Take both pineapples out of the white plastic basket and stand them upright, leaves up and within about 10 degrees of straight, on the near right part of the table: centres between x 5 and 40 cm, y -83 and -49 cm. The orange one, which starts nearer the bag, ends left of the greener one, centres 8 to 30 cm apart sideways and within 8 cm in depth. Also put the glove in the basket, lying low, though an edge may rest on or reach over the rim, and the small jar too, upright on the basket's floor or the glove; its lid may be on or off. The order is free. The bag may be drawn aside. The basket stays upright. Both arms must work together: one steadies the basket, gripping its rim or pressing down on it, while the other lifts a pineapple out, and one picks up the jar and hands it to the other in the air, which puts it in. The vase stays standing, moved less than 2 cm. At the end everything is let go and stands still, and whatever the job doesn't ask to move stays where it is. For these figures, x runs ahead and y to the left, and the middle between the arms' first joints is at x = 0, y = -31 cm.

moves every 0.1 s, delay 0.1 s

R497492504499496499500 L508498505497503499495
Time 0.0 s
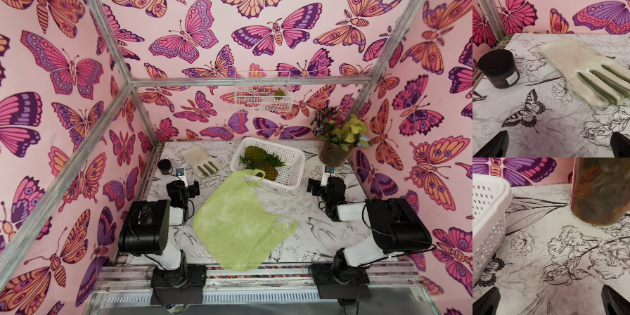C549 R603698387509545589600498491093 L435697386487538592599504512093

R494485508499491498500 L517497509494505498495
R490473515498485497492 L528492517490509497491
R487463520498480496492 L538486522488512495493
R486470516498482497495 L532488517489510495500
R481479513495480496494 L534494512486510494492
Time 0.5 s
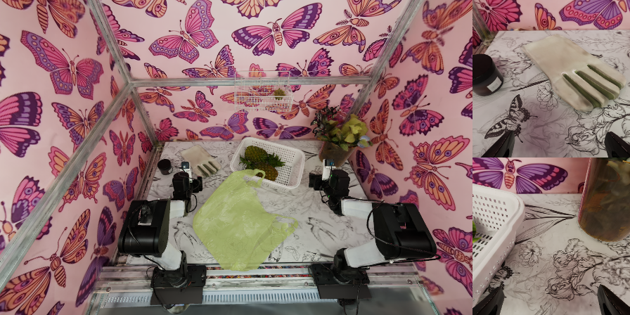C549 R601687393498544590600495504085 L444693393497546589600503502082

R476488511492478495494 L536499509483511494492
R479489510493480496500 L533498508485510495500
R476491513494480496495 L535497510484511494493
R473500513492479495495 L537504508481511494493
R475504511493481495500 L534505506482510495500
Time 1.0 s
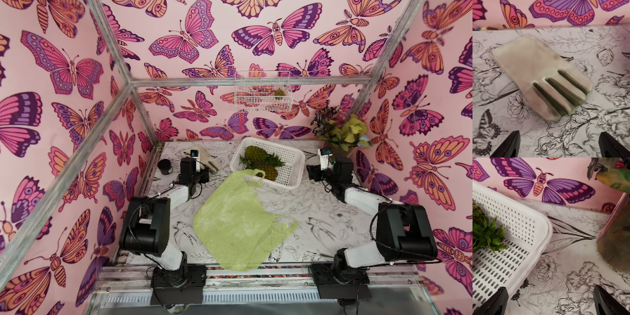C549 R594681399481550585596491526075 L455690399510559580599497490069

R471505513494480495494 L537502506482511495492
R466506514494478495495 L538501505481512495492
R468505514495480496500 L533501505483510495500
R467506514495479495494 L536501504483511494493
R466509514495478495494 L539502502481511494493
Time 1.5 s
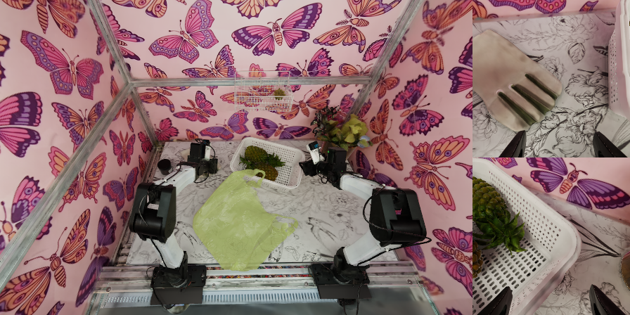C549 R584683406467556576588488547068 L468687405523570567597490478058

R469508512496481495500 L535502502483510495500
R468512512495480495495 L539501502482511495500
R467513511495478495495 L540502500480512495500
R471510511496481496500 L534503500483510495500
R469515509495479495494 L530505496484509496500
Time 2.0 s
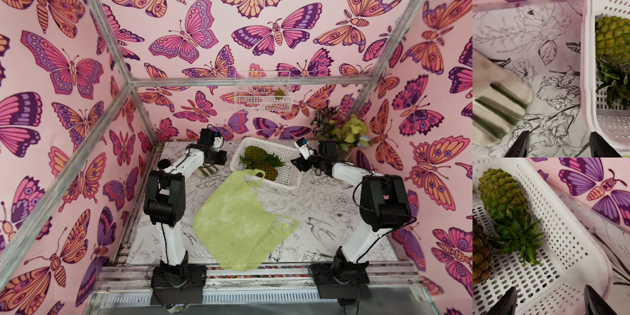C549 R575685414456561566576486564061 L481685411533578553593481469055

R469517507494478495494 L524507491485508497500
R473515507495480496500 L519505494488506497500
R477518503495482497500 L513505493492505498500
R481519499494483497500 L508505491494503498500
R481518500495484498500 L506504493496502499500
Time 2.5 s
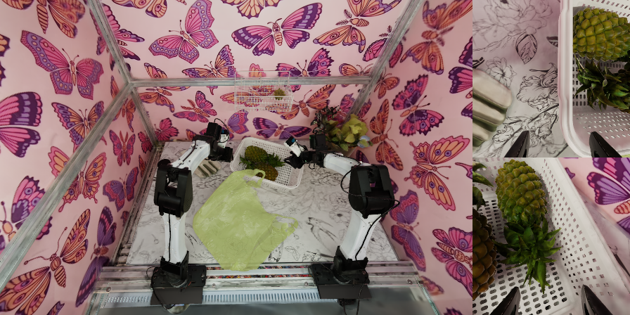C549 R566691419448567552559484579055 L487686411539583541591474466055

R482516499495485498500 L506502496497502499500
R484514496495487499500 L506502496497502499500
R487512496496489500500 L505502498498502499500
R488511497496490500500 L504501499
R489511497496491500500 L502501500
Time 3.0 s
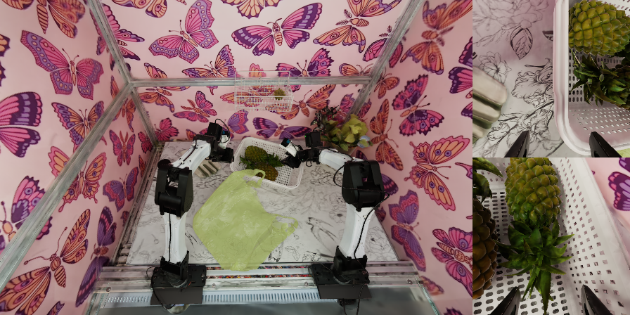C549 R563695421444570545550485586055 L489686410540583538590473466055

R489512498496491500500
R489512496496491501500
R490509495497493501500
R491507494497494501500
R492504495497495502500
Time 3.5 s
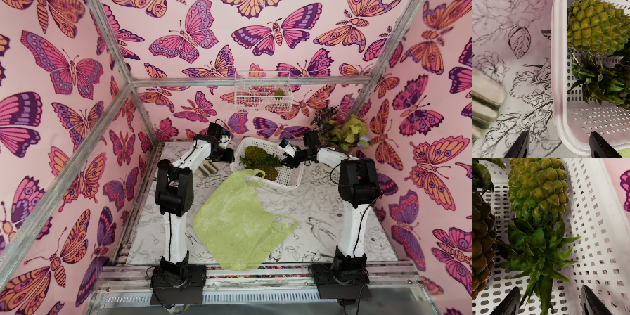C549 R561698422443572540544485589055 L489687410540583538590472465055

R492503495497496502500
R492503496497496502500
R492504495497497502500
R493503496498497502500
R495503496
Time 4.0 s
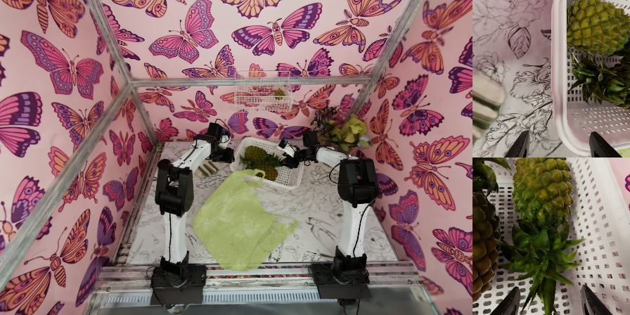C549 R560698421441571538542487590055 L489687410540583538590472465055

R498502498
hold
hold
hold
hold
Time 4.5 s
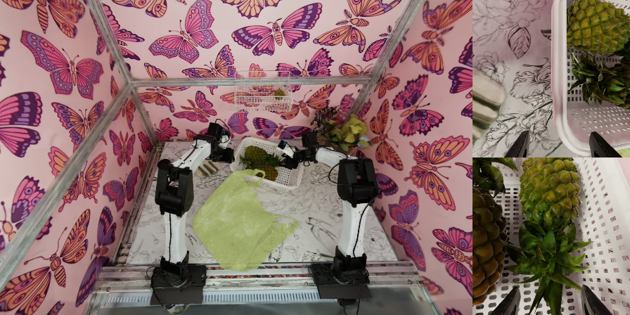C549 R559699421440571536541488591055 L489687410540583538590472465055

R495507505 L504506503
R488515509 L509513506
R489514509 L508512506
R487513511 L509513508
R490509513502502499500 L507511509
R491506516503503499500 L506510511502498499500
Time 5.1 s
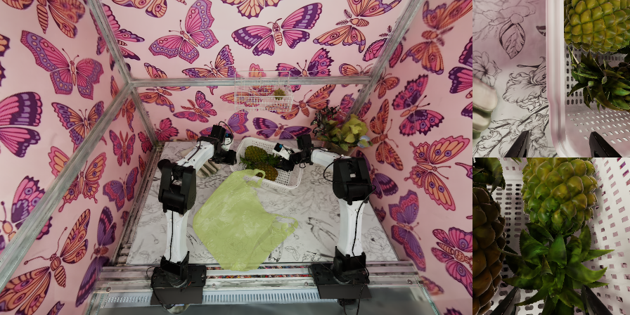C549 R555705422439572533538490592055 L492692410541584536589472464055

R492507514502504499500 L506510510502498499500
R496505511501504499500 L503505508502497500500
R498504510501504499500 L503503507501497500500
R499503511502504499500 L502503506501497500500
R498504511502504499500 L502505506
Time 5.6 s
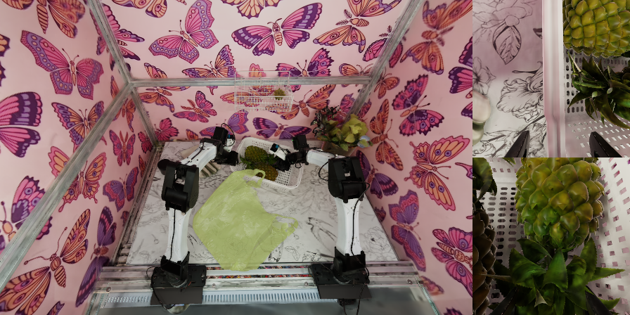C549 R551708424438571533538490592055 L494695413541583536589472463055

R497505510502504499500 L501507506
R497505510501503499500 L501507506
R497504510501503499500 L500506506
R500502509502504499500 L499503505
R501501506501504498500 L499500505501497500500
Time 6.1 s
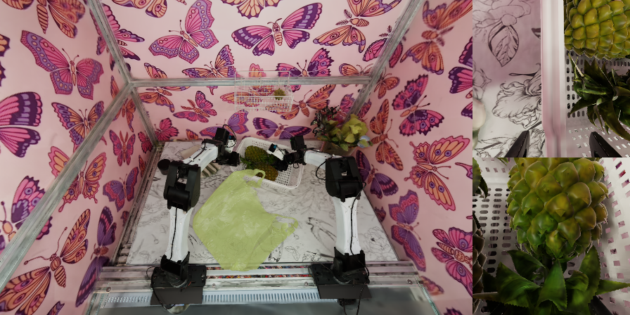C549 R549710426438571534538489592055 L496698413541584536589472463055

R502500505501504498495 L498499504502497500495
R503500504501503498495 L498499504501497500495
R503500504501503499490 L498500503501497501490
R503500504501503499490 L498501502500498501490
R503500504501503499490 L498501501500499501490
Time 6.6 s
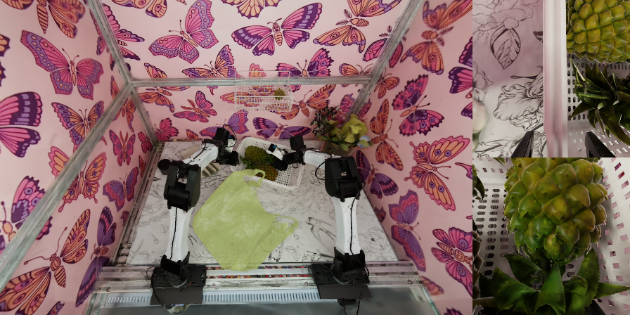C549 R549710427439571535539488591043 L495697414541583538589472465042

R502500502500502499490 L499501500500499500490
R501500501500502499490 L500500500500500500490
R501500500500501500490 L500500500500500500490
R500500500500500500490 L500501499500500500490
R501500500500500500490 L500501499500500500490
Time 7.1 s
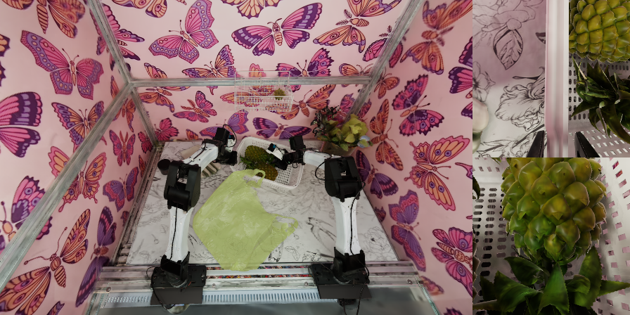C549 R549710427440572536540488591027 L495697415540583538590473465024

R502500501500501500490 L500501499500500500490
R502500501500501500490 L501500498499501499490
R501499500500500500490 L502500498499501499491
R501499500500500500495 L502500498499501499495
R500500500500500500495 L502500498499501499495
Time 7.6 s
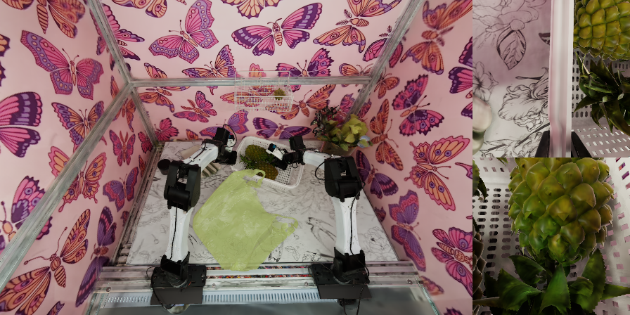C549 R549710427440572536540488591024 L495697415539583539590474466018

R500500500500500500495 L502500498499501499495
R500500500500500500505 L502500498499501499505
L502500498
L502500498
L502500498
L502500498
L502500498
L502500498
L502500498
L502500498
L502500498
L502500498
L501500498
R500486499 L501500498
R501473498 L502500498
R506456495500500498500 L501500499
R511440493500500496500
R522424489502499491500
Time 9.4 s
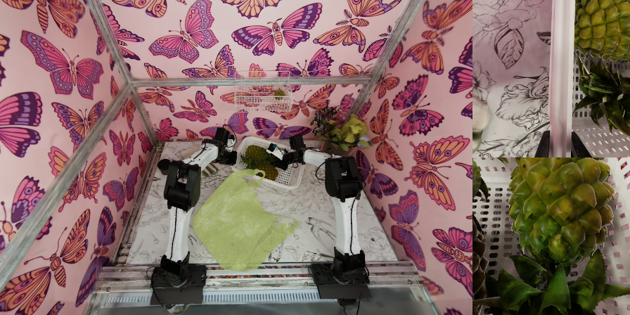C549 R550708425443575533541492591024 L496697414541583537589471465018

R519432493505498493500 L498500502
R528431488505497490500 L496500503502499502500
R536438479502496485500 L496500504502499502500
R545439470500496480500 L496500504502499502500
R552436464500495476500 L496500504502499502500
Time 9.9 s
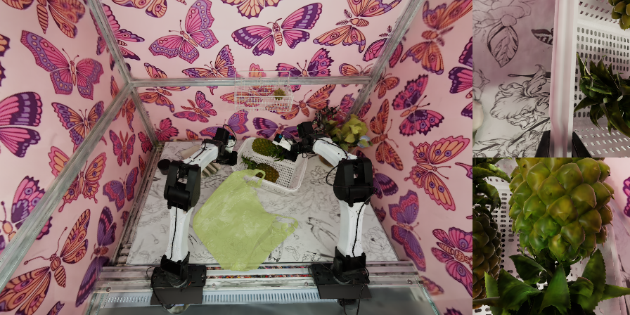C549 R561687422455582534540484590024 L496697414542583536589470465018

R555435459499494474500 L497500504502499502500
R556440456498494473500 L497500503502499502500
R557446453497494472500 L497500503502499502500
R552457454495494474500 L497500503
R547463458495494476500 L497500503
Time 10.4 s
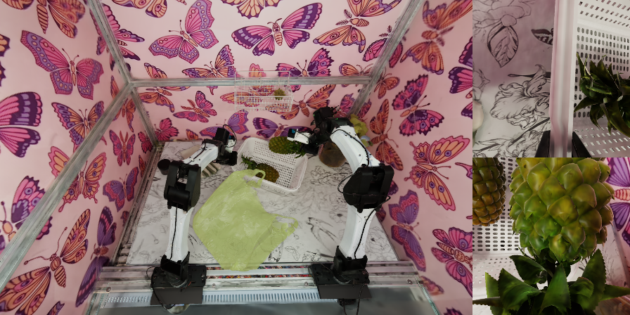C549 R579669412479592533531474591024 L496697414542583536589470465018

R542466462496494478500 L497500503
R541469463495494479500 L498500503
R542468464496495479500 L498500503
R539469467497495481500 L498500502
R541473467495495479500 L498500501
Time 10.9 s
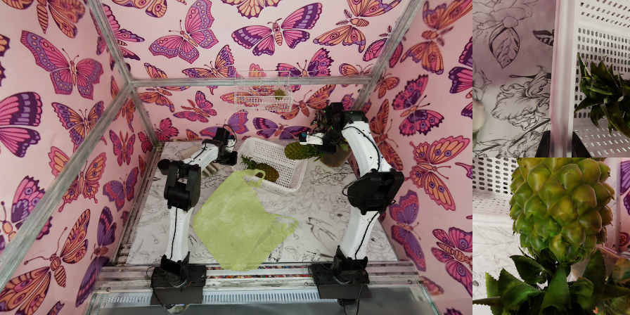C549 R596660401505597526520474594024 L496697414541583537589472465018

R543476467494495476500
R532480474495495481500
R533485475494496480500
R535490475492496479500
R539496474489496476500
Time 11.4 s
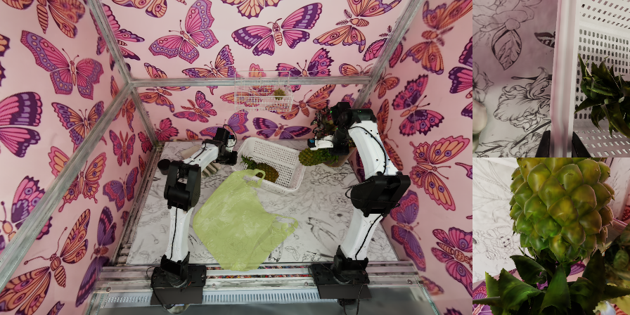C549 R607658394526594520511476597024 L496697415541583538589472465018

R542499474487496473500
R541502476487496473500
R540502478487496472500
R539503481488496472500 L500501498
R539504483488496472500
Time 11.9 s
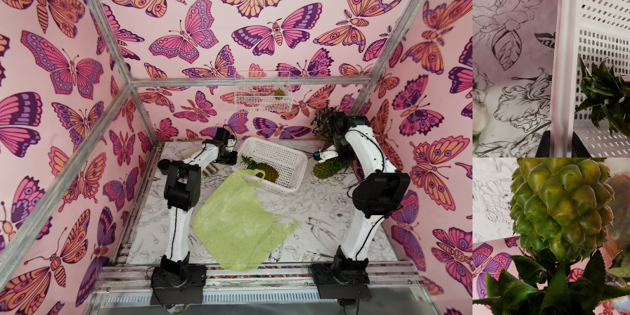C549 R620665388552585505503492600024 L496697415541583538589472465018

R536509485489497473500
R532510487490497475500
R526504490493497480500
R519502494496498486500
R514501496499498490500
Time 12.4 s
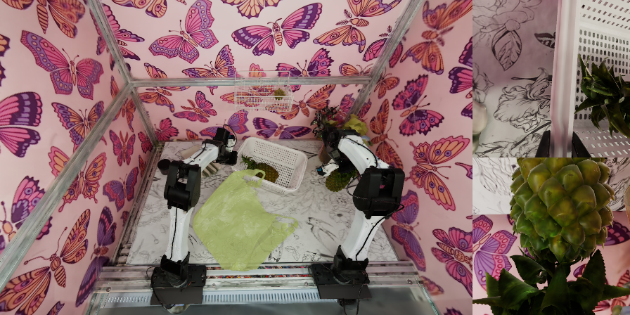C549 R629675385570571498500503600024 L496697415541583538589472465018

R511503495498498493500
R509500494498498494500
R508496495498498495500
R508495494498498495500
R507495493497499495500
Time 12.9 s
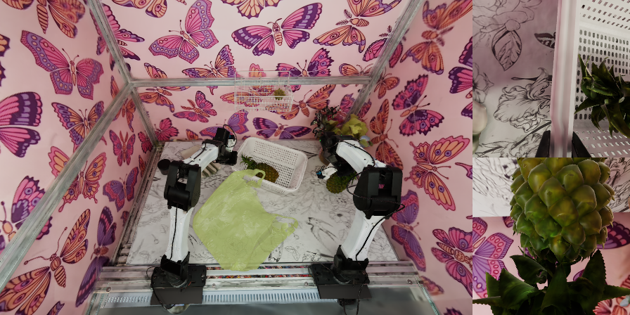C549 R630680385572569499500502600024 L496697415541583539589472465018

R507497492497499496500
R506500492497499497500
R506502492496499497500
R505501492496499497500
R505501493495499498500
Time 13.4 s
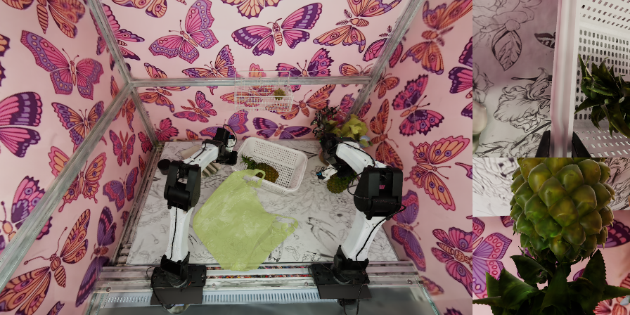C549 R630681385574567500500500600024 L496697415541583539589472465018

R504501493495499498500
R504501493495499499500
R504501493495499499500
R504501492495499499500
R504501492495500499500
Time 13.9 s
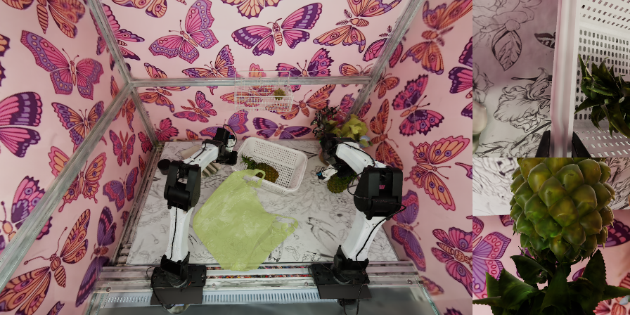C549 R630681385574567500499500600024 L496697415541583539589472465018

R503501492496500499500
R503501493496500499500
R502501494496499499500
R501501495496499500500
R500501495496499501500
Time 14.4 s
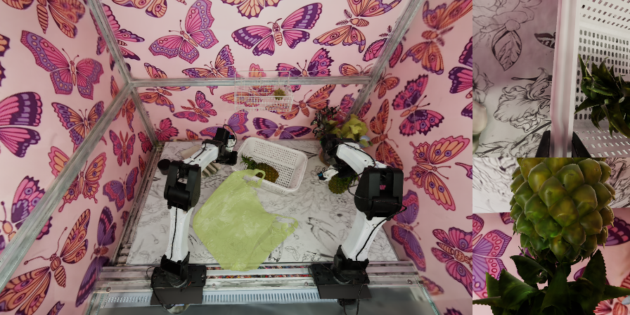C549 R632681385575566499499502600024 L496697415541583539589472465018

R499501496497500501500
R498501496
R497501497
R497501498
R497501500
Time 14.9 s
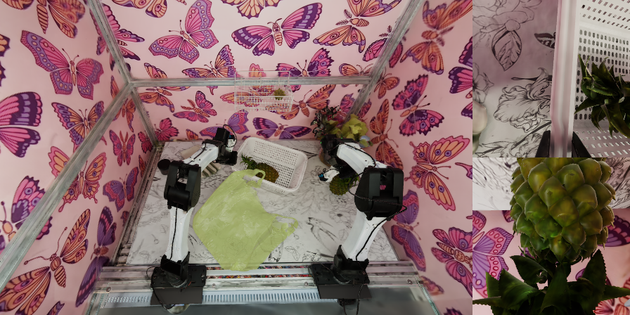C549 R632681383576565498499504600024 L496697415541583539589472465018

R497501500
R497501501
R497501502
R498501502
R499501503
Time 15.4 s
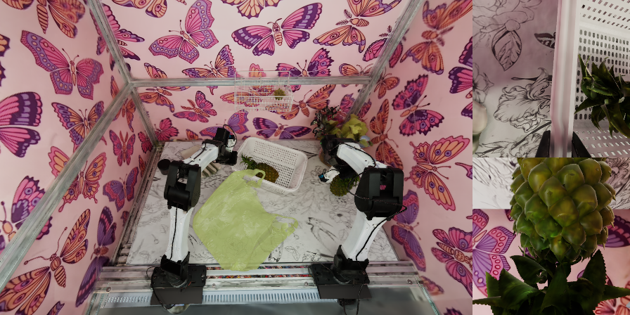C549 R632681383576565497500506600024 L496697415541583539589472465018

R499501503
R499501503
R499501503502500501540 L500500500500500500534
R499500503502500501540 L500500500500500500534
R501498504502500499526 L501496504501499499520
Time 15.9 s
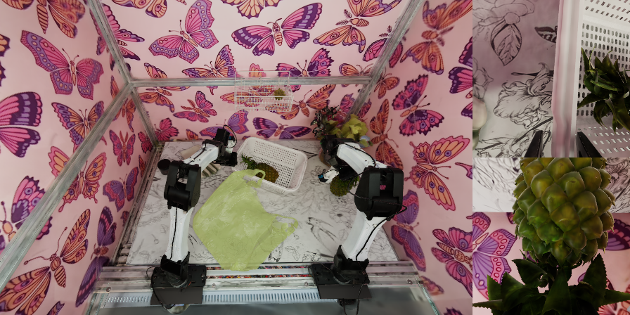C549 R631682382573568496499506600062 L494700412539586534590473465050

R502497504503500498500 L504490511505499498500
R503496504503500497500 L504489512505499497500
R503496504503500497500 L504489512505499497500
R503496504502500497500 L504490511505499498500
R503496503502500498500 L504491509504499498500
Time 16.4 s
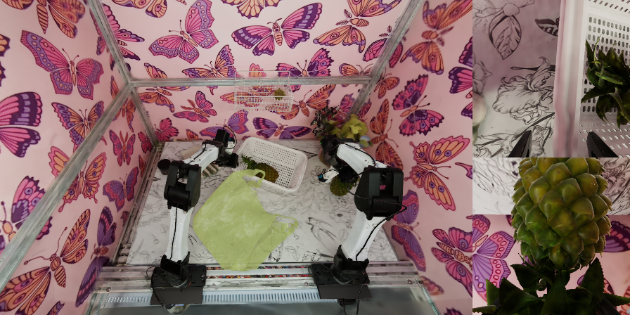C549 R631682383574568497499505600065 L495699413540584536590473465050

R494487501 L498485500
R486478501 L491477493
R476467499501500500500 L491467487499495499500
R470463496501501502500 L491456482498492498500
R471466489502504508500 L498459484496485497500
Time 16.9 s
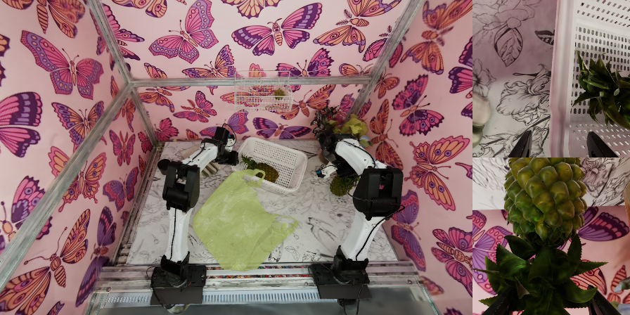C549 R627674385574567501498500600065 L495694413540583538590473466051

R473471485504507514500 L506467488494479496500
R479479484505509520506 L511480492491475496500
R482484485507509523506 L517490490490474496500
R485488487509509525505 L518497491489472496500
R487489489511509526500 L515504494488471496500
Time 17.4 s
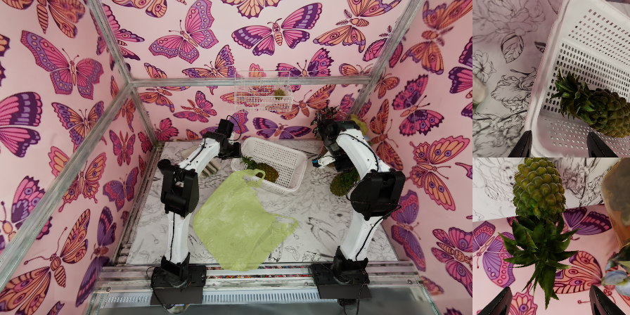C549 R618664385561579504506491599071 L500680411536582545593464491051

R489486491513509527500 L514512496488470497500
R488485494515508527500 L513519497487470497500
R487486497515508527500 L513526495487470498500
R487486500516508527500 L513526494487470498500
R487486503517508528506 L512526493488470498500
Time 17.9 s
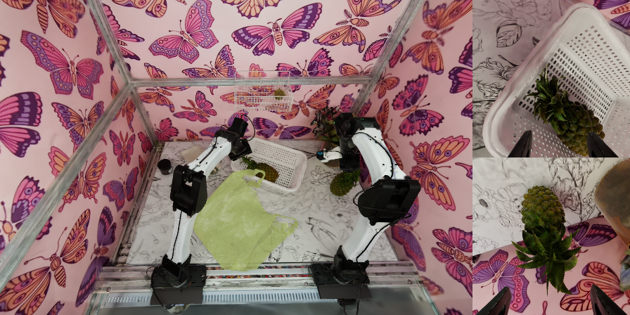C549 R618660382541591508520482596072 L508679411528583548588458521051

R487485505518508528506 L511525493489470498500
R486484506519507528505 L509527491489470498500
R485484506518507527500 L509529490489470498500
R485486506518506528500 L505528490489474499500
R485487507517507528500 L502526490490478501500
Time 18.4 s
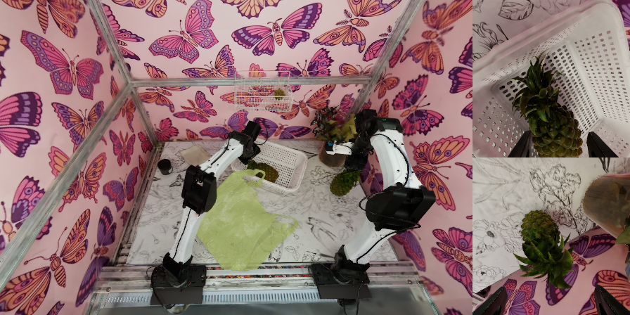C549 R619656382514596522539474588079 L517684409518586548571455554051

R485486507518507528500 L497522491492484503500
R484483508518506528500 L493519492494490504500
R485481509519506528506 L492517492495494505500
R485479510520506528506 L492516493495496505500
R486479510520506528505 L493516493495498505500
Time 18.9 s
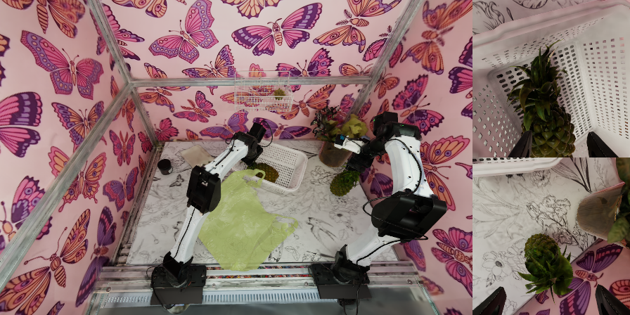C549 R619654383491592537557474578085 L518686409515587548563455563051

R485477510520505528500 L493516493495498505500
R486474511520505528500 L494515494496499505500
R487473511521505528500 L496513495497499504500
R488472510521505528500 L498509496498500503500
R488471509521505528500 L499505497
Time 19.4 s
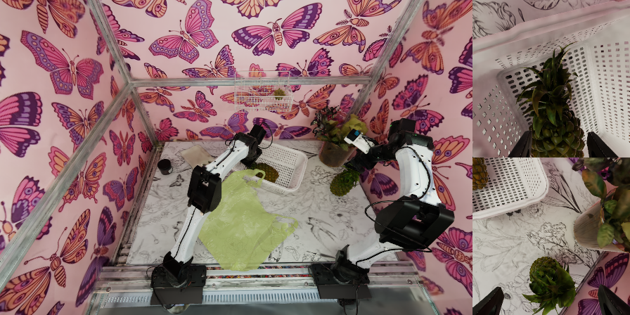C549 R619652384473581552571480568086 L517689407511589545563459566051

R489468509521504528506 L499504499
R490467509521503527506 L499503499
R491470508518501521500 L500502500
R491470507516500519500
R491470505516500518500
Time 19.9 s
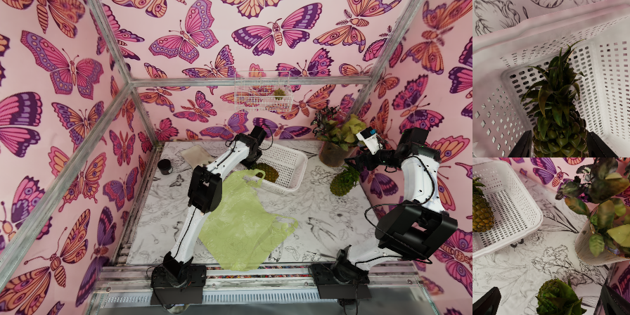C549 R620648386459562567581491557092 L516690407509589544564461566051

R493471503515500518500 L500498501
R493474501513499514500 L500498501
R493473502513499513500 L500498501
R493475501513499513500 L501498501
R493478499511498511500 L500498501
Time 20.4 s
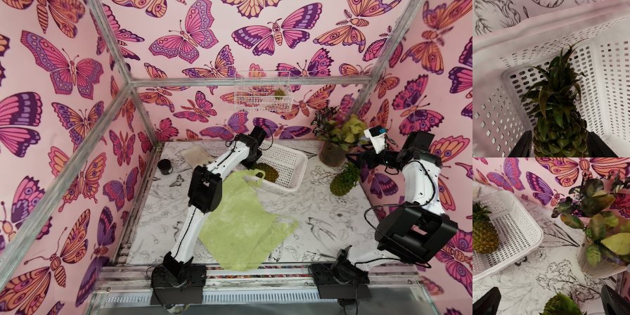C549 R620645387455550574585498553092 L516690407509589544564461566051

R493478499510497507500 L500498501
R493480499509496504500 L500498501
R492482498508496503500 L501498501
R492484497507497503500 L500498501
R493485497506497503500 L501498501
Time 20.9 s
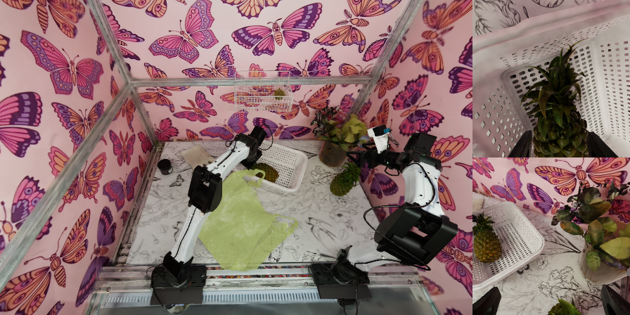C549 R620643387452544576585501553092 L516690407509589544564461566051

R494487497505497502500 L501498501
R496491499504498501500 L501498501
R497496500 L500498501
R499498500 L500498501
L501498501
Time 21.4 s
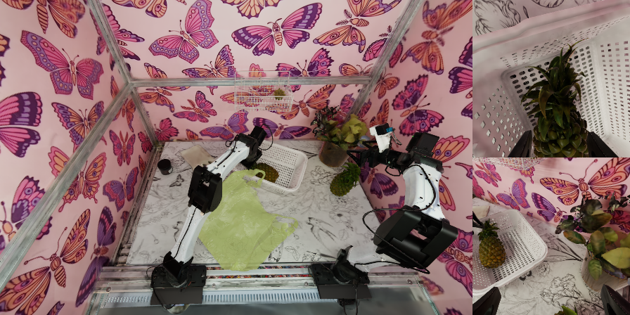C549 R619639387450539577584500555092 L516690407509589544564461566051

L501498500
R500502500 L501498501
R500502500 L500498501
L500498501
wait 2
L502509505
L503518509
L503518508
L503525508
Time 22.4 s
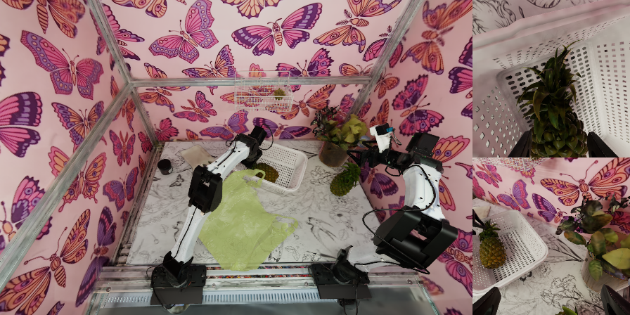C549 R619639387450539577584500555092 L518692408510589545564459566051

L502526508
L502526509
L501525508
L499519505
L499515505
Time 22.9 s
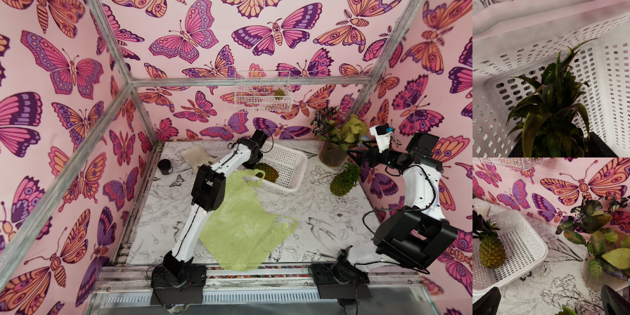C549 R619639387450539577584500554092 L519699411510589545564460566051

L499513504
L500515504
L499518504
L499519504
L500516504
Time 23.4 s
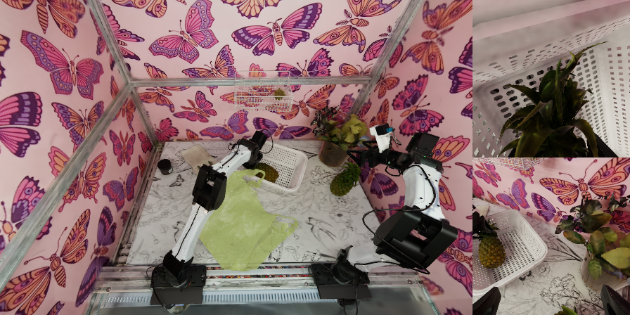C549 R619639387450539577584500554092 L519701412510589545564459565051

L500511503
L500507502
L500505501499501499495
L499506501499501499495
L499506501498501500490
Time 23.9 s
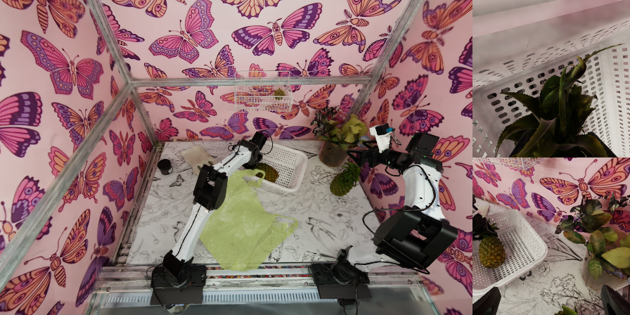C549 R619639387450539577584500554092 L519703413510589545564459565048

L499506500498501500490
L499506498498501500490
L499505496498500500490
L499503497499500501490
L499503497499500501490
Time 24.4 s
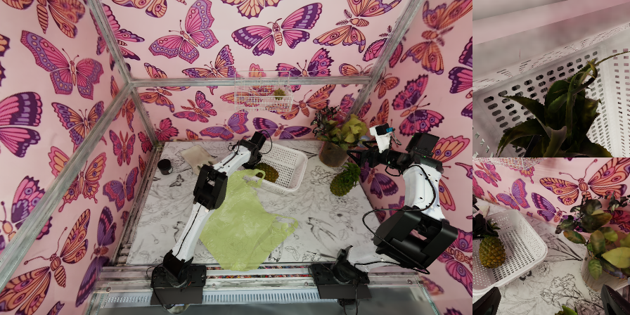C549 R619640387450539577584500554092 L519704414511589545564459565030

L499502498499500500490
L499502498499500500490
L499501498499500500490
L500501498499500501490
L500501498500500501490
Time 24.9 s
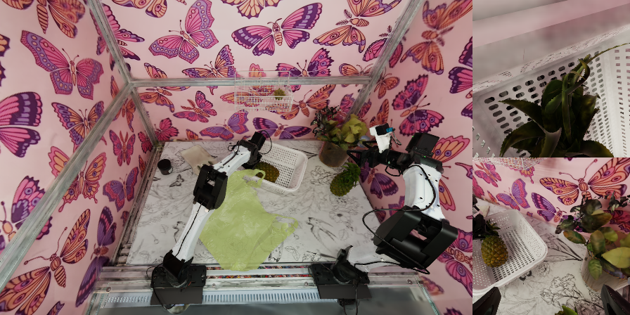C549 R619640387450539577584500554092 L519704414511589544564459565022

L499500498500500501495
L498501499500499501495
L498500499500499501495
L498499499499499501505
L498499499
L498499499
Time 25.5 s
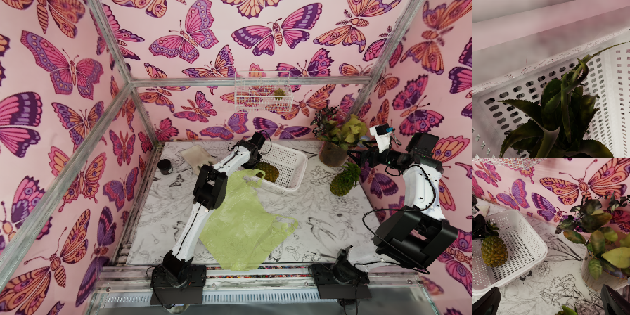C549 R619640387450539577584500554092 L519705414511589544564460566022

hold
L499498501
L500498502
L501498503
L502498504
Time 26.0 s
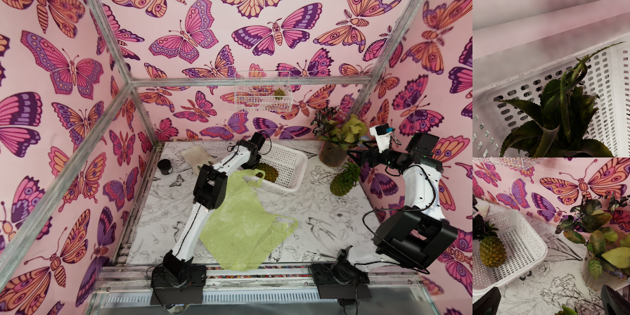C549 R619640387450539577584500554092 L517705412509590542564462567022

L503498504
L503498504
L503498504
L502498504
L502486504504501498500
L503473504506501497500
L503459503509501497500
L504444502511500496500
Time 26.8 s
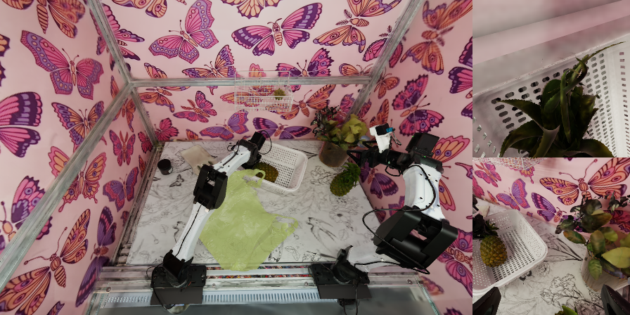C549 R619640387450539577584500554092 L518704413509590544564461566022

L511427499515502497500
L520413495519505497500
L519424494516505497500
L528425489518507499500
L532428486519508502500
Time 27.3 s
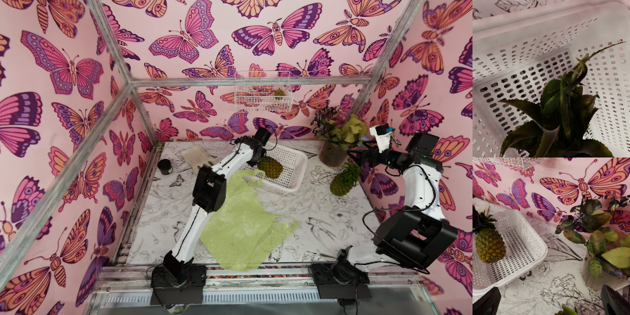C549 R619640387450539577584500554092 L523689413510583555567453558022

L540429481522510506500
L547427476523512507500
L543435476522511507500
L535444480520509507500
L525459486517507507500
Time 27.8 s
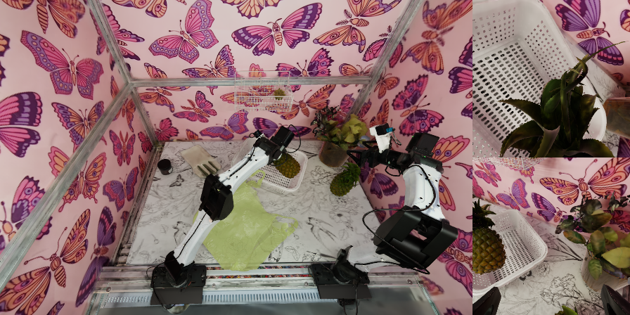C549 R619640387450539577584500554092 L544669405515567572579448532022

L525464487517506507500
L528470488517507508500
L528473490517506507500
L535475485518508507500
L537477483518508507500
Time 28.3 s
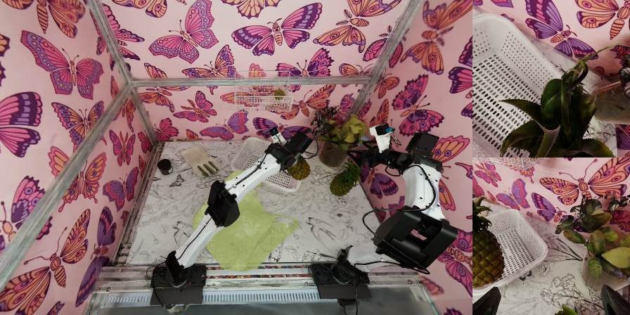C549 R619640387450539577584500554092 L553661400516557581587453516022

L531478487516507505500
L533482488517507506500
L535484488519507508500
L529484491517506506500
L533488489517507507500
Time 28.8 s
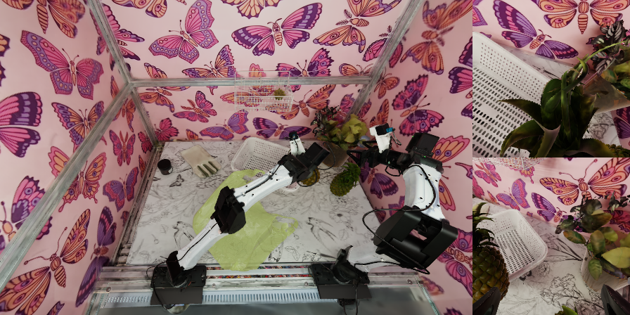C549 R619640387450539577584500554092 L566658394520544588593462497022

L535491488518507508500
L527493492515505507500
L530499490516506508500
L533500488518507510500
L536503488521508511500
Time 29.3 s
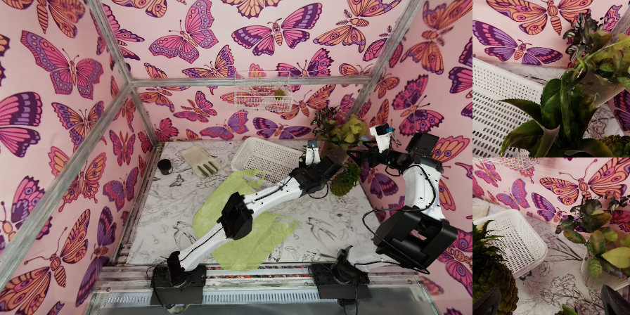C549 R619640387450539577584500554092 L579659389525531592596479481022

L538508487522508512500
L533514489522508513500
L528515492522508513500
L517516499521507512500
L510512503520506510500
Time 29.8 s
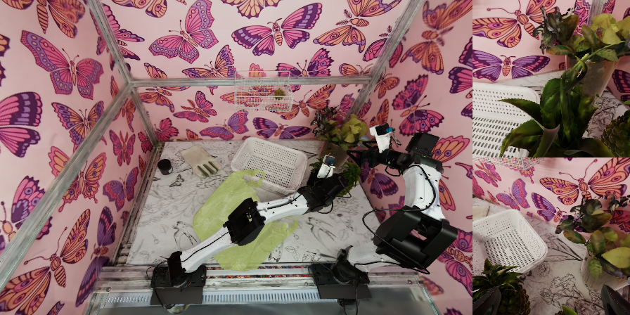C549 R619640387450539577584500554092 L590670385531518593595504468022

L505502503515504505500
L504498502511503500500
L504495501507502496500
L503499500505502494500
L503503500503502495500
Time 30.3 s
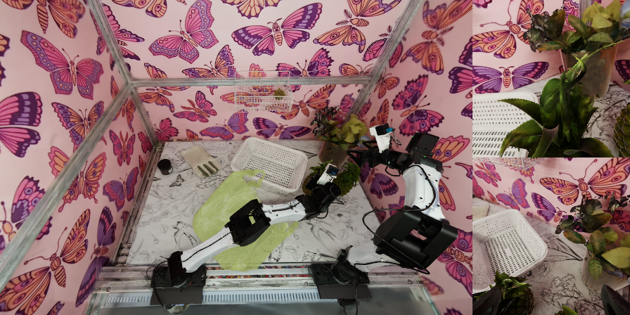C549 R619640387450539577584500554092 L592676386533509594592518466022

L502506499502502496500
L502506499502502497500
L502505499502502497500
L502504499502502497500
L502505499501501497500
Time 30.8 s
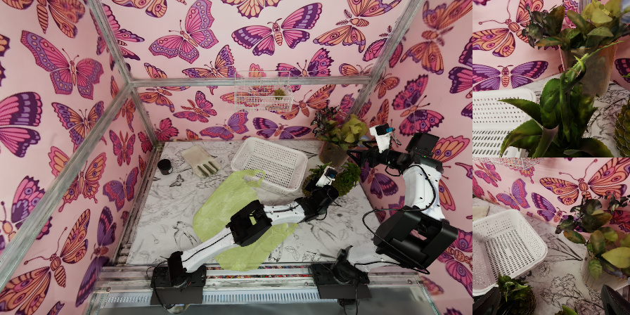C549 R619640387450539577584500554092 L592680386533508594592518466022

L502504499501501497500
L501502499501501497500
L501501499501502497500
L501501499501502497500
L502501499
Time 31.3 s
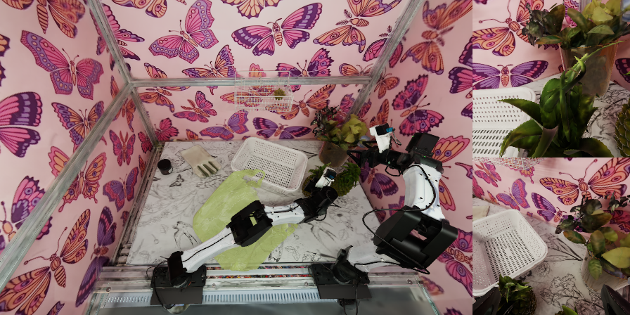C549 R619640387450539577584500554092 L592681386533507594593517466022

L502501499
L502501498
L502501499
L502501499
hold
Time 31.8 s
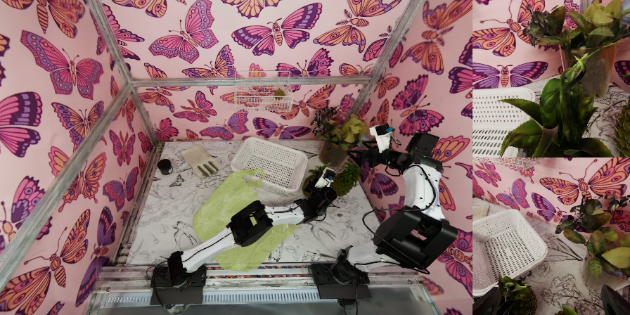C549 R619640387450539577584500554092 L592681386533505594593515466022

hold
hold
hold
hold
hold
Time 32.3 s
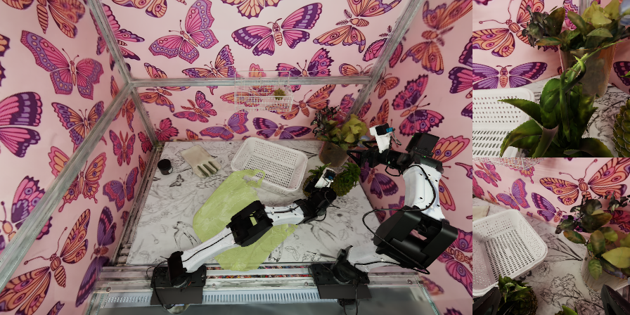C549 R619640387450539577584500554092 L593681385534505594593515465022

hold
hold
L499501500500500501540
L499501500500500501540
L499500500500499501528
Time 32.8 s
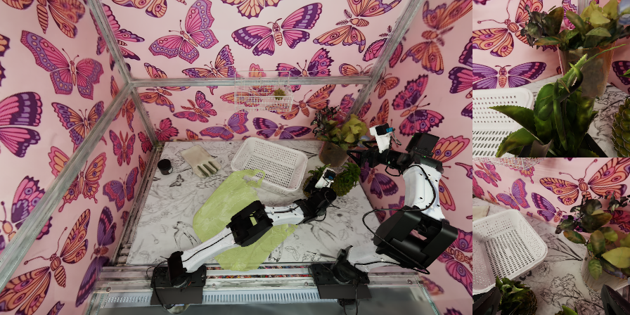C549 R619640387450539577584500554092 L593682385535506594592515465061

L499497500500499500505
L499497500
L499497501
L499497501
L500497500
L496494489
L492490477
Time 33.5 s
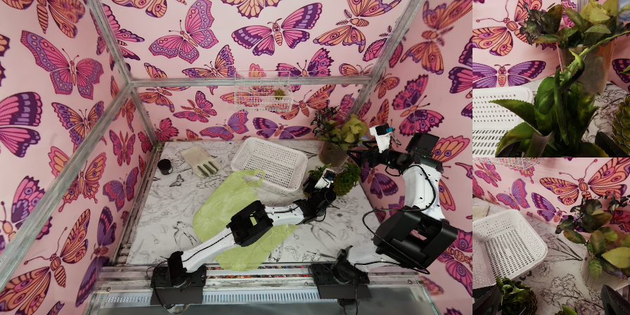C549 R619640387450539577584500554092 L593682385535506594592516465065

L481484471499500500500
L474471466499501499500
L476467474500500497500
L471461489499501494500
L465460501498501493500
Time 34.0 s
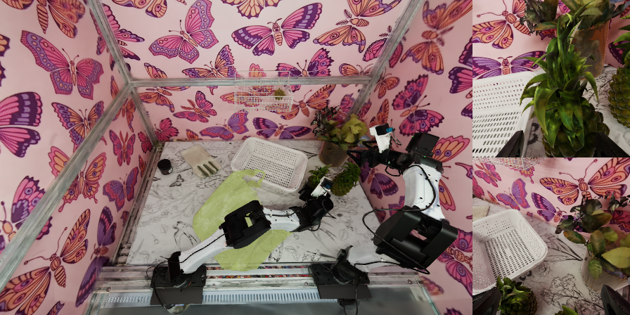C549 R619640387450539577584500554092 L585682375537512592590522462065

L458464504496503494500
L470466506497503493500
L471469510497504494500
L471474511496506495500
L464480513494507498500
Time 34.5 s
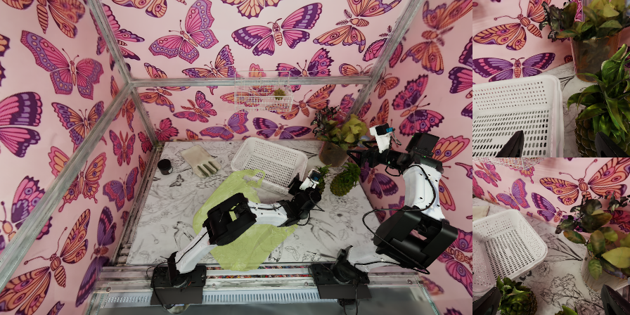C549 R619640387450539577584500554092 L571675377539516591589520458065

L473480511496506497500
L473478512496506497495
L472480510495507498495
L466484511493508499500
L474483508495507498500
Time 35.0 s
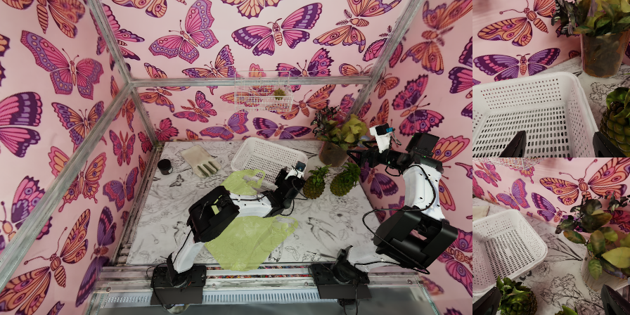C549 R619640387450539577584500554092 L558671384543523587586518453061

L472483511495506498500
L472486510495508499500
L466488511493509501500
L474488507495507500500
L473486508496507500500
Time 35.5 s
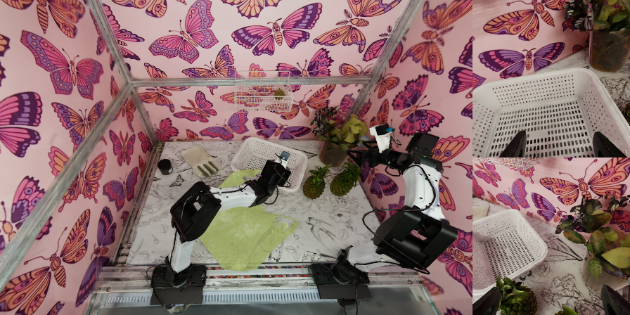C549 R619640387450539577584500554092 L544667392546529584585514449061

L472490508495508501500
L466493509494510502500
L473492507496508501500
L472492507496508500495
L472494506495509501495
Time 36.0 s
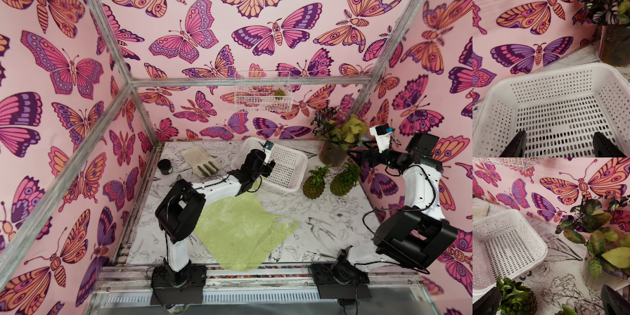C549 R619640387450539577584500554092 L531666399549534580582512444059

L468495507494510501500
L473494505496508500500
L474494505496508500500
L474495504496509500500
L469496506496511500500
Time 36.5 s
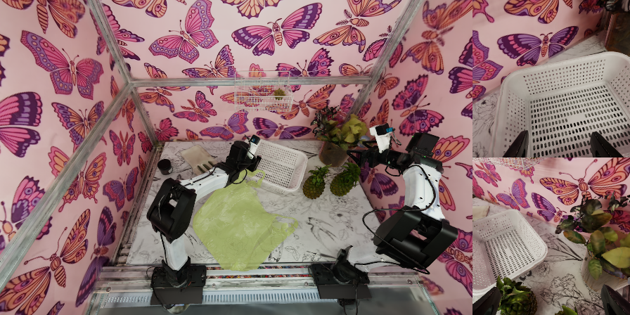C549 R619640387450539577584500554092 L520668404553541574579509439057

L475491505498508499500
L476491505499509499495
L477493504499510499495
L473496507499511499500
L478494506500508499500
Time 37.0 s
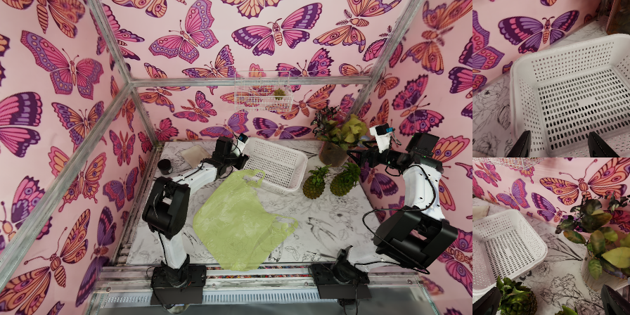C549 R619640387450539577584500554092 L505672409557548567574505433052

L479502505499509499500
L480511503498510500500
L477519504497511500500
L481516504497508500500
L482518503498508500500
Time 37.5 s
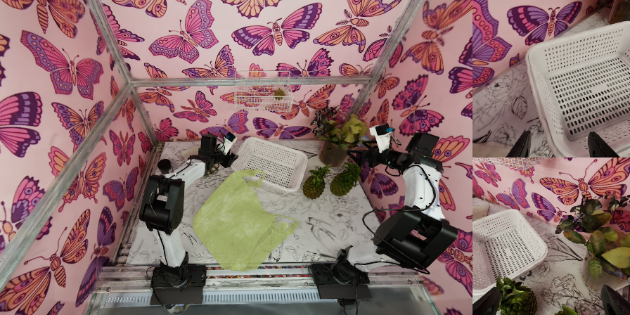C549 R619640387450539577584500554092 L492677412560551562571503429052

L482518502499509499500
L478522503499510499500
L482519502498508499500
L482521501498508499500
L483522501499509499500
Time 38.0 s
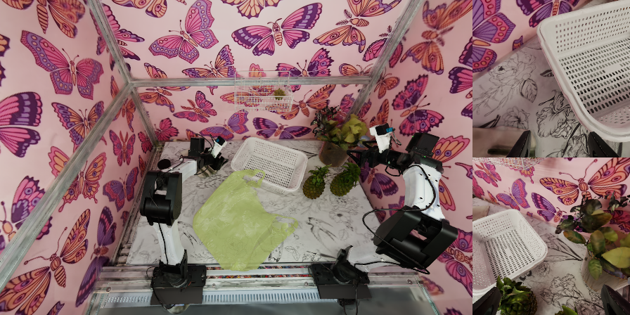C549 R619640387450539577584500554092 L482686414562554557567501426052

L480525502499509499500
L485520501499507499500
L484520500499507499495
L488517500500508498495
L488518501500508498500
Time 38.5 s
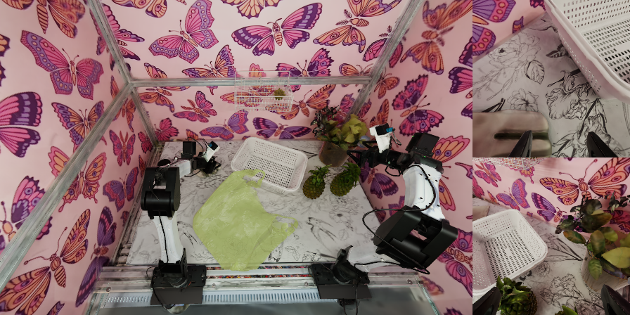C549 R619640387450539577584500554092 L474695415564556553564500423049

L488519500499507498500
L490515499499506498500
L494510498500506498500
L497507498500505497500
L498506498500505497500
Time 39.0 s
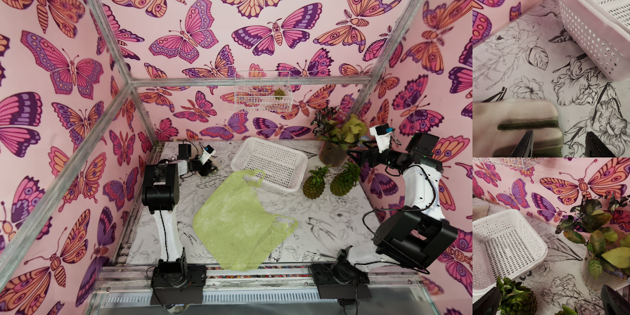C549 R619640387450539577584500554092 L469703416566557549560500420048

L498506498499504497500
L497506499499504497500
L497506498499504497500
L498506498499503497500
L500504497499503497500
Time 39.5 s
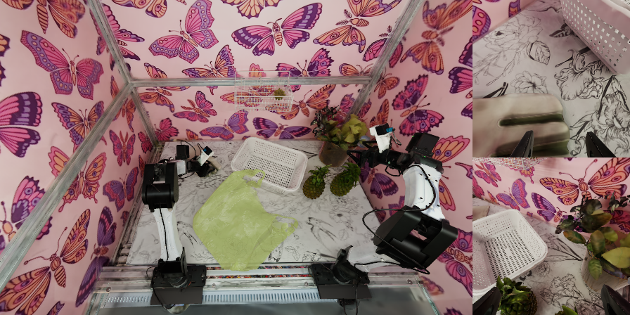C549 R619640387450539577584500554092 L466706416567557548559500419048

L502502497499503497500
L503501497499503497500
L503500498499503497500
L503500498499502497500
L503500498499502497500
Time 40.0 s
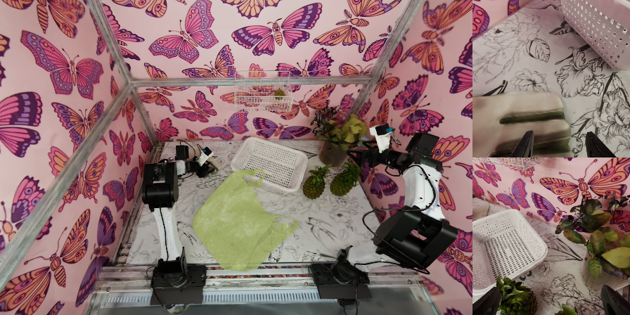C549 R619640387450539577584500554092 L466706416567557547558500418048

L502500497499502498500
L501501498
hold
hold
hold
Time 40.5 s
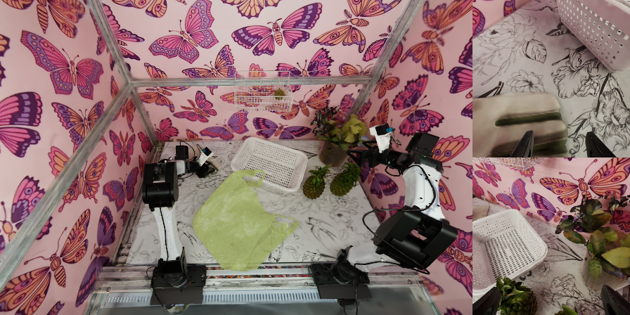C549 R619640387450539577584500554092 L467706416569556546556498417048

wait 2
L499509501
L499516502
L499520503
L498518503
L498514503
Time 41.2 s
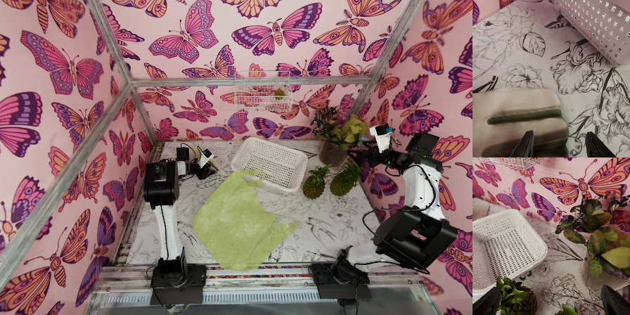C549 R619640387450539577584500554092 L467712415570557544556496417048

L498510503
L499509502
L499510501
L500511500
L500512499
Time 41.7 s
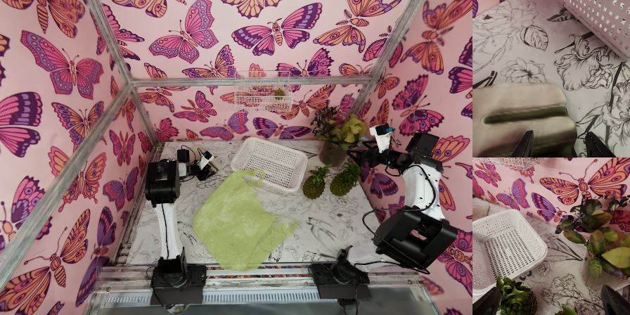C549 R619640387450539577584500554092 L467715417569556545556497417048

L500510498
L500508498501500500495
L500506497500499500495
L500507496500499500490
L500507495499499500490
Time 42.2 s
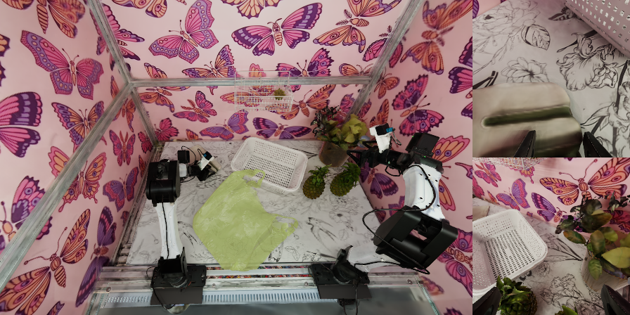C549 R619640387450539577584500554092 L467716418569555546556499417042

L500507495499499500490
L500506496498499500490
L500505495497500500490
L500505495497500500490
L500505495497500500490
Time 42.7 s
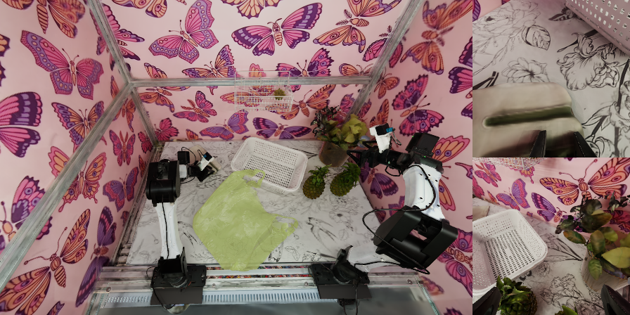C549 R619640387450539577584500554092 L466716418569554547556501417021

L500505495497500500490
L500504496497500500491
L499504497497499500493
L499504498498499501494
L499504498498499501495
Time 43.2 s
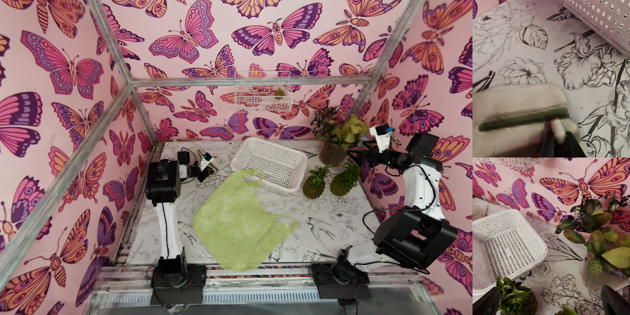C549 R619640387450539577584500554092 L467716417570554546555499417012

L498504499498499501495
L499503499498499501505
L499503499
L498503500
L498502500
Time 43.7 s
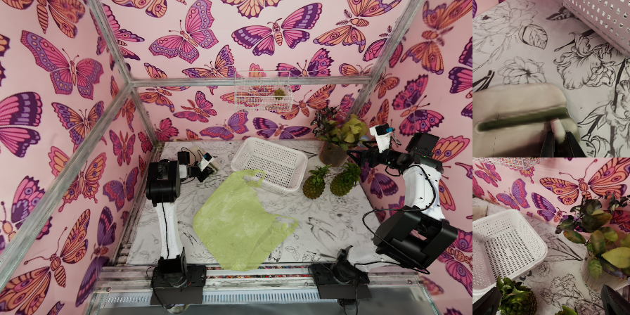C549 R619640387450539577584500554092 L467716417570554546555499417012

L499502500
L499502500
hold
L499488500
L499476500
L499453500
L500431502
L501411506505500499500
L502418512510501498500
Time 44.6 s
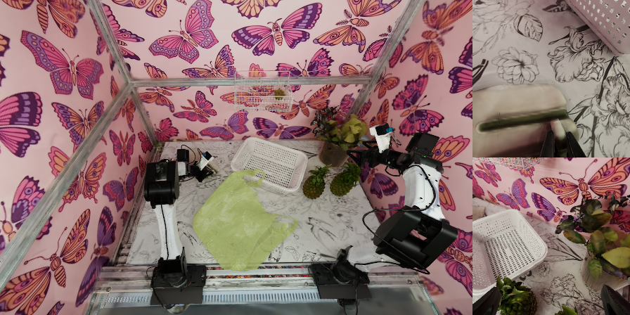C549 R619640387450539577584500554092 L466710413568561540558490419012

L504411513512502498500
L507410511512498498500
L507424510512498498500
L508413510514495497500
L509427512514497497500
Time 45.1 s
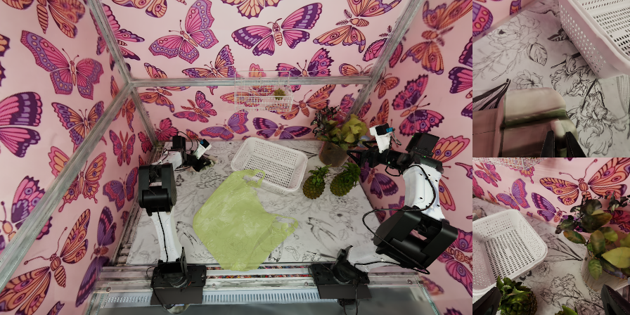C549 R619640387450539577584500554092 L465693414565562543561490422011

L513416513515494497500
L511428513515496497500
L513413513516493497500
L511423513516495497500
L513410513517492497500
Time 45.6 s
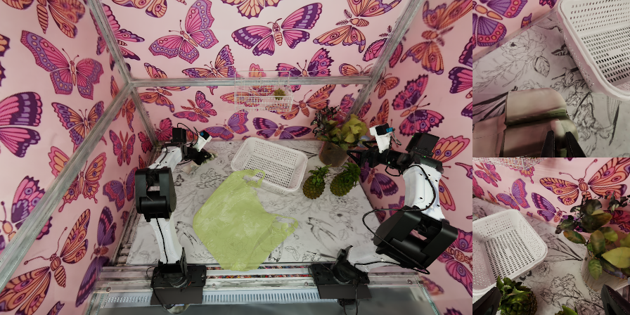C549 R619640387450539577584500554092 L467678414560562549569490428011

L511422511517495497500
L512410510517492497500
L510422509517494497500
L517410509517491497500
L515422507517494497500
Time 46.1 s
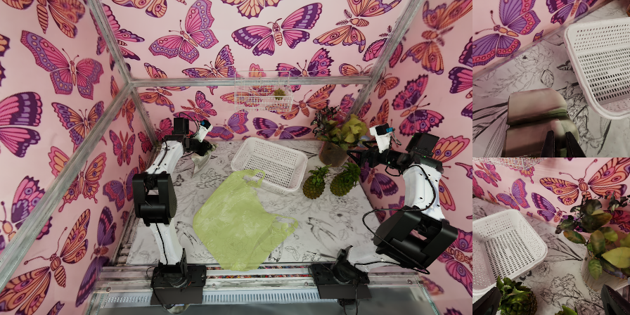C549 R619640387450539577584500554092 L469666416555562556576491436011

L521409507518490497500
L515421506518493497500
L525412506518488497500
L519423505518491496500
L529414505518487496500
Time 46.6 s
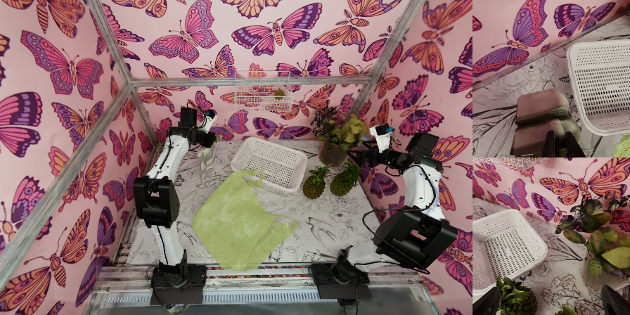C549 R619640387450539577584500554092 L476652417545562564584495446011

L520425504517490495500
L525425506518488495500
L531435506517488495500
L537437506516486495500
L530444508515490494500
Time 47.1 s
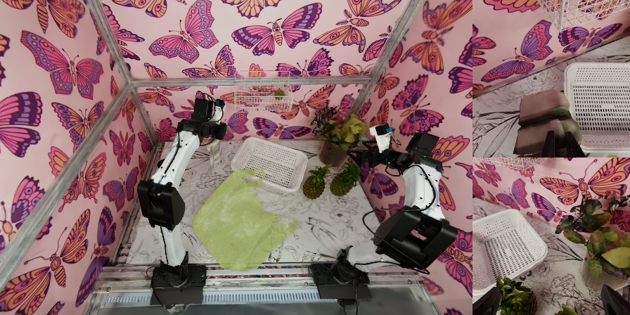C549 R619640387450539577584500554092 L488638416535559573591499458011

L529456509514491494500
L532466509512492494500
L540467510512492494500
L537464508513495493500
L532472508513496493500
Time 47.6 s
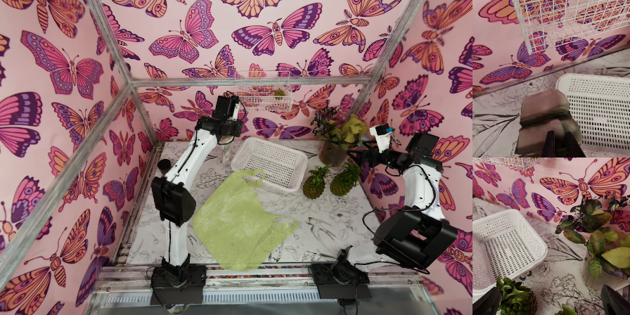C549 R619640387450539577584500554092 L502638417527559576594501466011

L526481509512495493500
L529488512512495493500
L528501515511496493500
L526508514510499493500
L520509516511499492500
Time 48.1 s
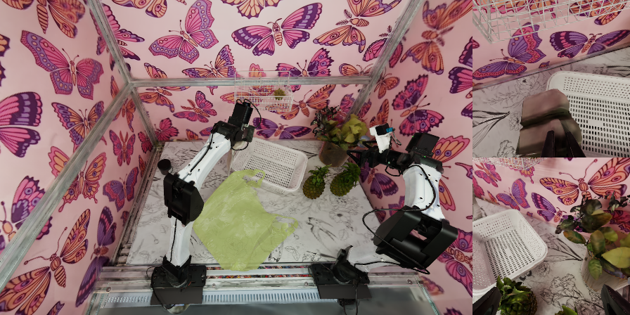C549 R619640387450539577584500554092 L508647416521561576595504470011

L516491517513500490500
L526483514515500489500
L537480511516501489500
L539480508515502489500
L544485505514502490500
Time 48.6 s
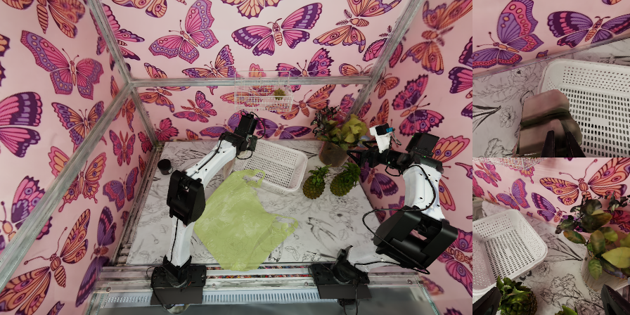C549 R619640387450539577584500554092 L513661416519563575596504472011

L545486504513501490500
L541481505513500490500
L545483504513500489500
L546483504513500489500
L542479505513500488500
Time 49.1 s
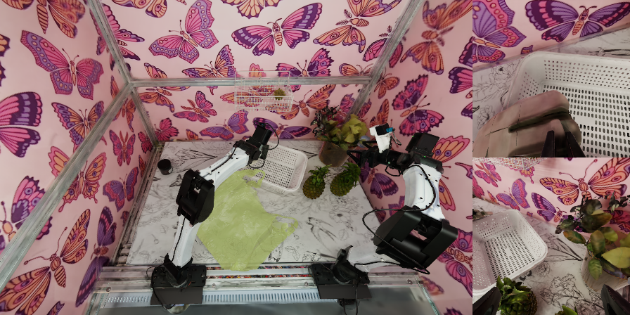C549 R619640387450539577584500554092 L525670413518563575596506471011

L544482506512501487500
L546482508512500485500
L543478510513500484500
L545482510512500483500
L546485510511500482500
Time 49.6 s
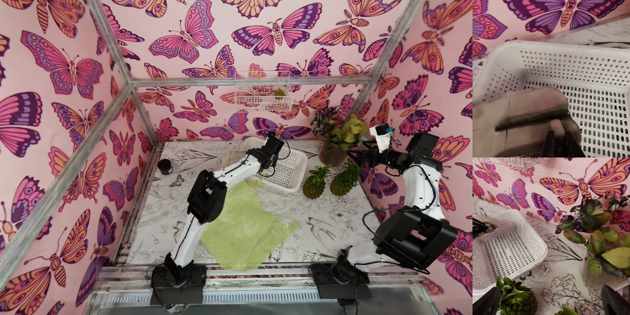C549 R619640387450539577584500554092 L535679411519563575596506471011

L542482512511500482500
L544485510508500479500
L545488507505501477500
L543483508505501476500
L547486504502502473500
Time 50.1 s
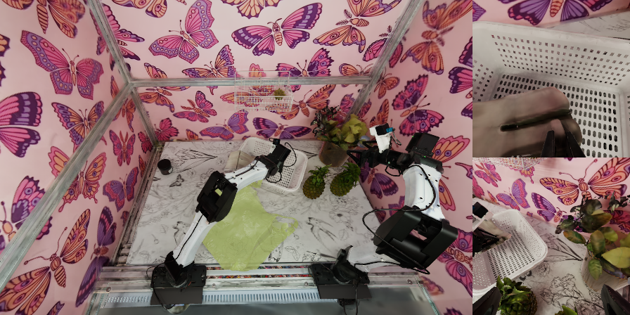C549 R619640387450539577584500554092 L544691410521564574597497474011

L551489501499503470500
L546481503501503473500
L545481502501503472500
L544480503501503470500
L541483504501504474500
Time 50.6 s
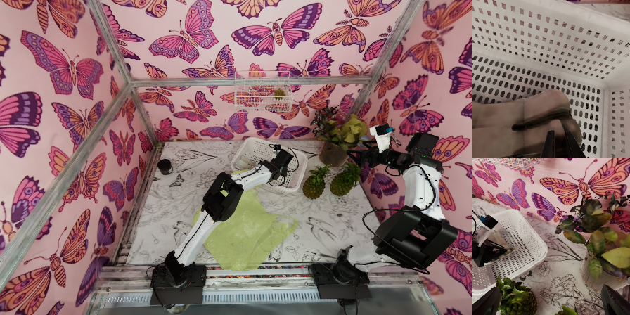C549 R619639387450539577584500554092 L552699408529567568596481478011

L536489504501505479500
L531492504502505485500
L528487505503505487500
L525483506504504488500
L523479507505504488500
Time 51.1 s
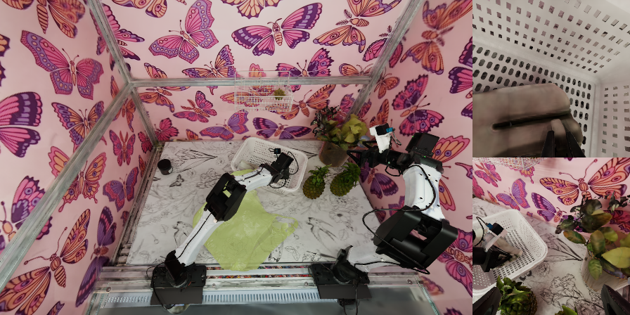C549 R619639387450539577584500554092 L557707407536568563593470479011

L522479508505504489500
L522481508505504489500
L521482508505504489500
L521483508504504489500
L520481508505504489500
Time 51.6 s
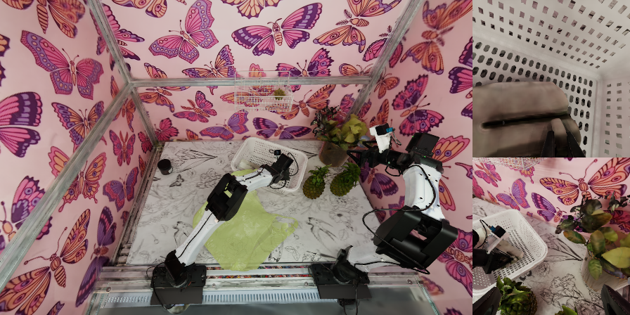C549 R619639387450539577584500554092 L557709407537569562593469478011

L520479508505504489500
L520477508506503490500
L521477507506503490500
L520476508506503490500
L519476508506503490500
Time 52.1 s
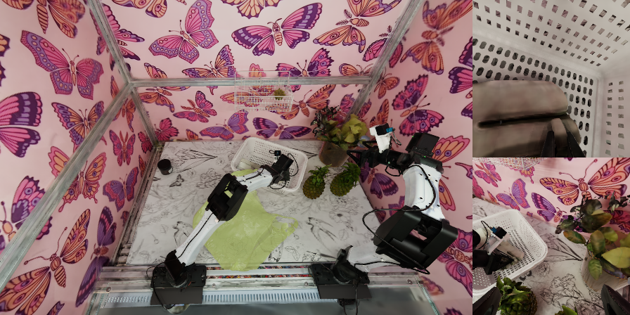C549 R619639387450539577584500554092 L558710407538569561592469478011

L518477508506503490500
L515480507505502491500
L511484506504502493500
L507488504503501496500
L504493503502500498500
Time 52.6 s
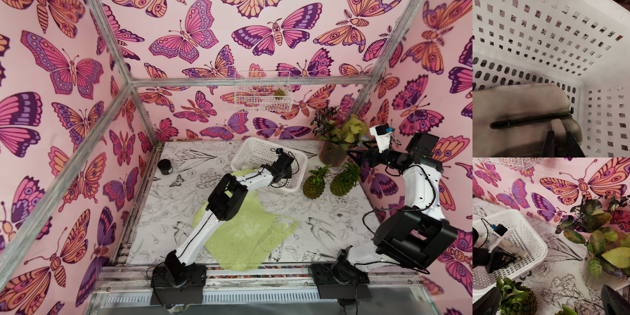C549 R619639387450539577584500554092 L562706408545564562589462474011

L501496502
hold
hold
hold
L499501500
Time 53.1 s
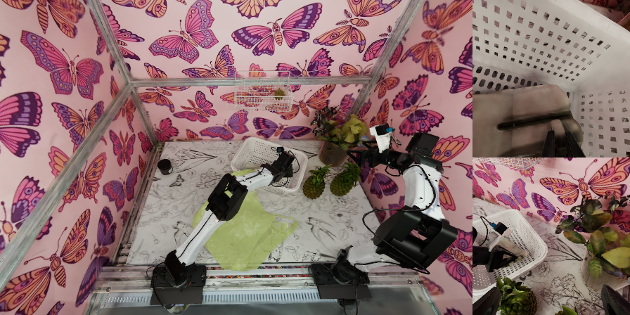C549 R619639387450539577584500554092 L563704409546563563588461474011

L498501500
L498501500
L498501500
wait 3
L498501500500500501523
L499501500500500501523
L499501499500500501515
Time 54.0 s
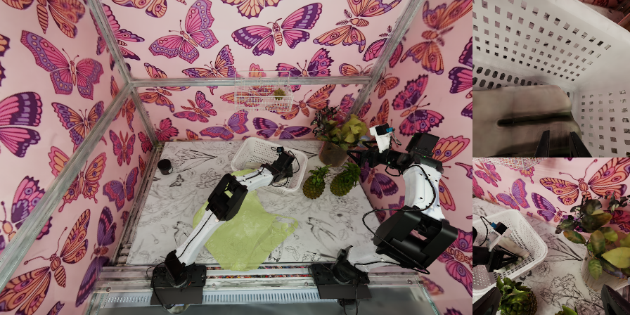C549 R619639387450539577584500554092 L563704409546562563589462474032

hold
hold
hold
L497488497
L496475494
L492459492
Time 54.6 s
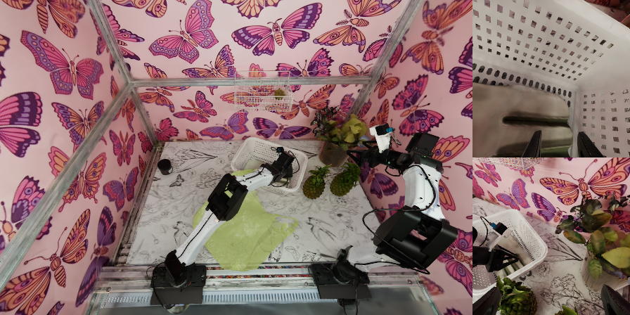C549 R619639387450539577584500554092 L562705408544564563589463475033

L490441492
L478424501504499498506
L482431504505499496506
L473433510506498498500
L464451514505497500505
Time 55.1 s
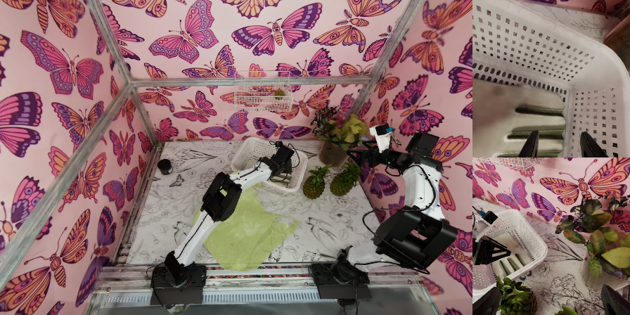C549 R619639387450539577584500554092 L558692407544564563590463476039

L456463514504497502505
L453467514505497503500
L465471508505498502500
L467474507505499501505
L465477506506498501505
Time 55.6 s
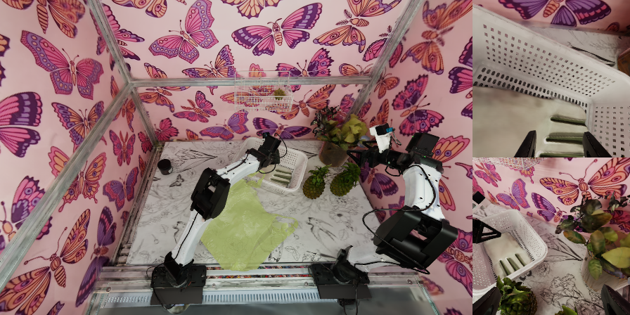C549 R619639387450539577584500554092 L540685414536565567593467482045

L459478507506498501500
L468473508507499500500
L466471510509498499505
L466472508510498499505
L460477506509497500500
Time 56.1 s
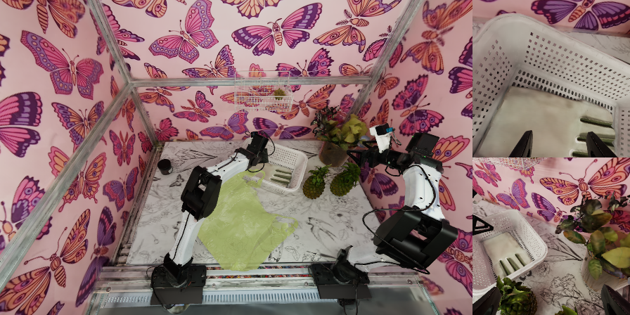C549 R619639387450539577584500554092 L525686415530566569595472486052

L469475507509498499500
L468475508510497499506
L466477507510497500506
L460479505510497501500
L467477506510498500500
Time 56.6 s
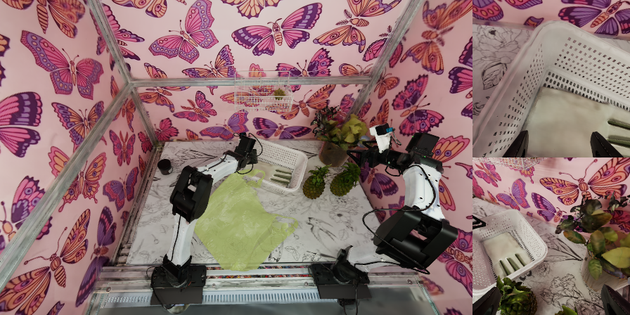C549 R619639387450539577584500554092 L510688416524565572596475491057

L466478506511497500505
L466479505511497500505
L461482503511497501500
L469480504510497501500
L468480504511497501505
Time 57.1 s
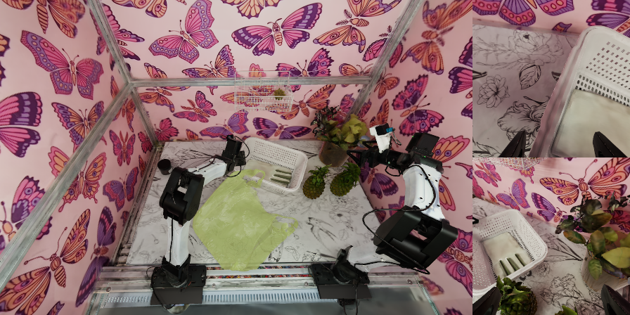C549 R619639387450539577584500554092 L494690417516563576598479496061

L467481503512497501505
L460486500511496502500
L468483501511497501500
L468482502512496501505
L468482501512497502505
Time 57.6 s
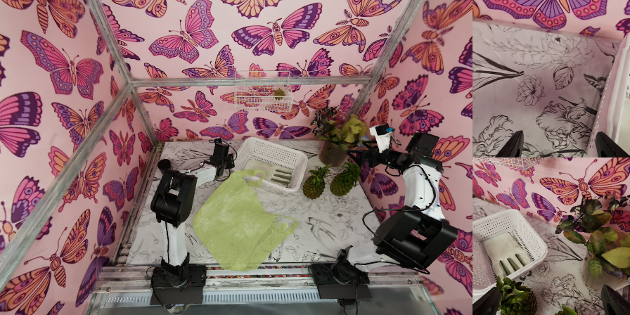C549 R619639387450539577584500554092 L481693416510561579598482502067

L462485499512496503500
L469483501511497502500
L468484501512496502505
L468484500513496503505
L462487497513496503500
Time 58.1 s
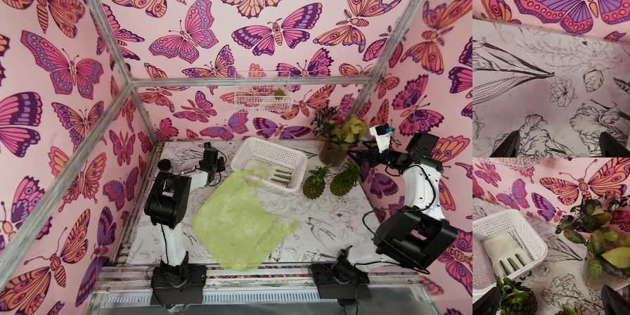C549 R619639387450539577584500554092 L467697414501557582599486508074

L468484499512496503500
L468483501512496503505
L468482500513496503505
L463486497513496504500
L469485498512497503500
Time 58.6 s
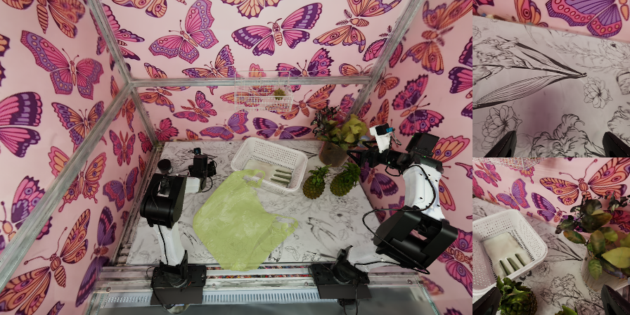C549 R619639387450539577584500554092 L451702410492553584598490516079

L469484499512497504506
L469485500513497504506
L463490497512496505500
L470491498510497504500
L471495497510498504505
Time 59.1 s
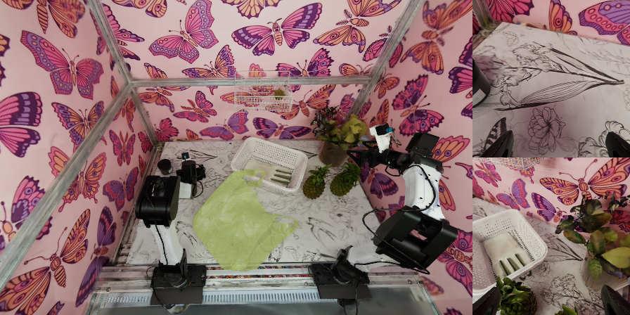C549 R619639387450539577584500554092 L435702408481546587597493524084

L471499496509498504505
L465504493508497505500
L472501495507498504500
L474498496509499505500
L476496497509499505500
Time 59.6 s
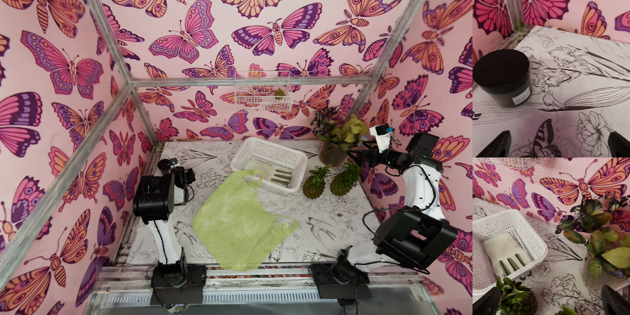C549 R619639387450539577584500554092 L421706404471541587594497533089

L476498496509499505500
L478497496508499504500
L484494497507501504500
L489493499507502503500
L492493499506502503500
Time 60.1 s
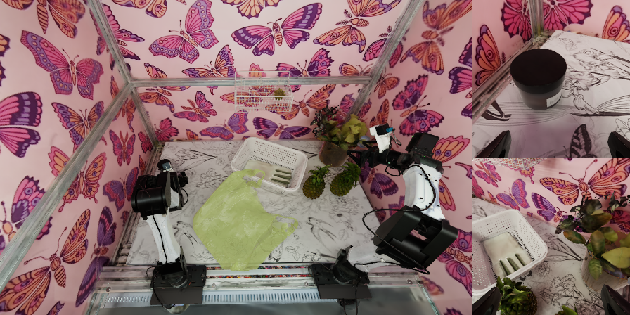C549 R619639387450539577584500554092 L411708402465535587592499538089

L494496499505502502500
L496496498504502502500
L496496498504503502500
L496497498504503502500
L495498498504502502500
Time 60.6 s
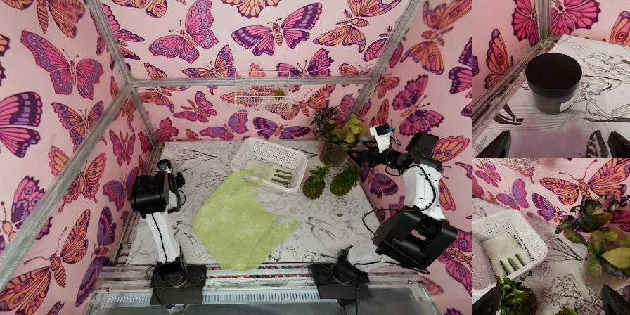C549 R619639387450539577584500554092 L408708401463533587592499540089

L499497499503503502500
L502495499503503502500
L503494500503504502500
L504494500503504501500
L504495500503503501500
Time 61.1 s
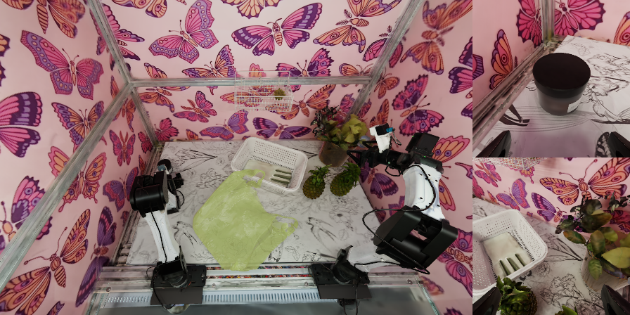C549 R619639387450539577584500554092 L406709401462532587591500540089

L504496499502503501500
L503496500502503501500
L502497500
L501497501
hold
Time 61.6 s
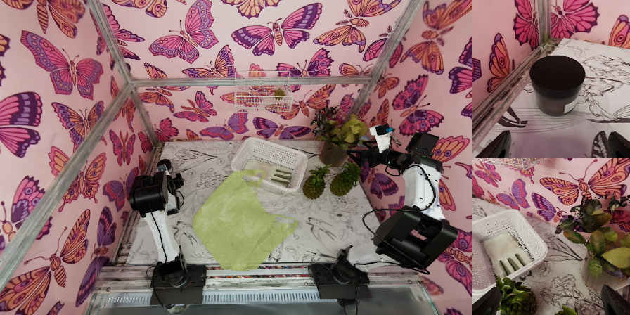C549 R619639387450539577584500554092 L407708401464529589593500538089

hold
hold
hold
L496506511499495500500
L493511523499491500500
L488514531500491500500
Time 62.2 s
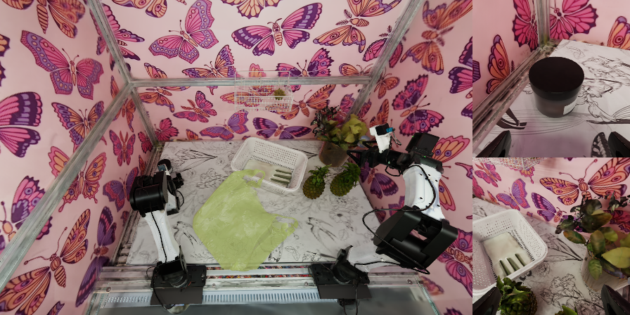C549 R619639387450539577584500554092 L406708402463529588592500538089

L487513529499492499500
L486512521499493498500
L488510517498494498500
L491508511498496498500
L493509509498496498500
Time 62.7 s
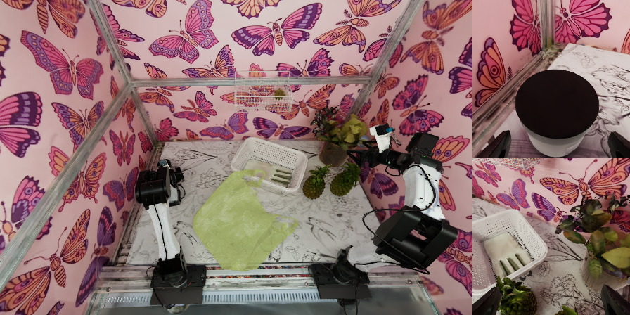C549 R619639387450539577584500554092 L403711413459528587590500543089

L493508507498497498500
L493508509499497499500
L493507509499497499500
L492507509499497499500
L492506508499497498500
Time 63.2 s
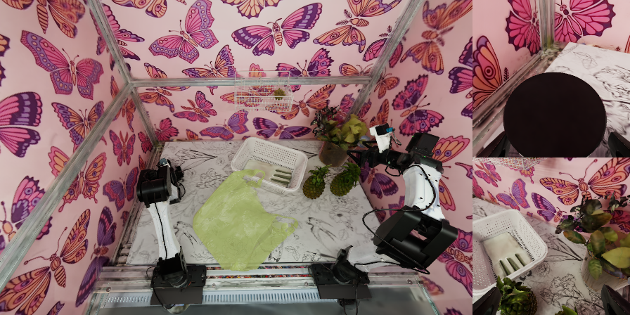C549 R619639387450539577584500554092 L402713417459528587590500543089

L492505507499497498500
L494505505498498498495
L495505503498498498495
L496505502498498498490
L497504501499498499490
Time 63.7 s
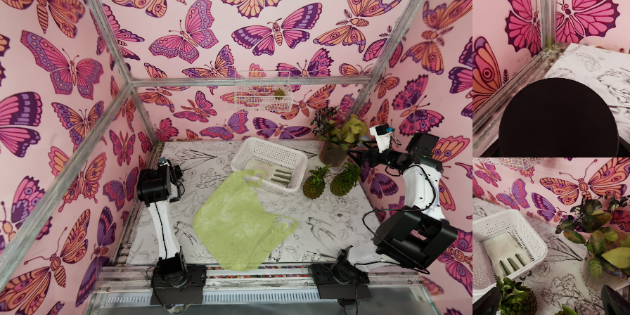C549 R619639387450539577584500554092 L400714418458528586590501544083

L497503502499498499490
L497503502499498499490
L498503502499498499490
L498503500499498499490
L499503499500499499490
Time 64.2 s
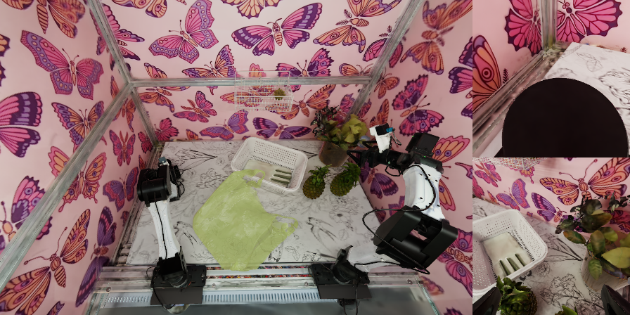C549 R619639387450539577584500554092 L400714419457529586590500544067

L499503499500499499495
L499502499499499499495
L500503499499499500495
L500503499499500500505
L500503499
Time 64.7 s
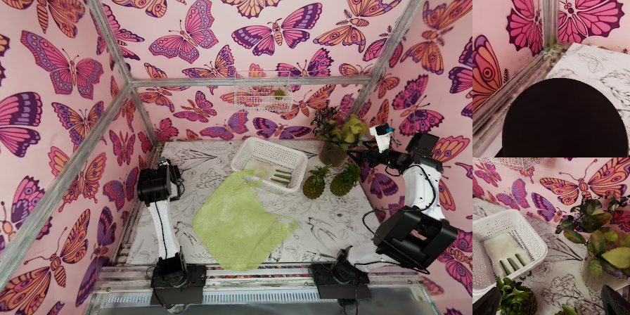C549 R619639387450539577584500554092 L399714419457529585589500545066

L500502499
L500502499
L500502499
L501502499
L500502499
L500502499
L501502499
L501502499
L500502499
L500502499
R489501501499495500500 L501489499
R478503502499491499500 L501476499
R464504503498486498500 L505463498499502500500
R456505504498482498500 L510451498500505500500
R460505504498483498500 L512445501503506501500
R462506503498483498500 L521438504506511501500
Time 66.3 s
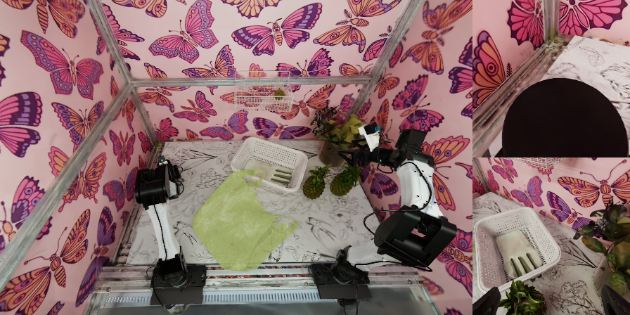C549 R608640388441542569576499565092 L400712416458536583589501545066

R461507502498483498500 L530438504507516502500
R460506502498483498500 L535443502507518502500
R458507501498482498500 L541445503507521502500
R457506501497482498500 L546448504508523502500
R461507501497483498500 L544451503508523502500
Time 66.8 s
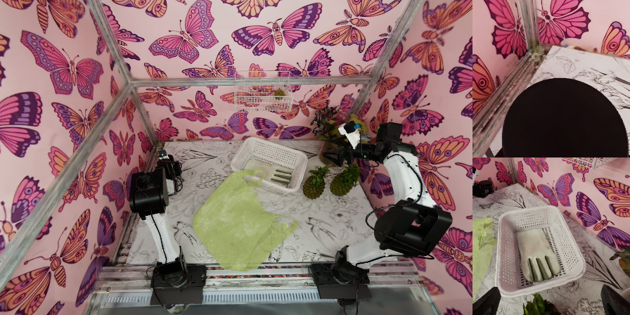C549 R592642389429545554560498580092 L409701415471538588595500531066

R460507500497483498500 L545452502508523501500
R459509500497483498500 L546452501509524501500
R461509499497484498500 L545452501509522501500
R460510499497484498500 L546452500510523502500
R460510499497483497500 L547453499510524502500
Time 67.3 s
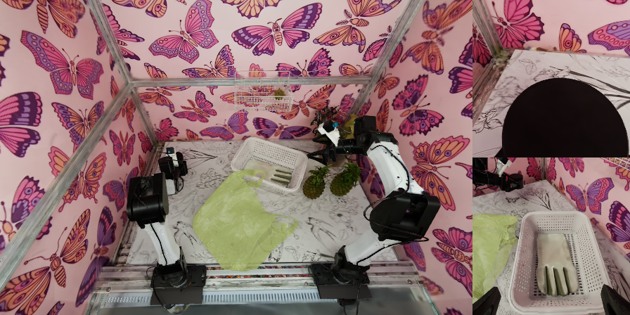C549 R573644390419548534538498593092 L424694414496540592600498505066

R461510499497484497500 L545454498510523501500
R460511499497484497500 L546454497510523501500
R460513497496484497500 L547454496510523501500
R461513498497484497500 L546454495510523501500
R460514497497484496500 L546453495510524501500
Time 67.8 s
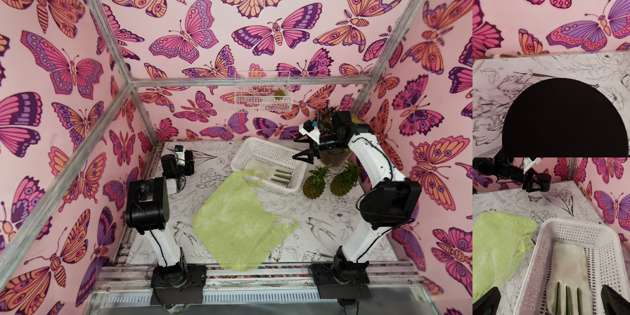C549 R557646391415550517518498598092 L437690413516540590599496484066

R459515496497484496500 L546452495511524501500
R460515495496484496500 L545450496512523500500
R465515495496486496500 L549446496513525500500
R471515495496488496500 L552443495513527500500
R481514494496492497500 L545445496514524500500
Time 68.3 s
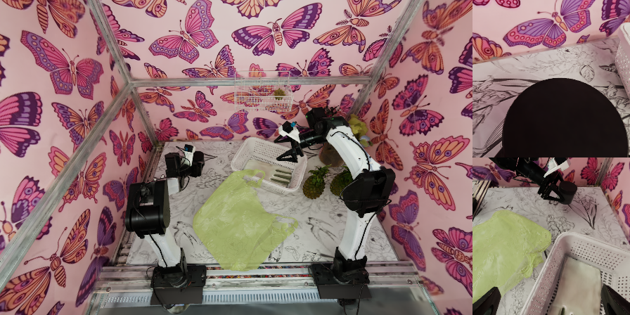C549 R540648391415552499497497600092 L452687410538542582592493461066

R490511495496495497500 L546446493513524499500
R497509496496498498500 L547448491513525499500
R500507498497499498500 L543449492512523499500
R500508498497499498500 L546447491513524498500
R500508498497499498500 L547448488513525498500
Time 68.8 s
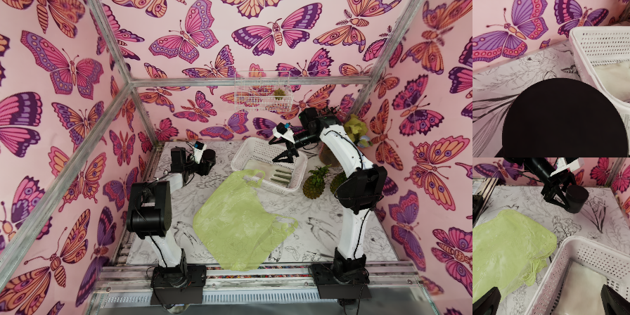C549 R536650390416553494492498600092 L468681407560540569578492438066

R500508499497499498500 L543451488513523498500
R500507499 L545452487512524497500
R499505499 L547453485512525497500
R499502499 L542456487511523497500
L544460484511524496500
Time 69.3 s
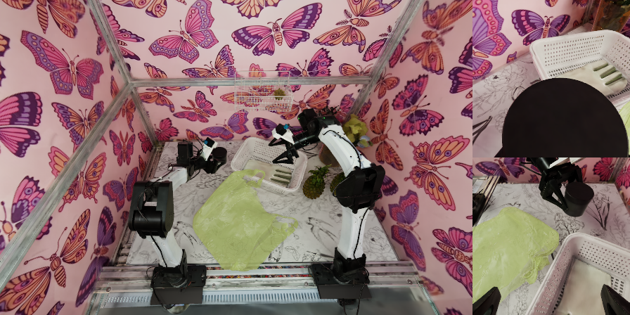C549 R536652390417555492491501600092 L483673404575537554560493421066

L545465483509525496500
L541470484508523496500
L544470482508524496500
L545470479508525496500
L541470481508523496500
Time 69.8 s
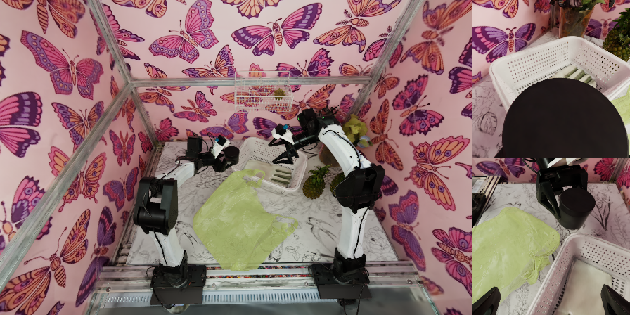C549 R536652390417555492491501600092 L496670400586535537542493410066

L539472480508522495500
L534475480507520495500
L531476482507519495500
L528476483507517494500
L523475485507515494500
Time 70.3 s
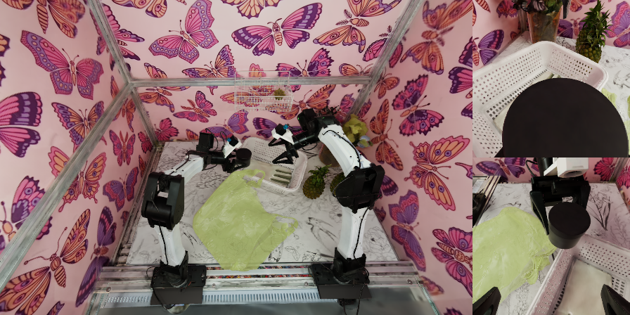C549 R536652390417555492491501600092 L510668395592534518521493403066

L519476486507513494500
L517475489507511494500
L516476489507511494500
L516476490507510494500
L516476490507510494500
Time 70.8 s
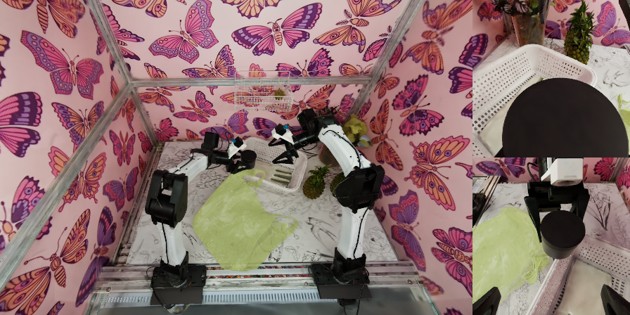C549 R536652390417555492491501600092 L515669393594534510514492401066

L516476490507510494500
L514476491507509494500
L511475493507508494500
L508476493507507494500
L507475494507506494500
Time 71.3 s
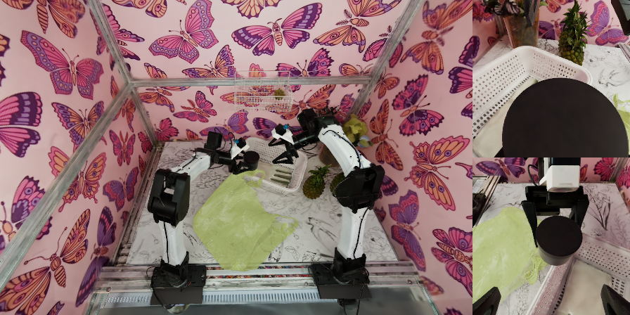C549 R536652390417555492491501600092 L517669392594534507510493401066

L507476494507506494500
L507476494506506494500
L506477495506505495500
L505481497505504496500
L502487498504502498500
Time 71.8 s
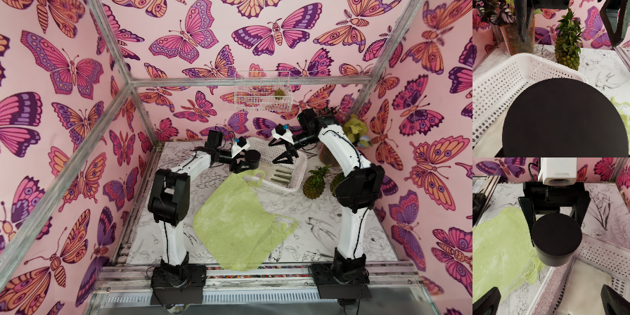C549 R536652390417555492491501600092 L519665391595530504505495400066

L500491499503501499500
L500494499
L500495500
L499495500
L499496500
L499496500
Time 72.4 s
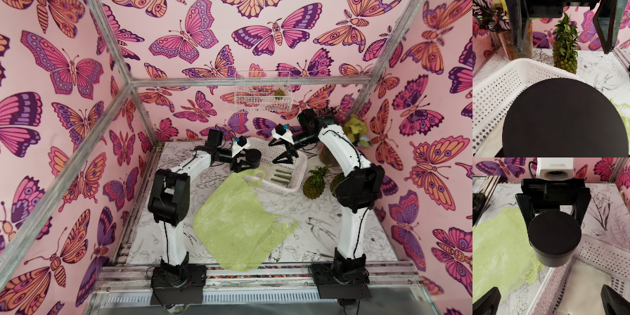C549 R536652390417555492491501600092 L519663390596529503504497400066

L500498500
hold
hold
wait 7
R487502500
R475503500
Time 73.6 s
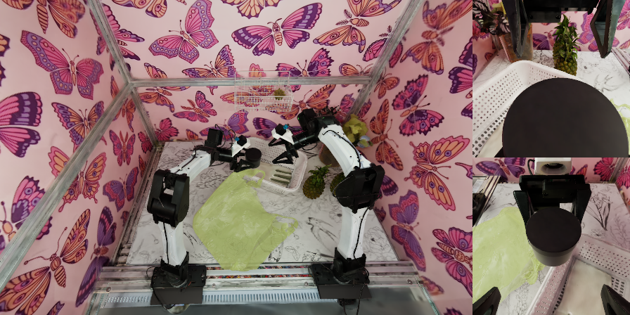C549 R536652390417555492491501600092 L519662390596528503504498400067

R476504500
R477507501
R482509503498503499500
R483510504498503499500
R484509504498503499500
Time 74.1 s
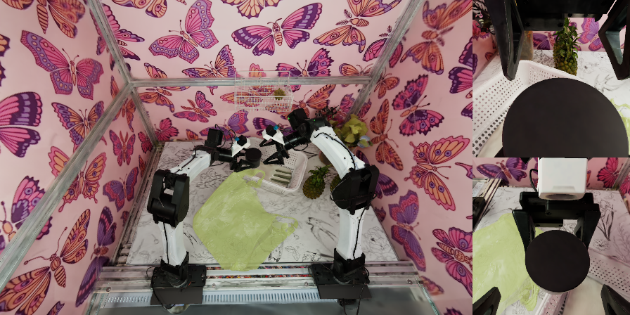C549 R525652389416554491489499599092 L519662390596529503504498400067

R486507503498503499500
R489508503498503498500
R492510503498503498500
R492510503498502498500
R493510502498502498500
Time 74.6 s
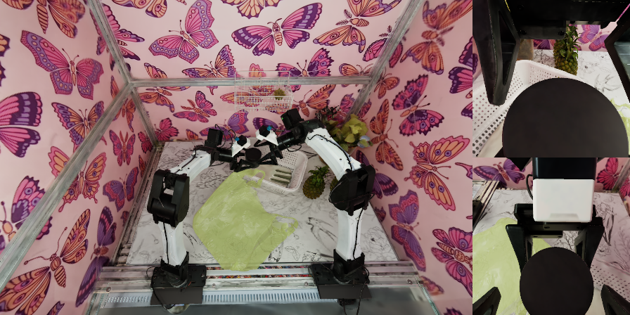C549 R520652389416554492490499599092 L519662390596529504504498400067

R492509502498502499500
R495507502
R497506502
R500506502498502498500
R501506502498502498495
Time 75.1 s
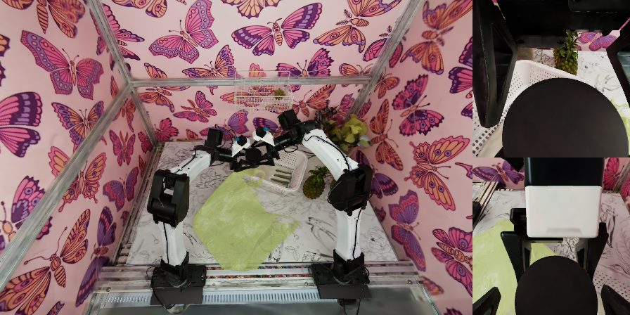C549 R517653389416554492490499599092 L519662390596529504504498400067

R501506502498501498495
R501505501498501499490
R501503501499501499490
R501501500499501499490
R501500500500501500490
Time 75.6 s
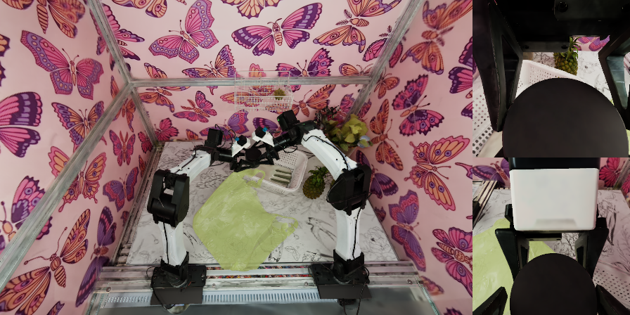C549 R517654390417555492491501600078 L519662390596529504504498400067

R501500499500500500490
R501500499500500500490
R501499497499500500490
R501499497499500500495
R501499497499500500495
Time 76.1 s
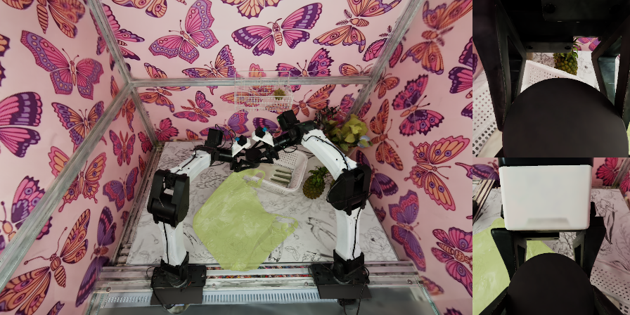C549 R517655390417555493492501600069 L519662390596529503504498400067

R501499497499500500495
R501499498500499500505
R501499498
R500498498
R500498499
R500498499
R500498499
R500498499
R500498499
R500498499
R500498499
hold
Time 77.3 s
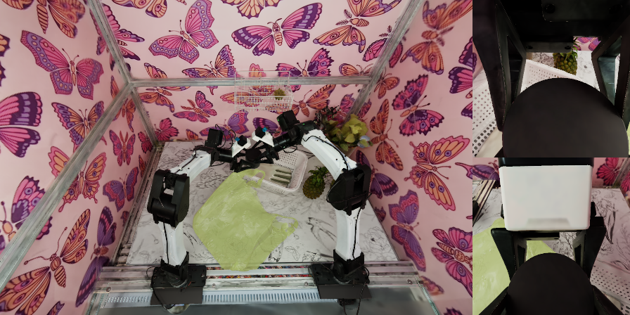C549 R518655390417555492492501600069 L519663390596529503504498400067

hold
hold
hold
hold
L499500500499500500519
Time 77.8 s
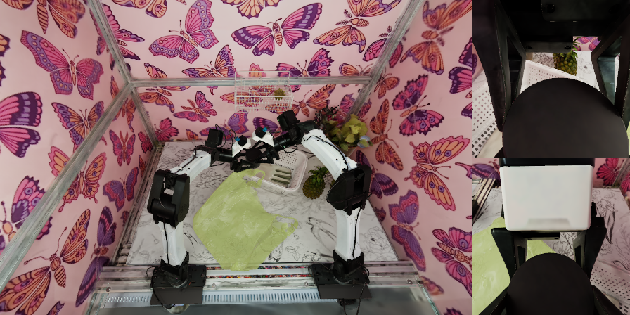C549 R518655390417555493491500600069 L520662390596529503504499400067

L499500500500500500520
L500501499499500500513
R498497504502501502500 L500502498
R498497505502501502500 L500502498
R498497505502501502500 L499502498
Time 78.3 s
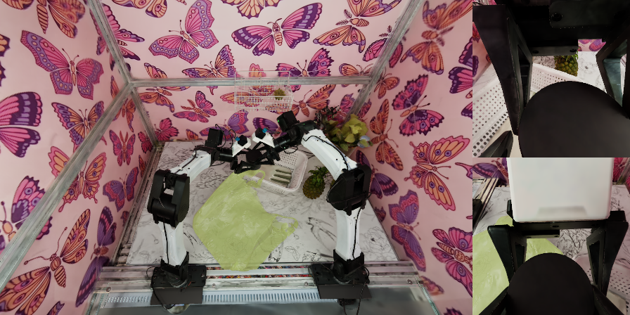C549 R518655389418556491491503600069 L520662390596528504504500400085

R499498504 L487502498
R499498502 L475503497
L462503496
L455501493
L463498490
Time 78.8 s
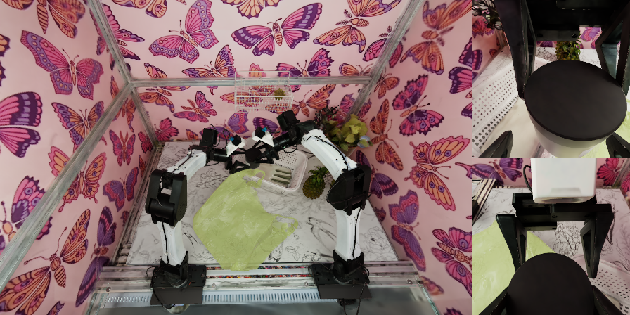C549 R517655390417555492491501600069 L510664392595529506507497400085

L465493487501501499500
L464489487502499499500
L464487488502497498500
R502503506 L460486488502494498500
R504508513501502500500 L459489488500492498500
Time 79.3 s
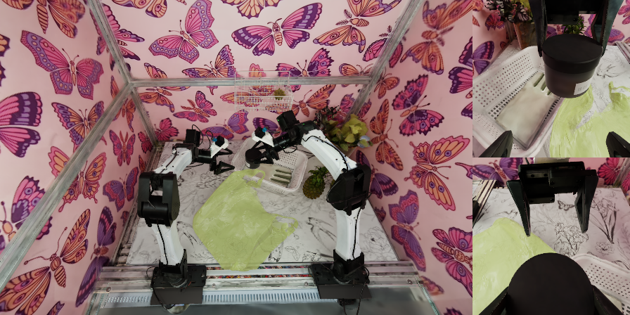C549 R517655390417555492491502600069 L493663391595530512513499401085

R506512519 L459490488499491499500
R507522529501503500500 L459489489500491499500
R510532538500505500500 L459489489500491499500
R510538542500505500500 L461491489499491498500
R510541541500505500500 L470492489499493498500
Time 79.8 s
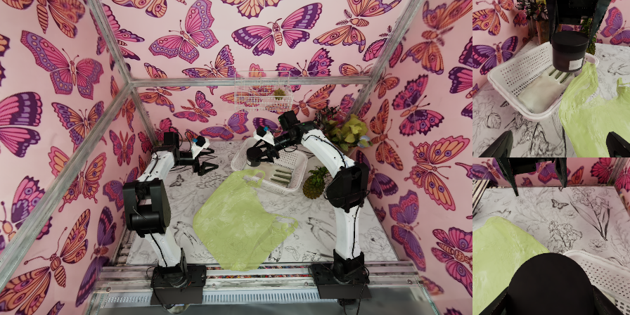C549 R520661397416554495496502600069 L475659390591530528529500404085

R509540539501504500500 L478494490498495498500
R508538537502504500500 L485494490499497498500
R508540536502504500500 L492496491
R509542534502503500500 L497496492
R509544533502503500500 L501496492
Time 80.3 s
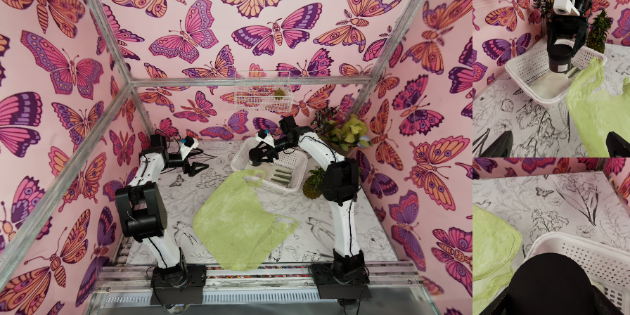C549 R523673407416555499501503600069 L467658389589530534536500407085

R509547530502503500500 L502496492
R508547526502503500500 L502496493
R506540520502502500500 L502496493
R504540514 L501497494
R503539510 L501498496
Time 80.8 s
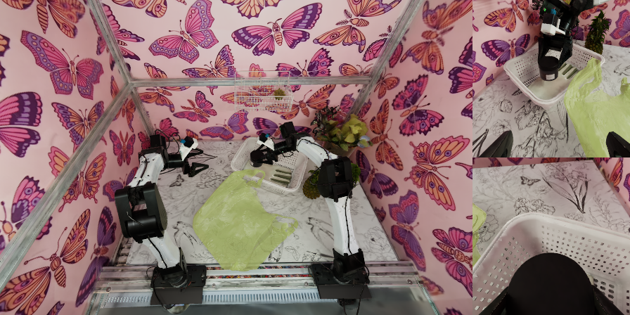C549 R526685416416554503504501600069 L468657388590529533535499406085

R503534507 L500500498
R504533506
R504532505
R504532505
R504531504
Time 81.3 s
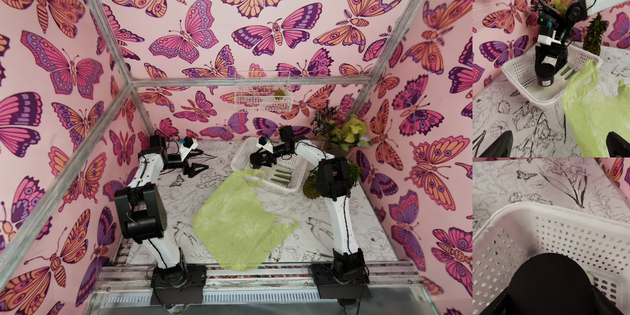C549 R525691417416554504504500600069 L468657387590528533534498406085

R504530504
R504528503
R504529503
R505530503
R505530502
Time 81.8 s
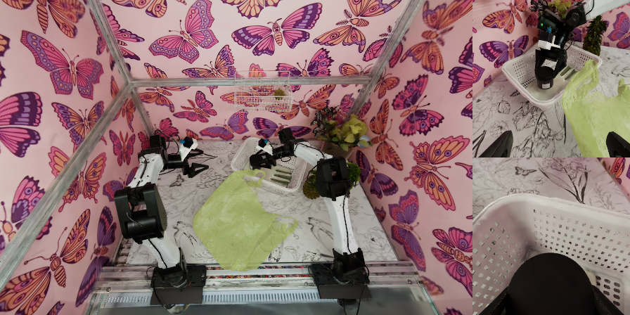C549 R525695417416553504505500600069 L468657387590528533534498406085

R505527502
R504524502
R504521503
R504520502
R504521502
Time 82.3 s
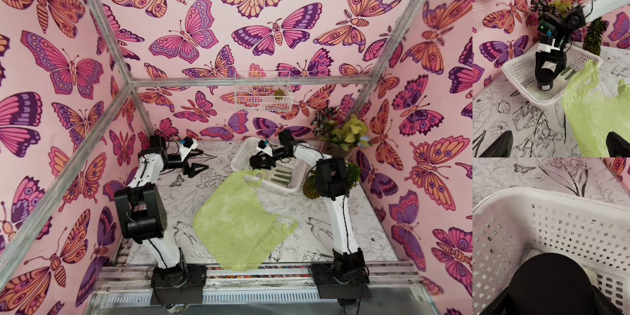C549 R525697417416553504505500600069 L468657387590528533534498406085

R504521502
R504518501
R503510501
R501501501
hold
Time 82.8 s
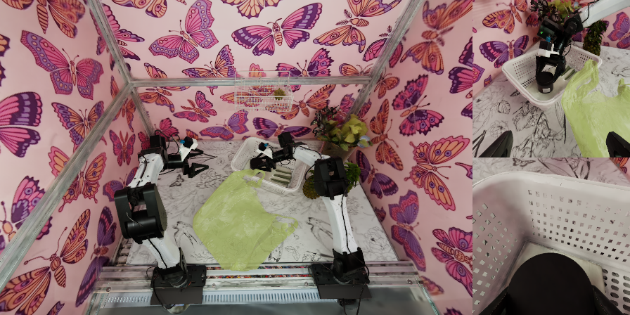C549 R526702417416554503505502600069 L468657387590528533534498406085

hold
R501501501500501499516
R501501501500501499516
R501501501500501499511
hold
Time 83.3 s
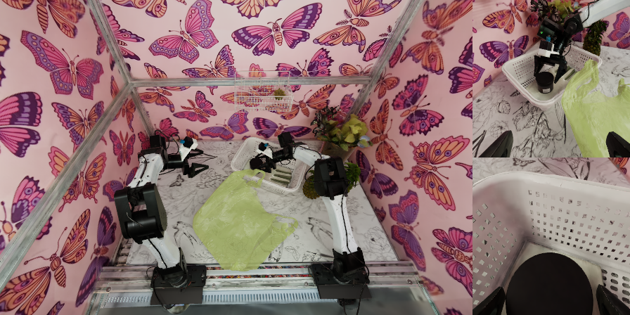C549 R526702418416554503504501600084 L468657387590528533534499406085

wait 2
R502490500
R503478500
R504463498
R505448498
R507432491502504502500
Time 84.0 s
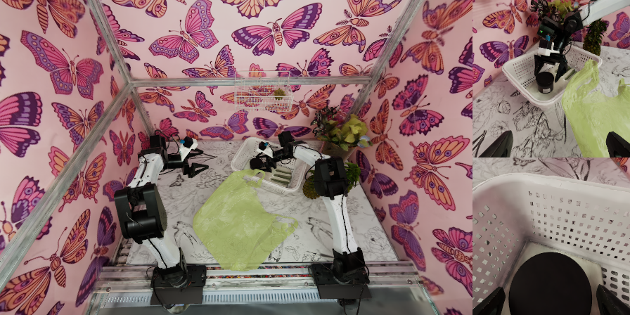C549 R527699418416555502505504600084 L468657387590528533534499406085

R509420485503507504500
R510413479503509506500
R509414480504511507500
R507432485503510507500
R506450488501508506500
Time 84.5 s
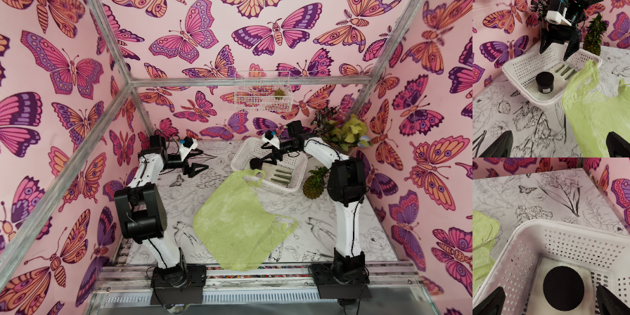C549 R531672410414550512514500599084 L468657387590528533534499406085

R504471495500506504500
R503484498499504502500
R501489499
R501488498
R501488498
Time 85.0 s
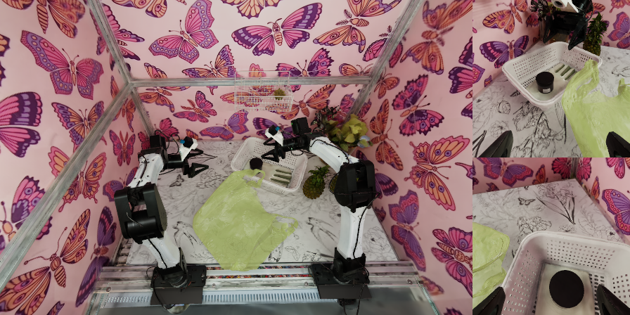C549 R531667409414548514518502598084 L468657387590528533534499406085

R501488498
R500488498
R500489499
R500493500
R500498500
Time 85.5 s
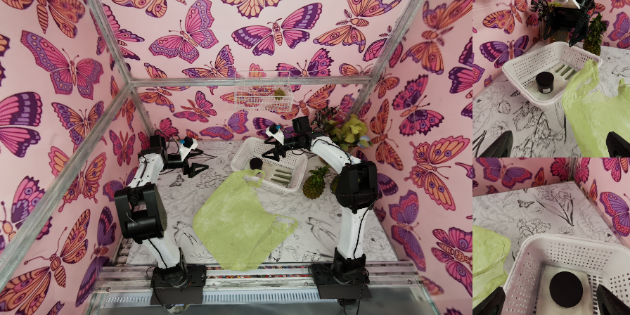C549 R532665409413547516519501598084 L468657387590528533534499406085

hold
hold
hold
hold
hold
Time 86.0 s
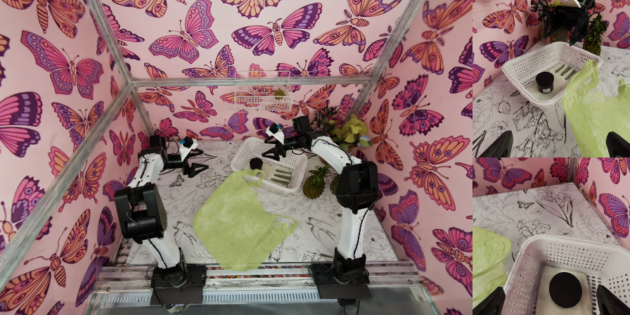C549 R532664409413547516519501598084 L468657387590528533534499406085

hold
hold
hold
hold
hold
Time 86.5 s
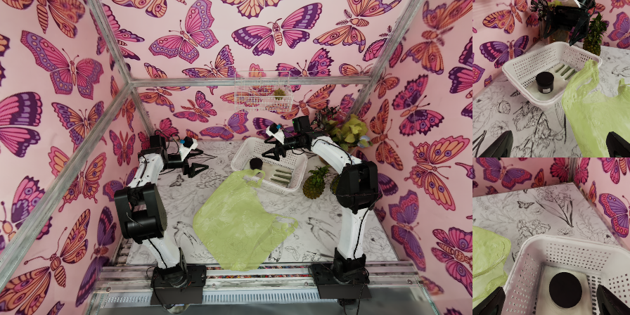C549 R532664409413547516519501598084 L468657387590528533534499406085

hold
hold
hold
hold
hold
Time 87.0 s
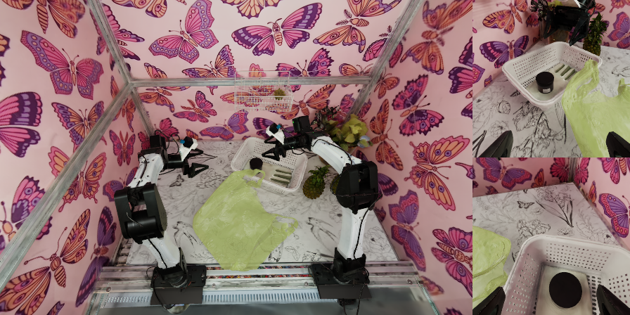C549 R532664409413547516519501598084 L468657387590528533534499406085

done
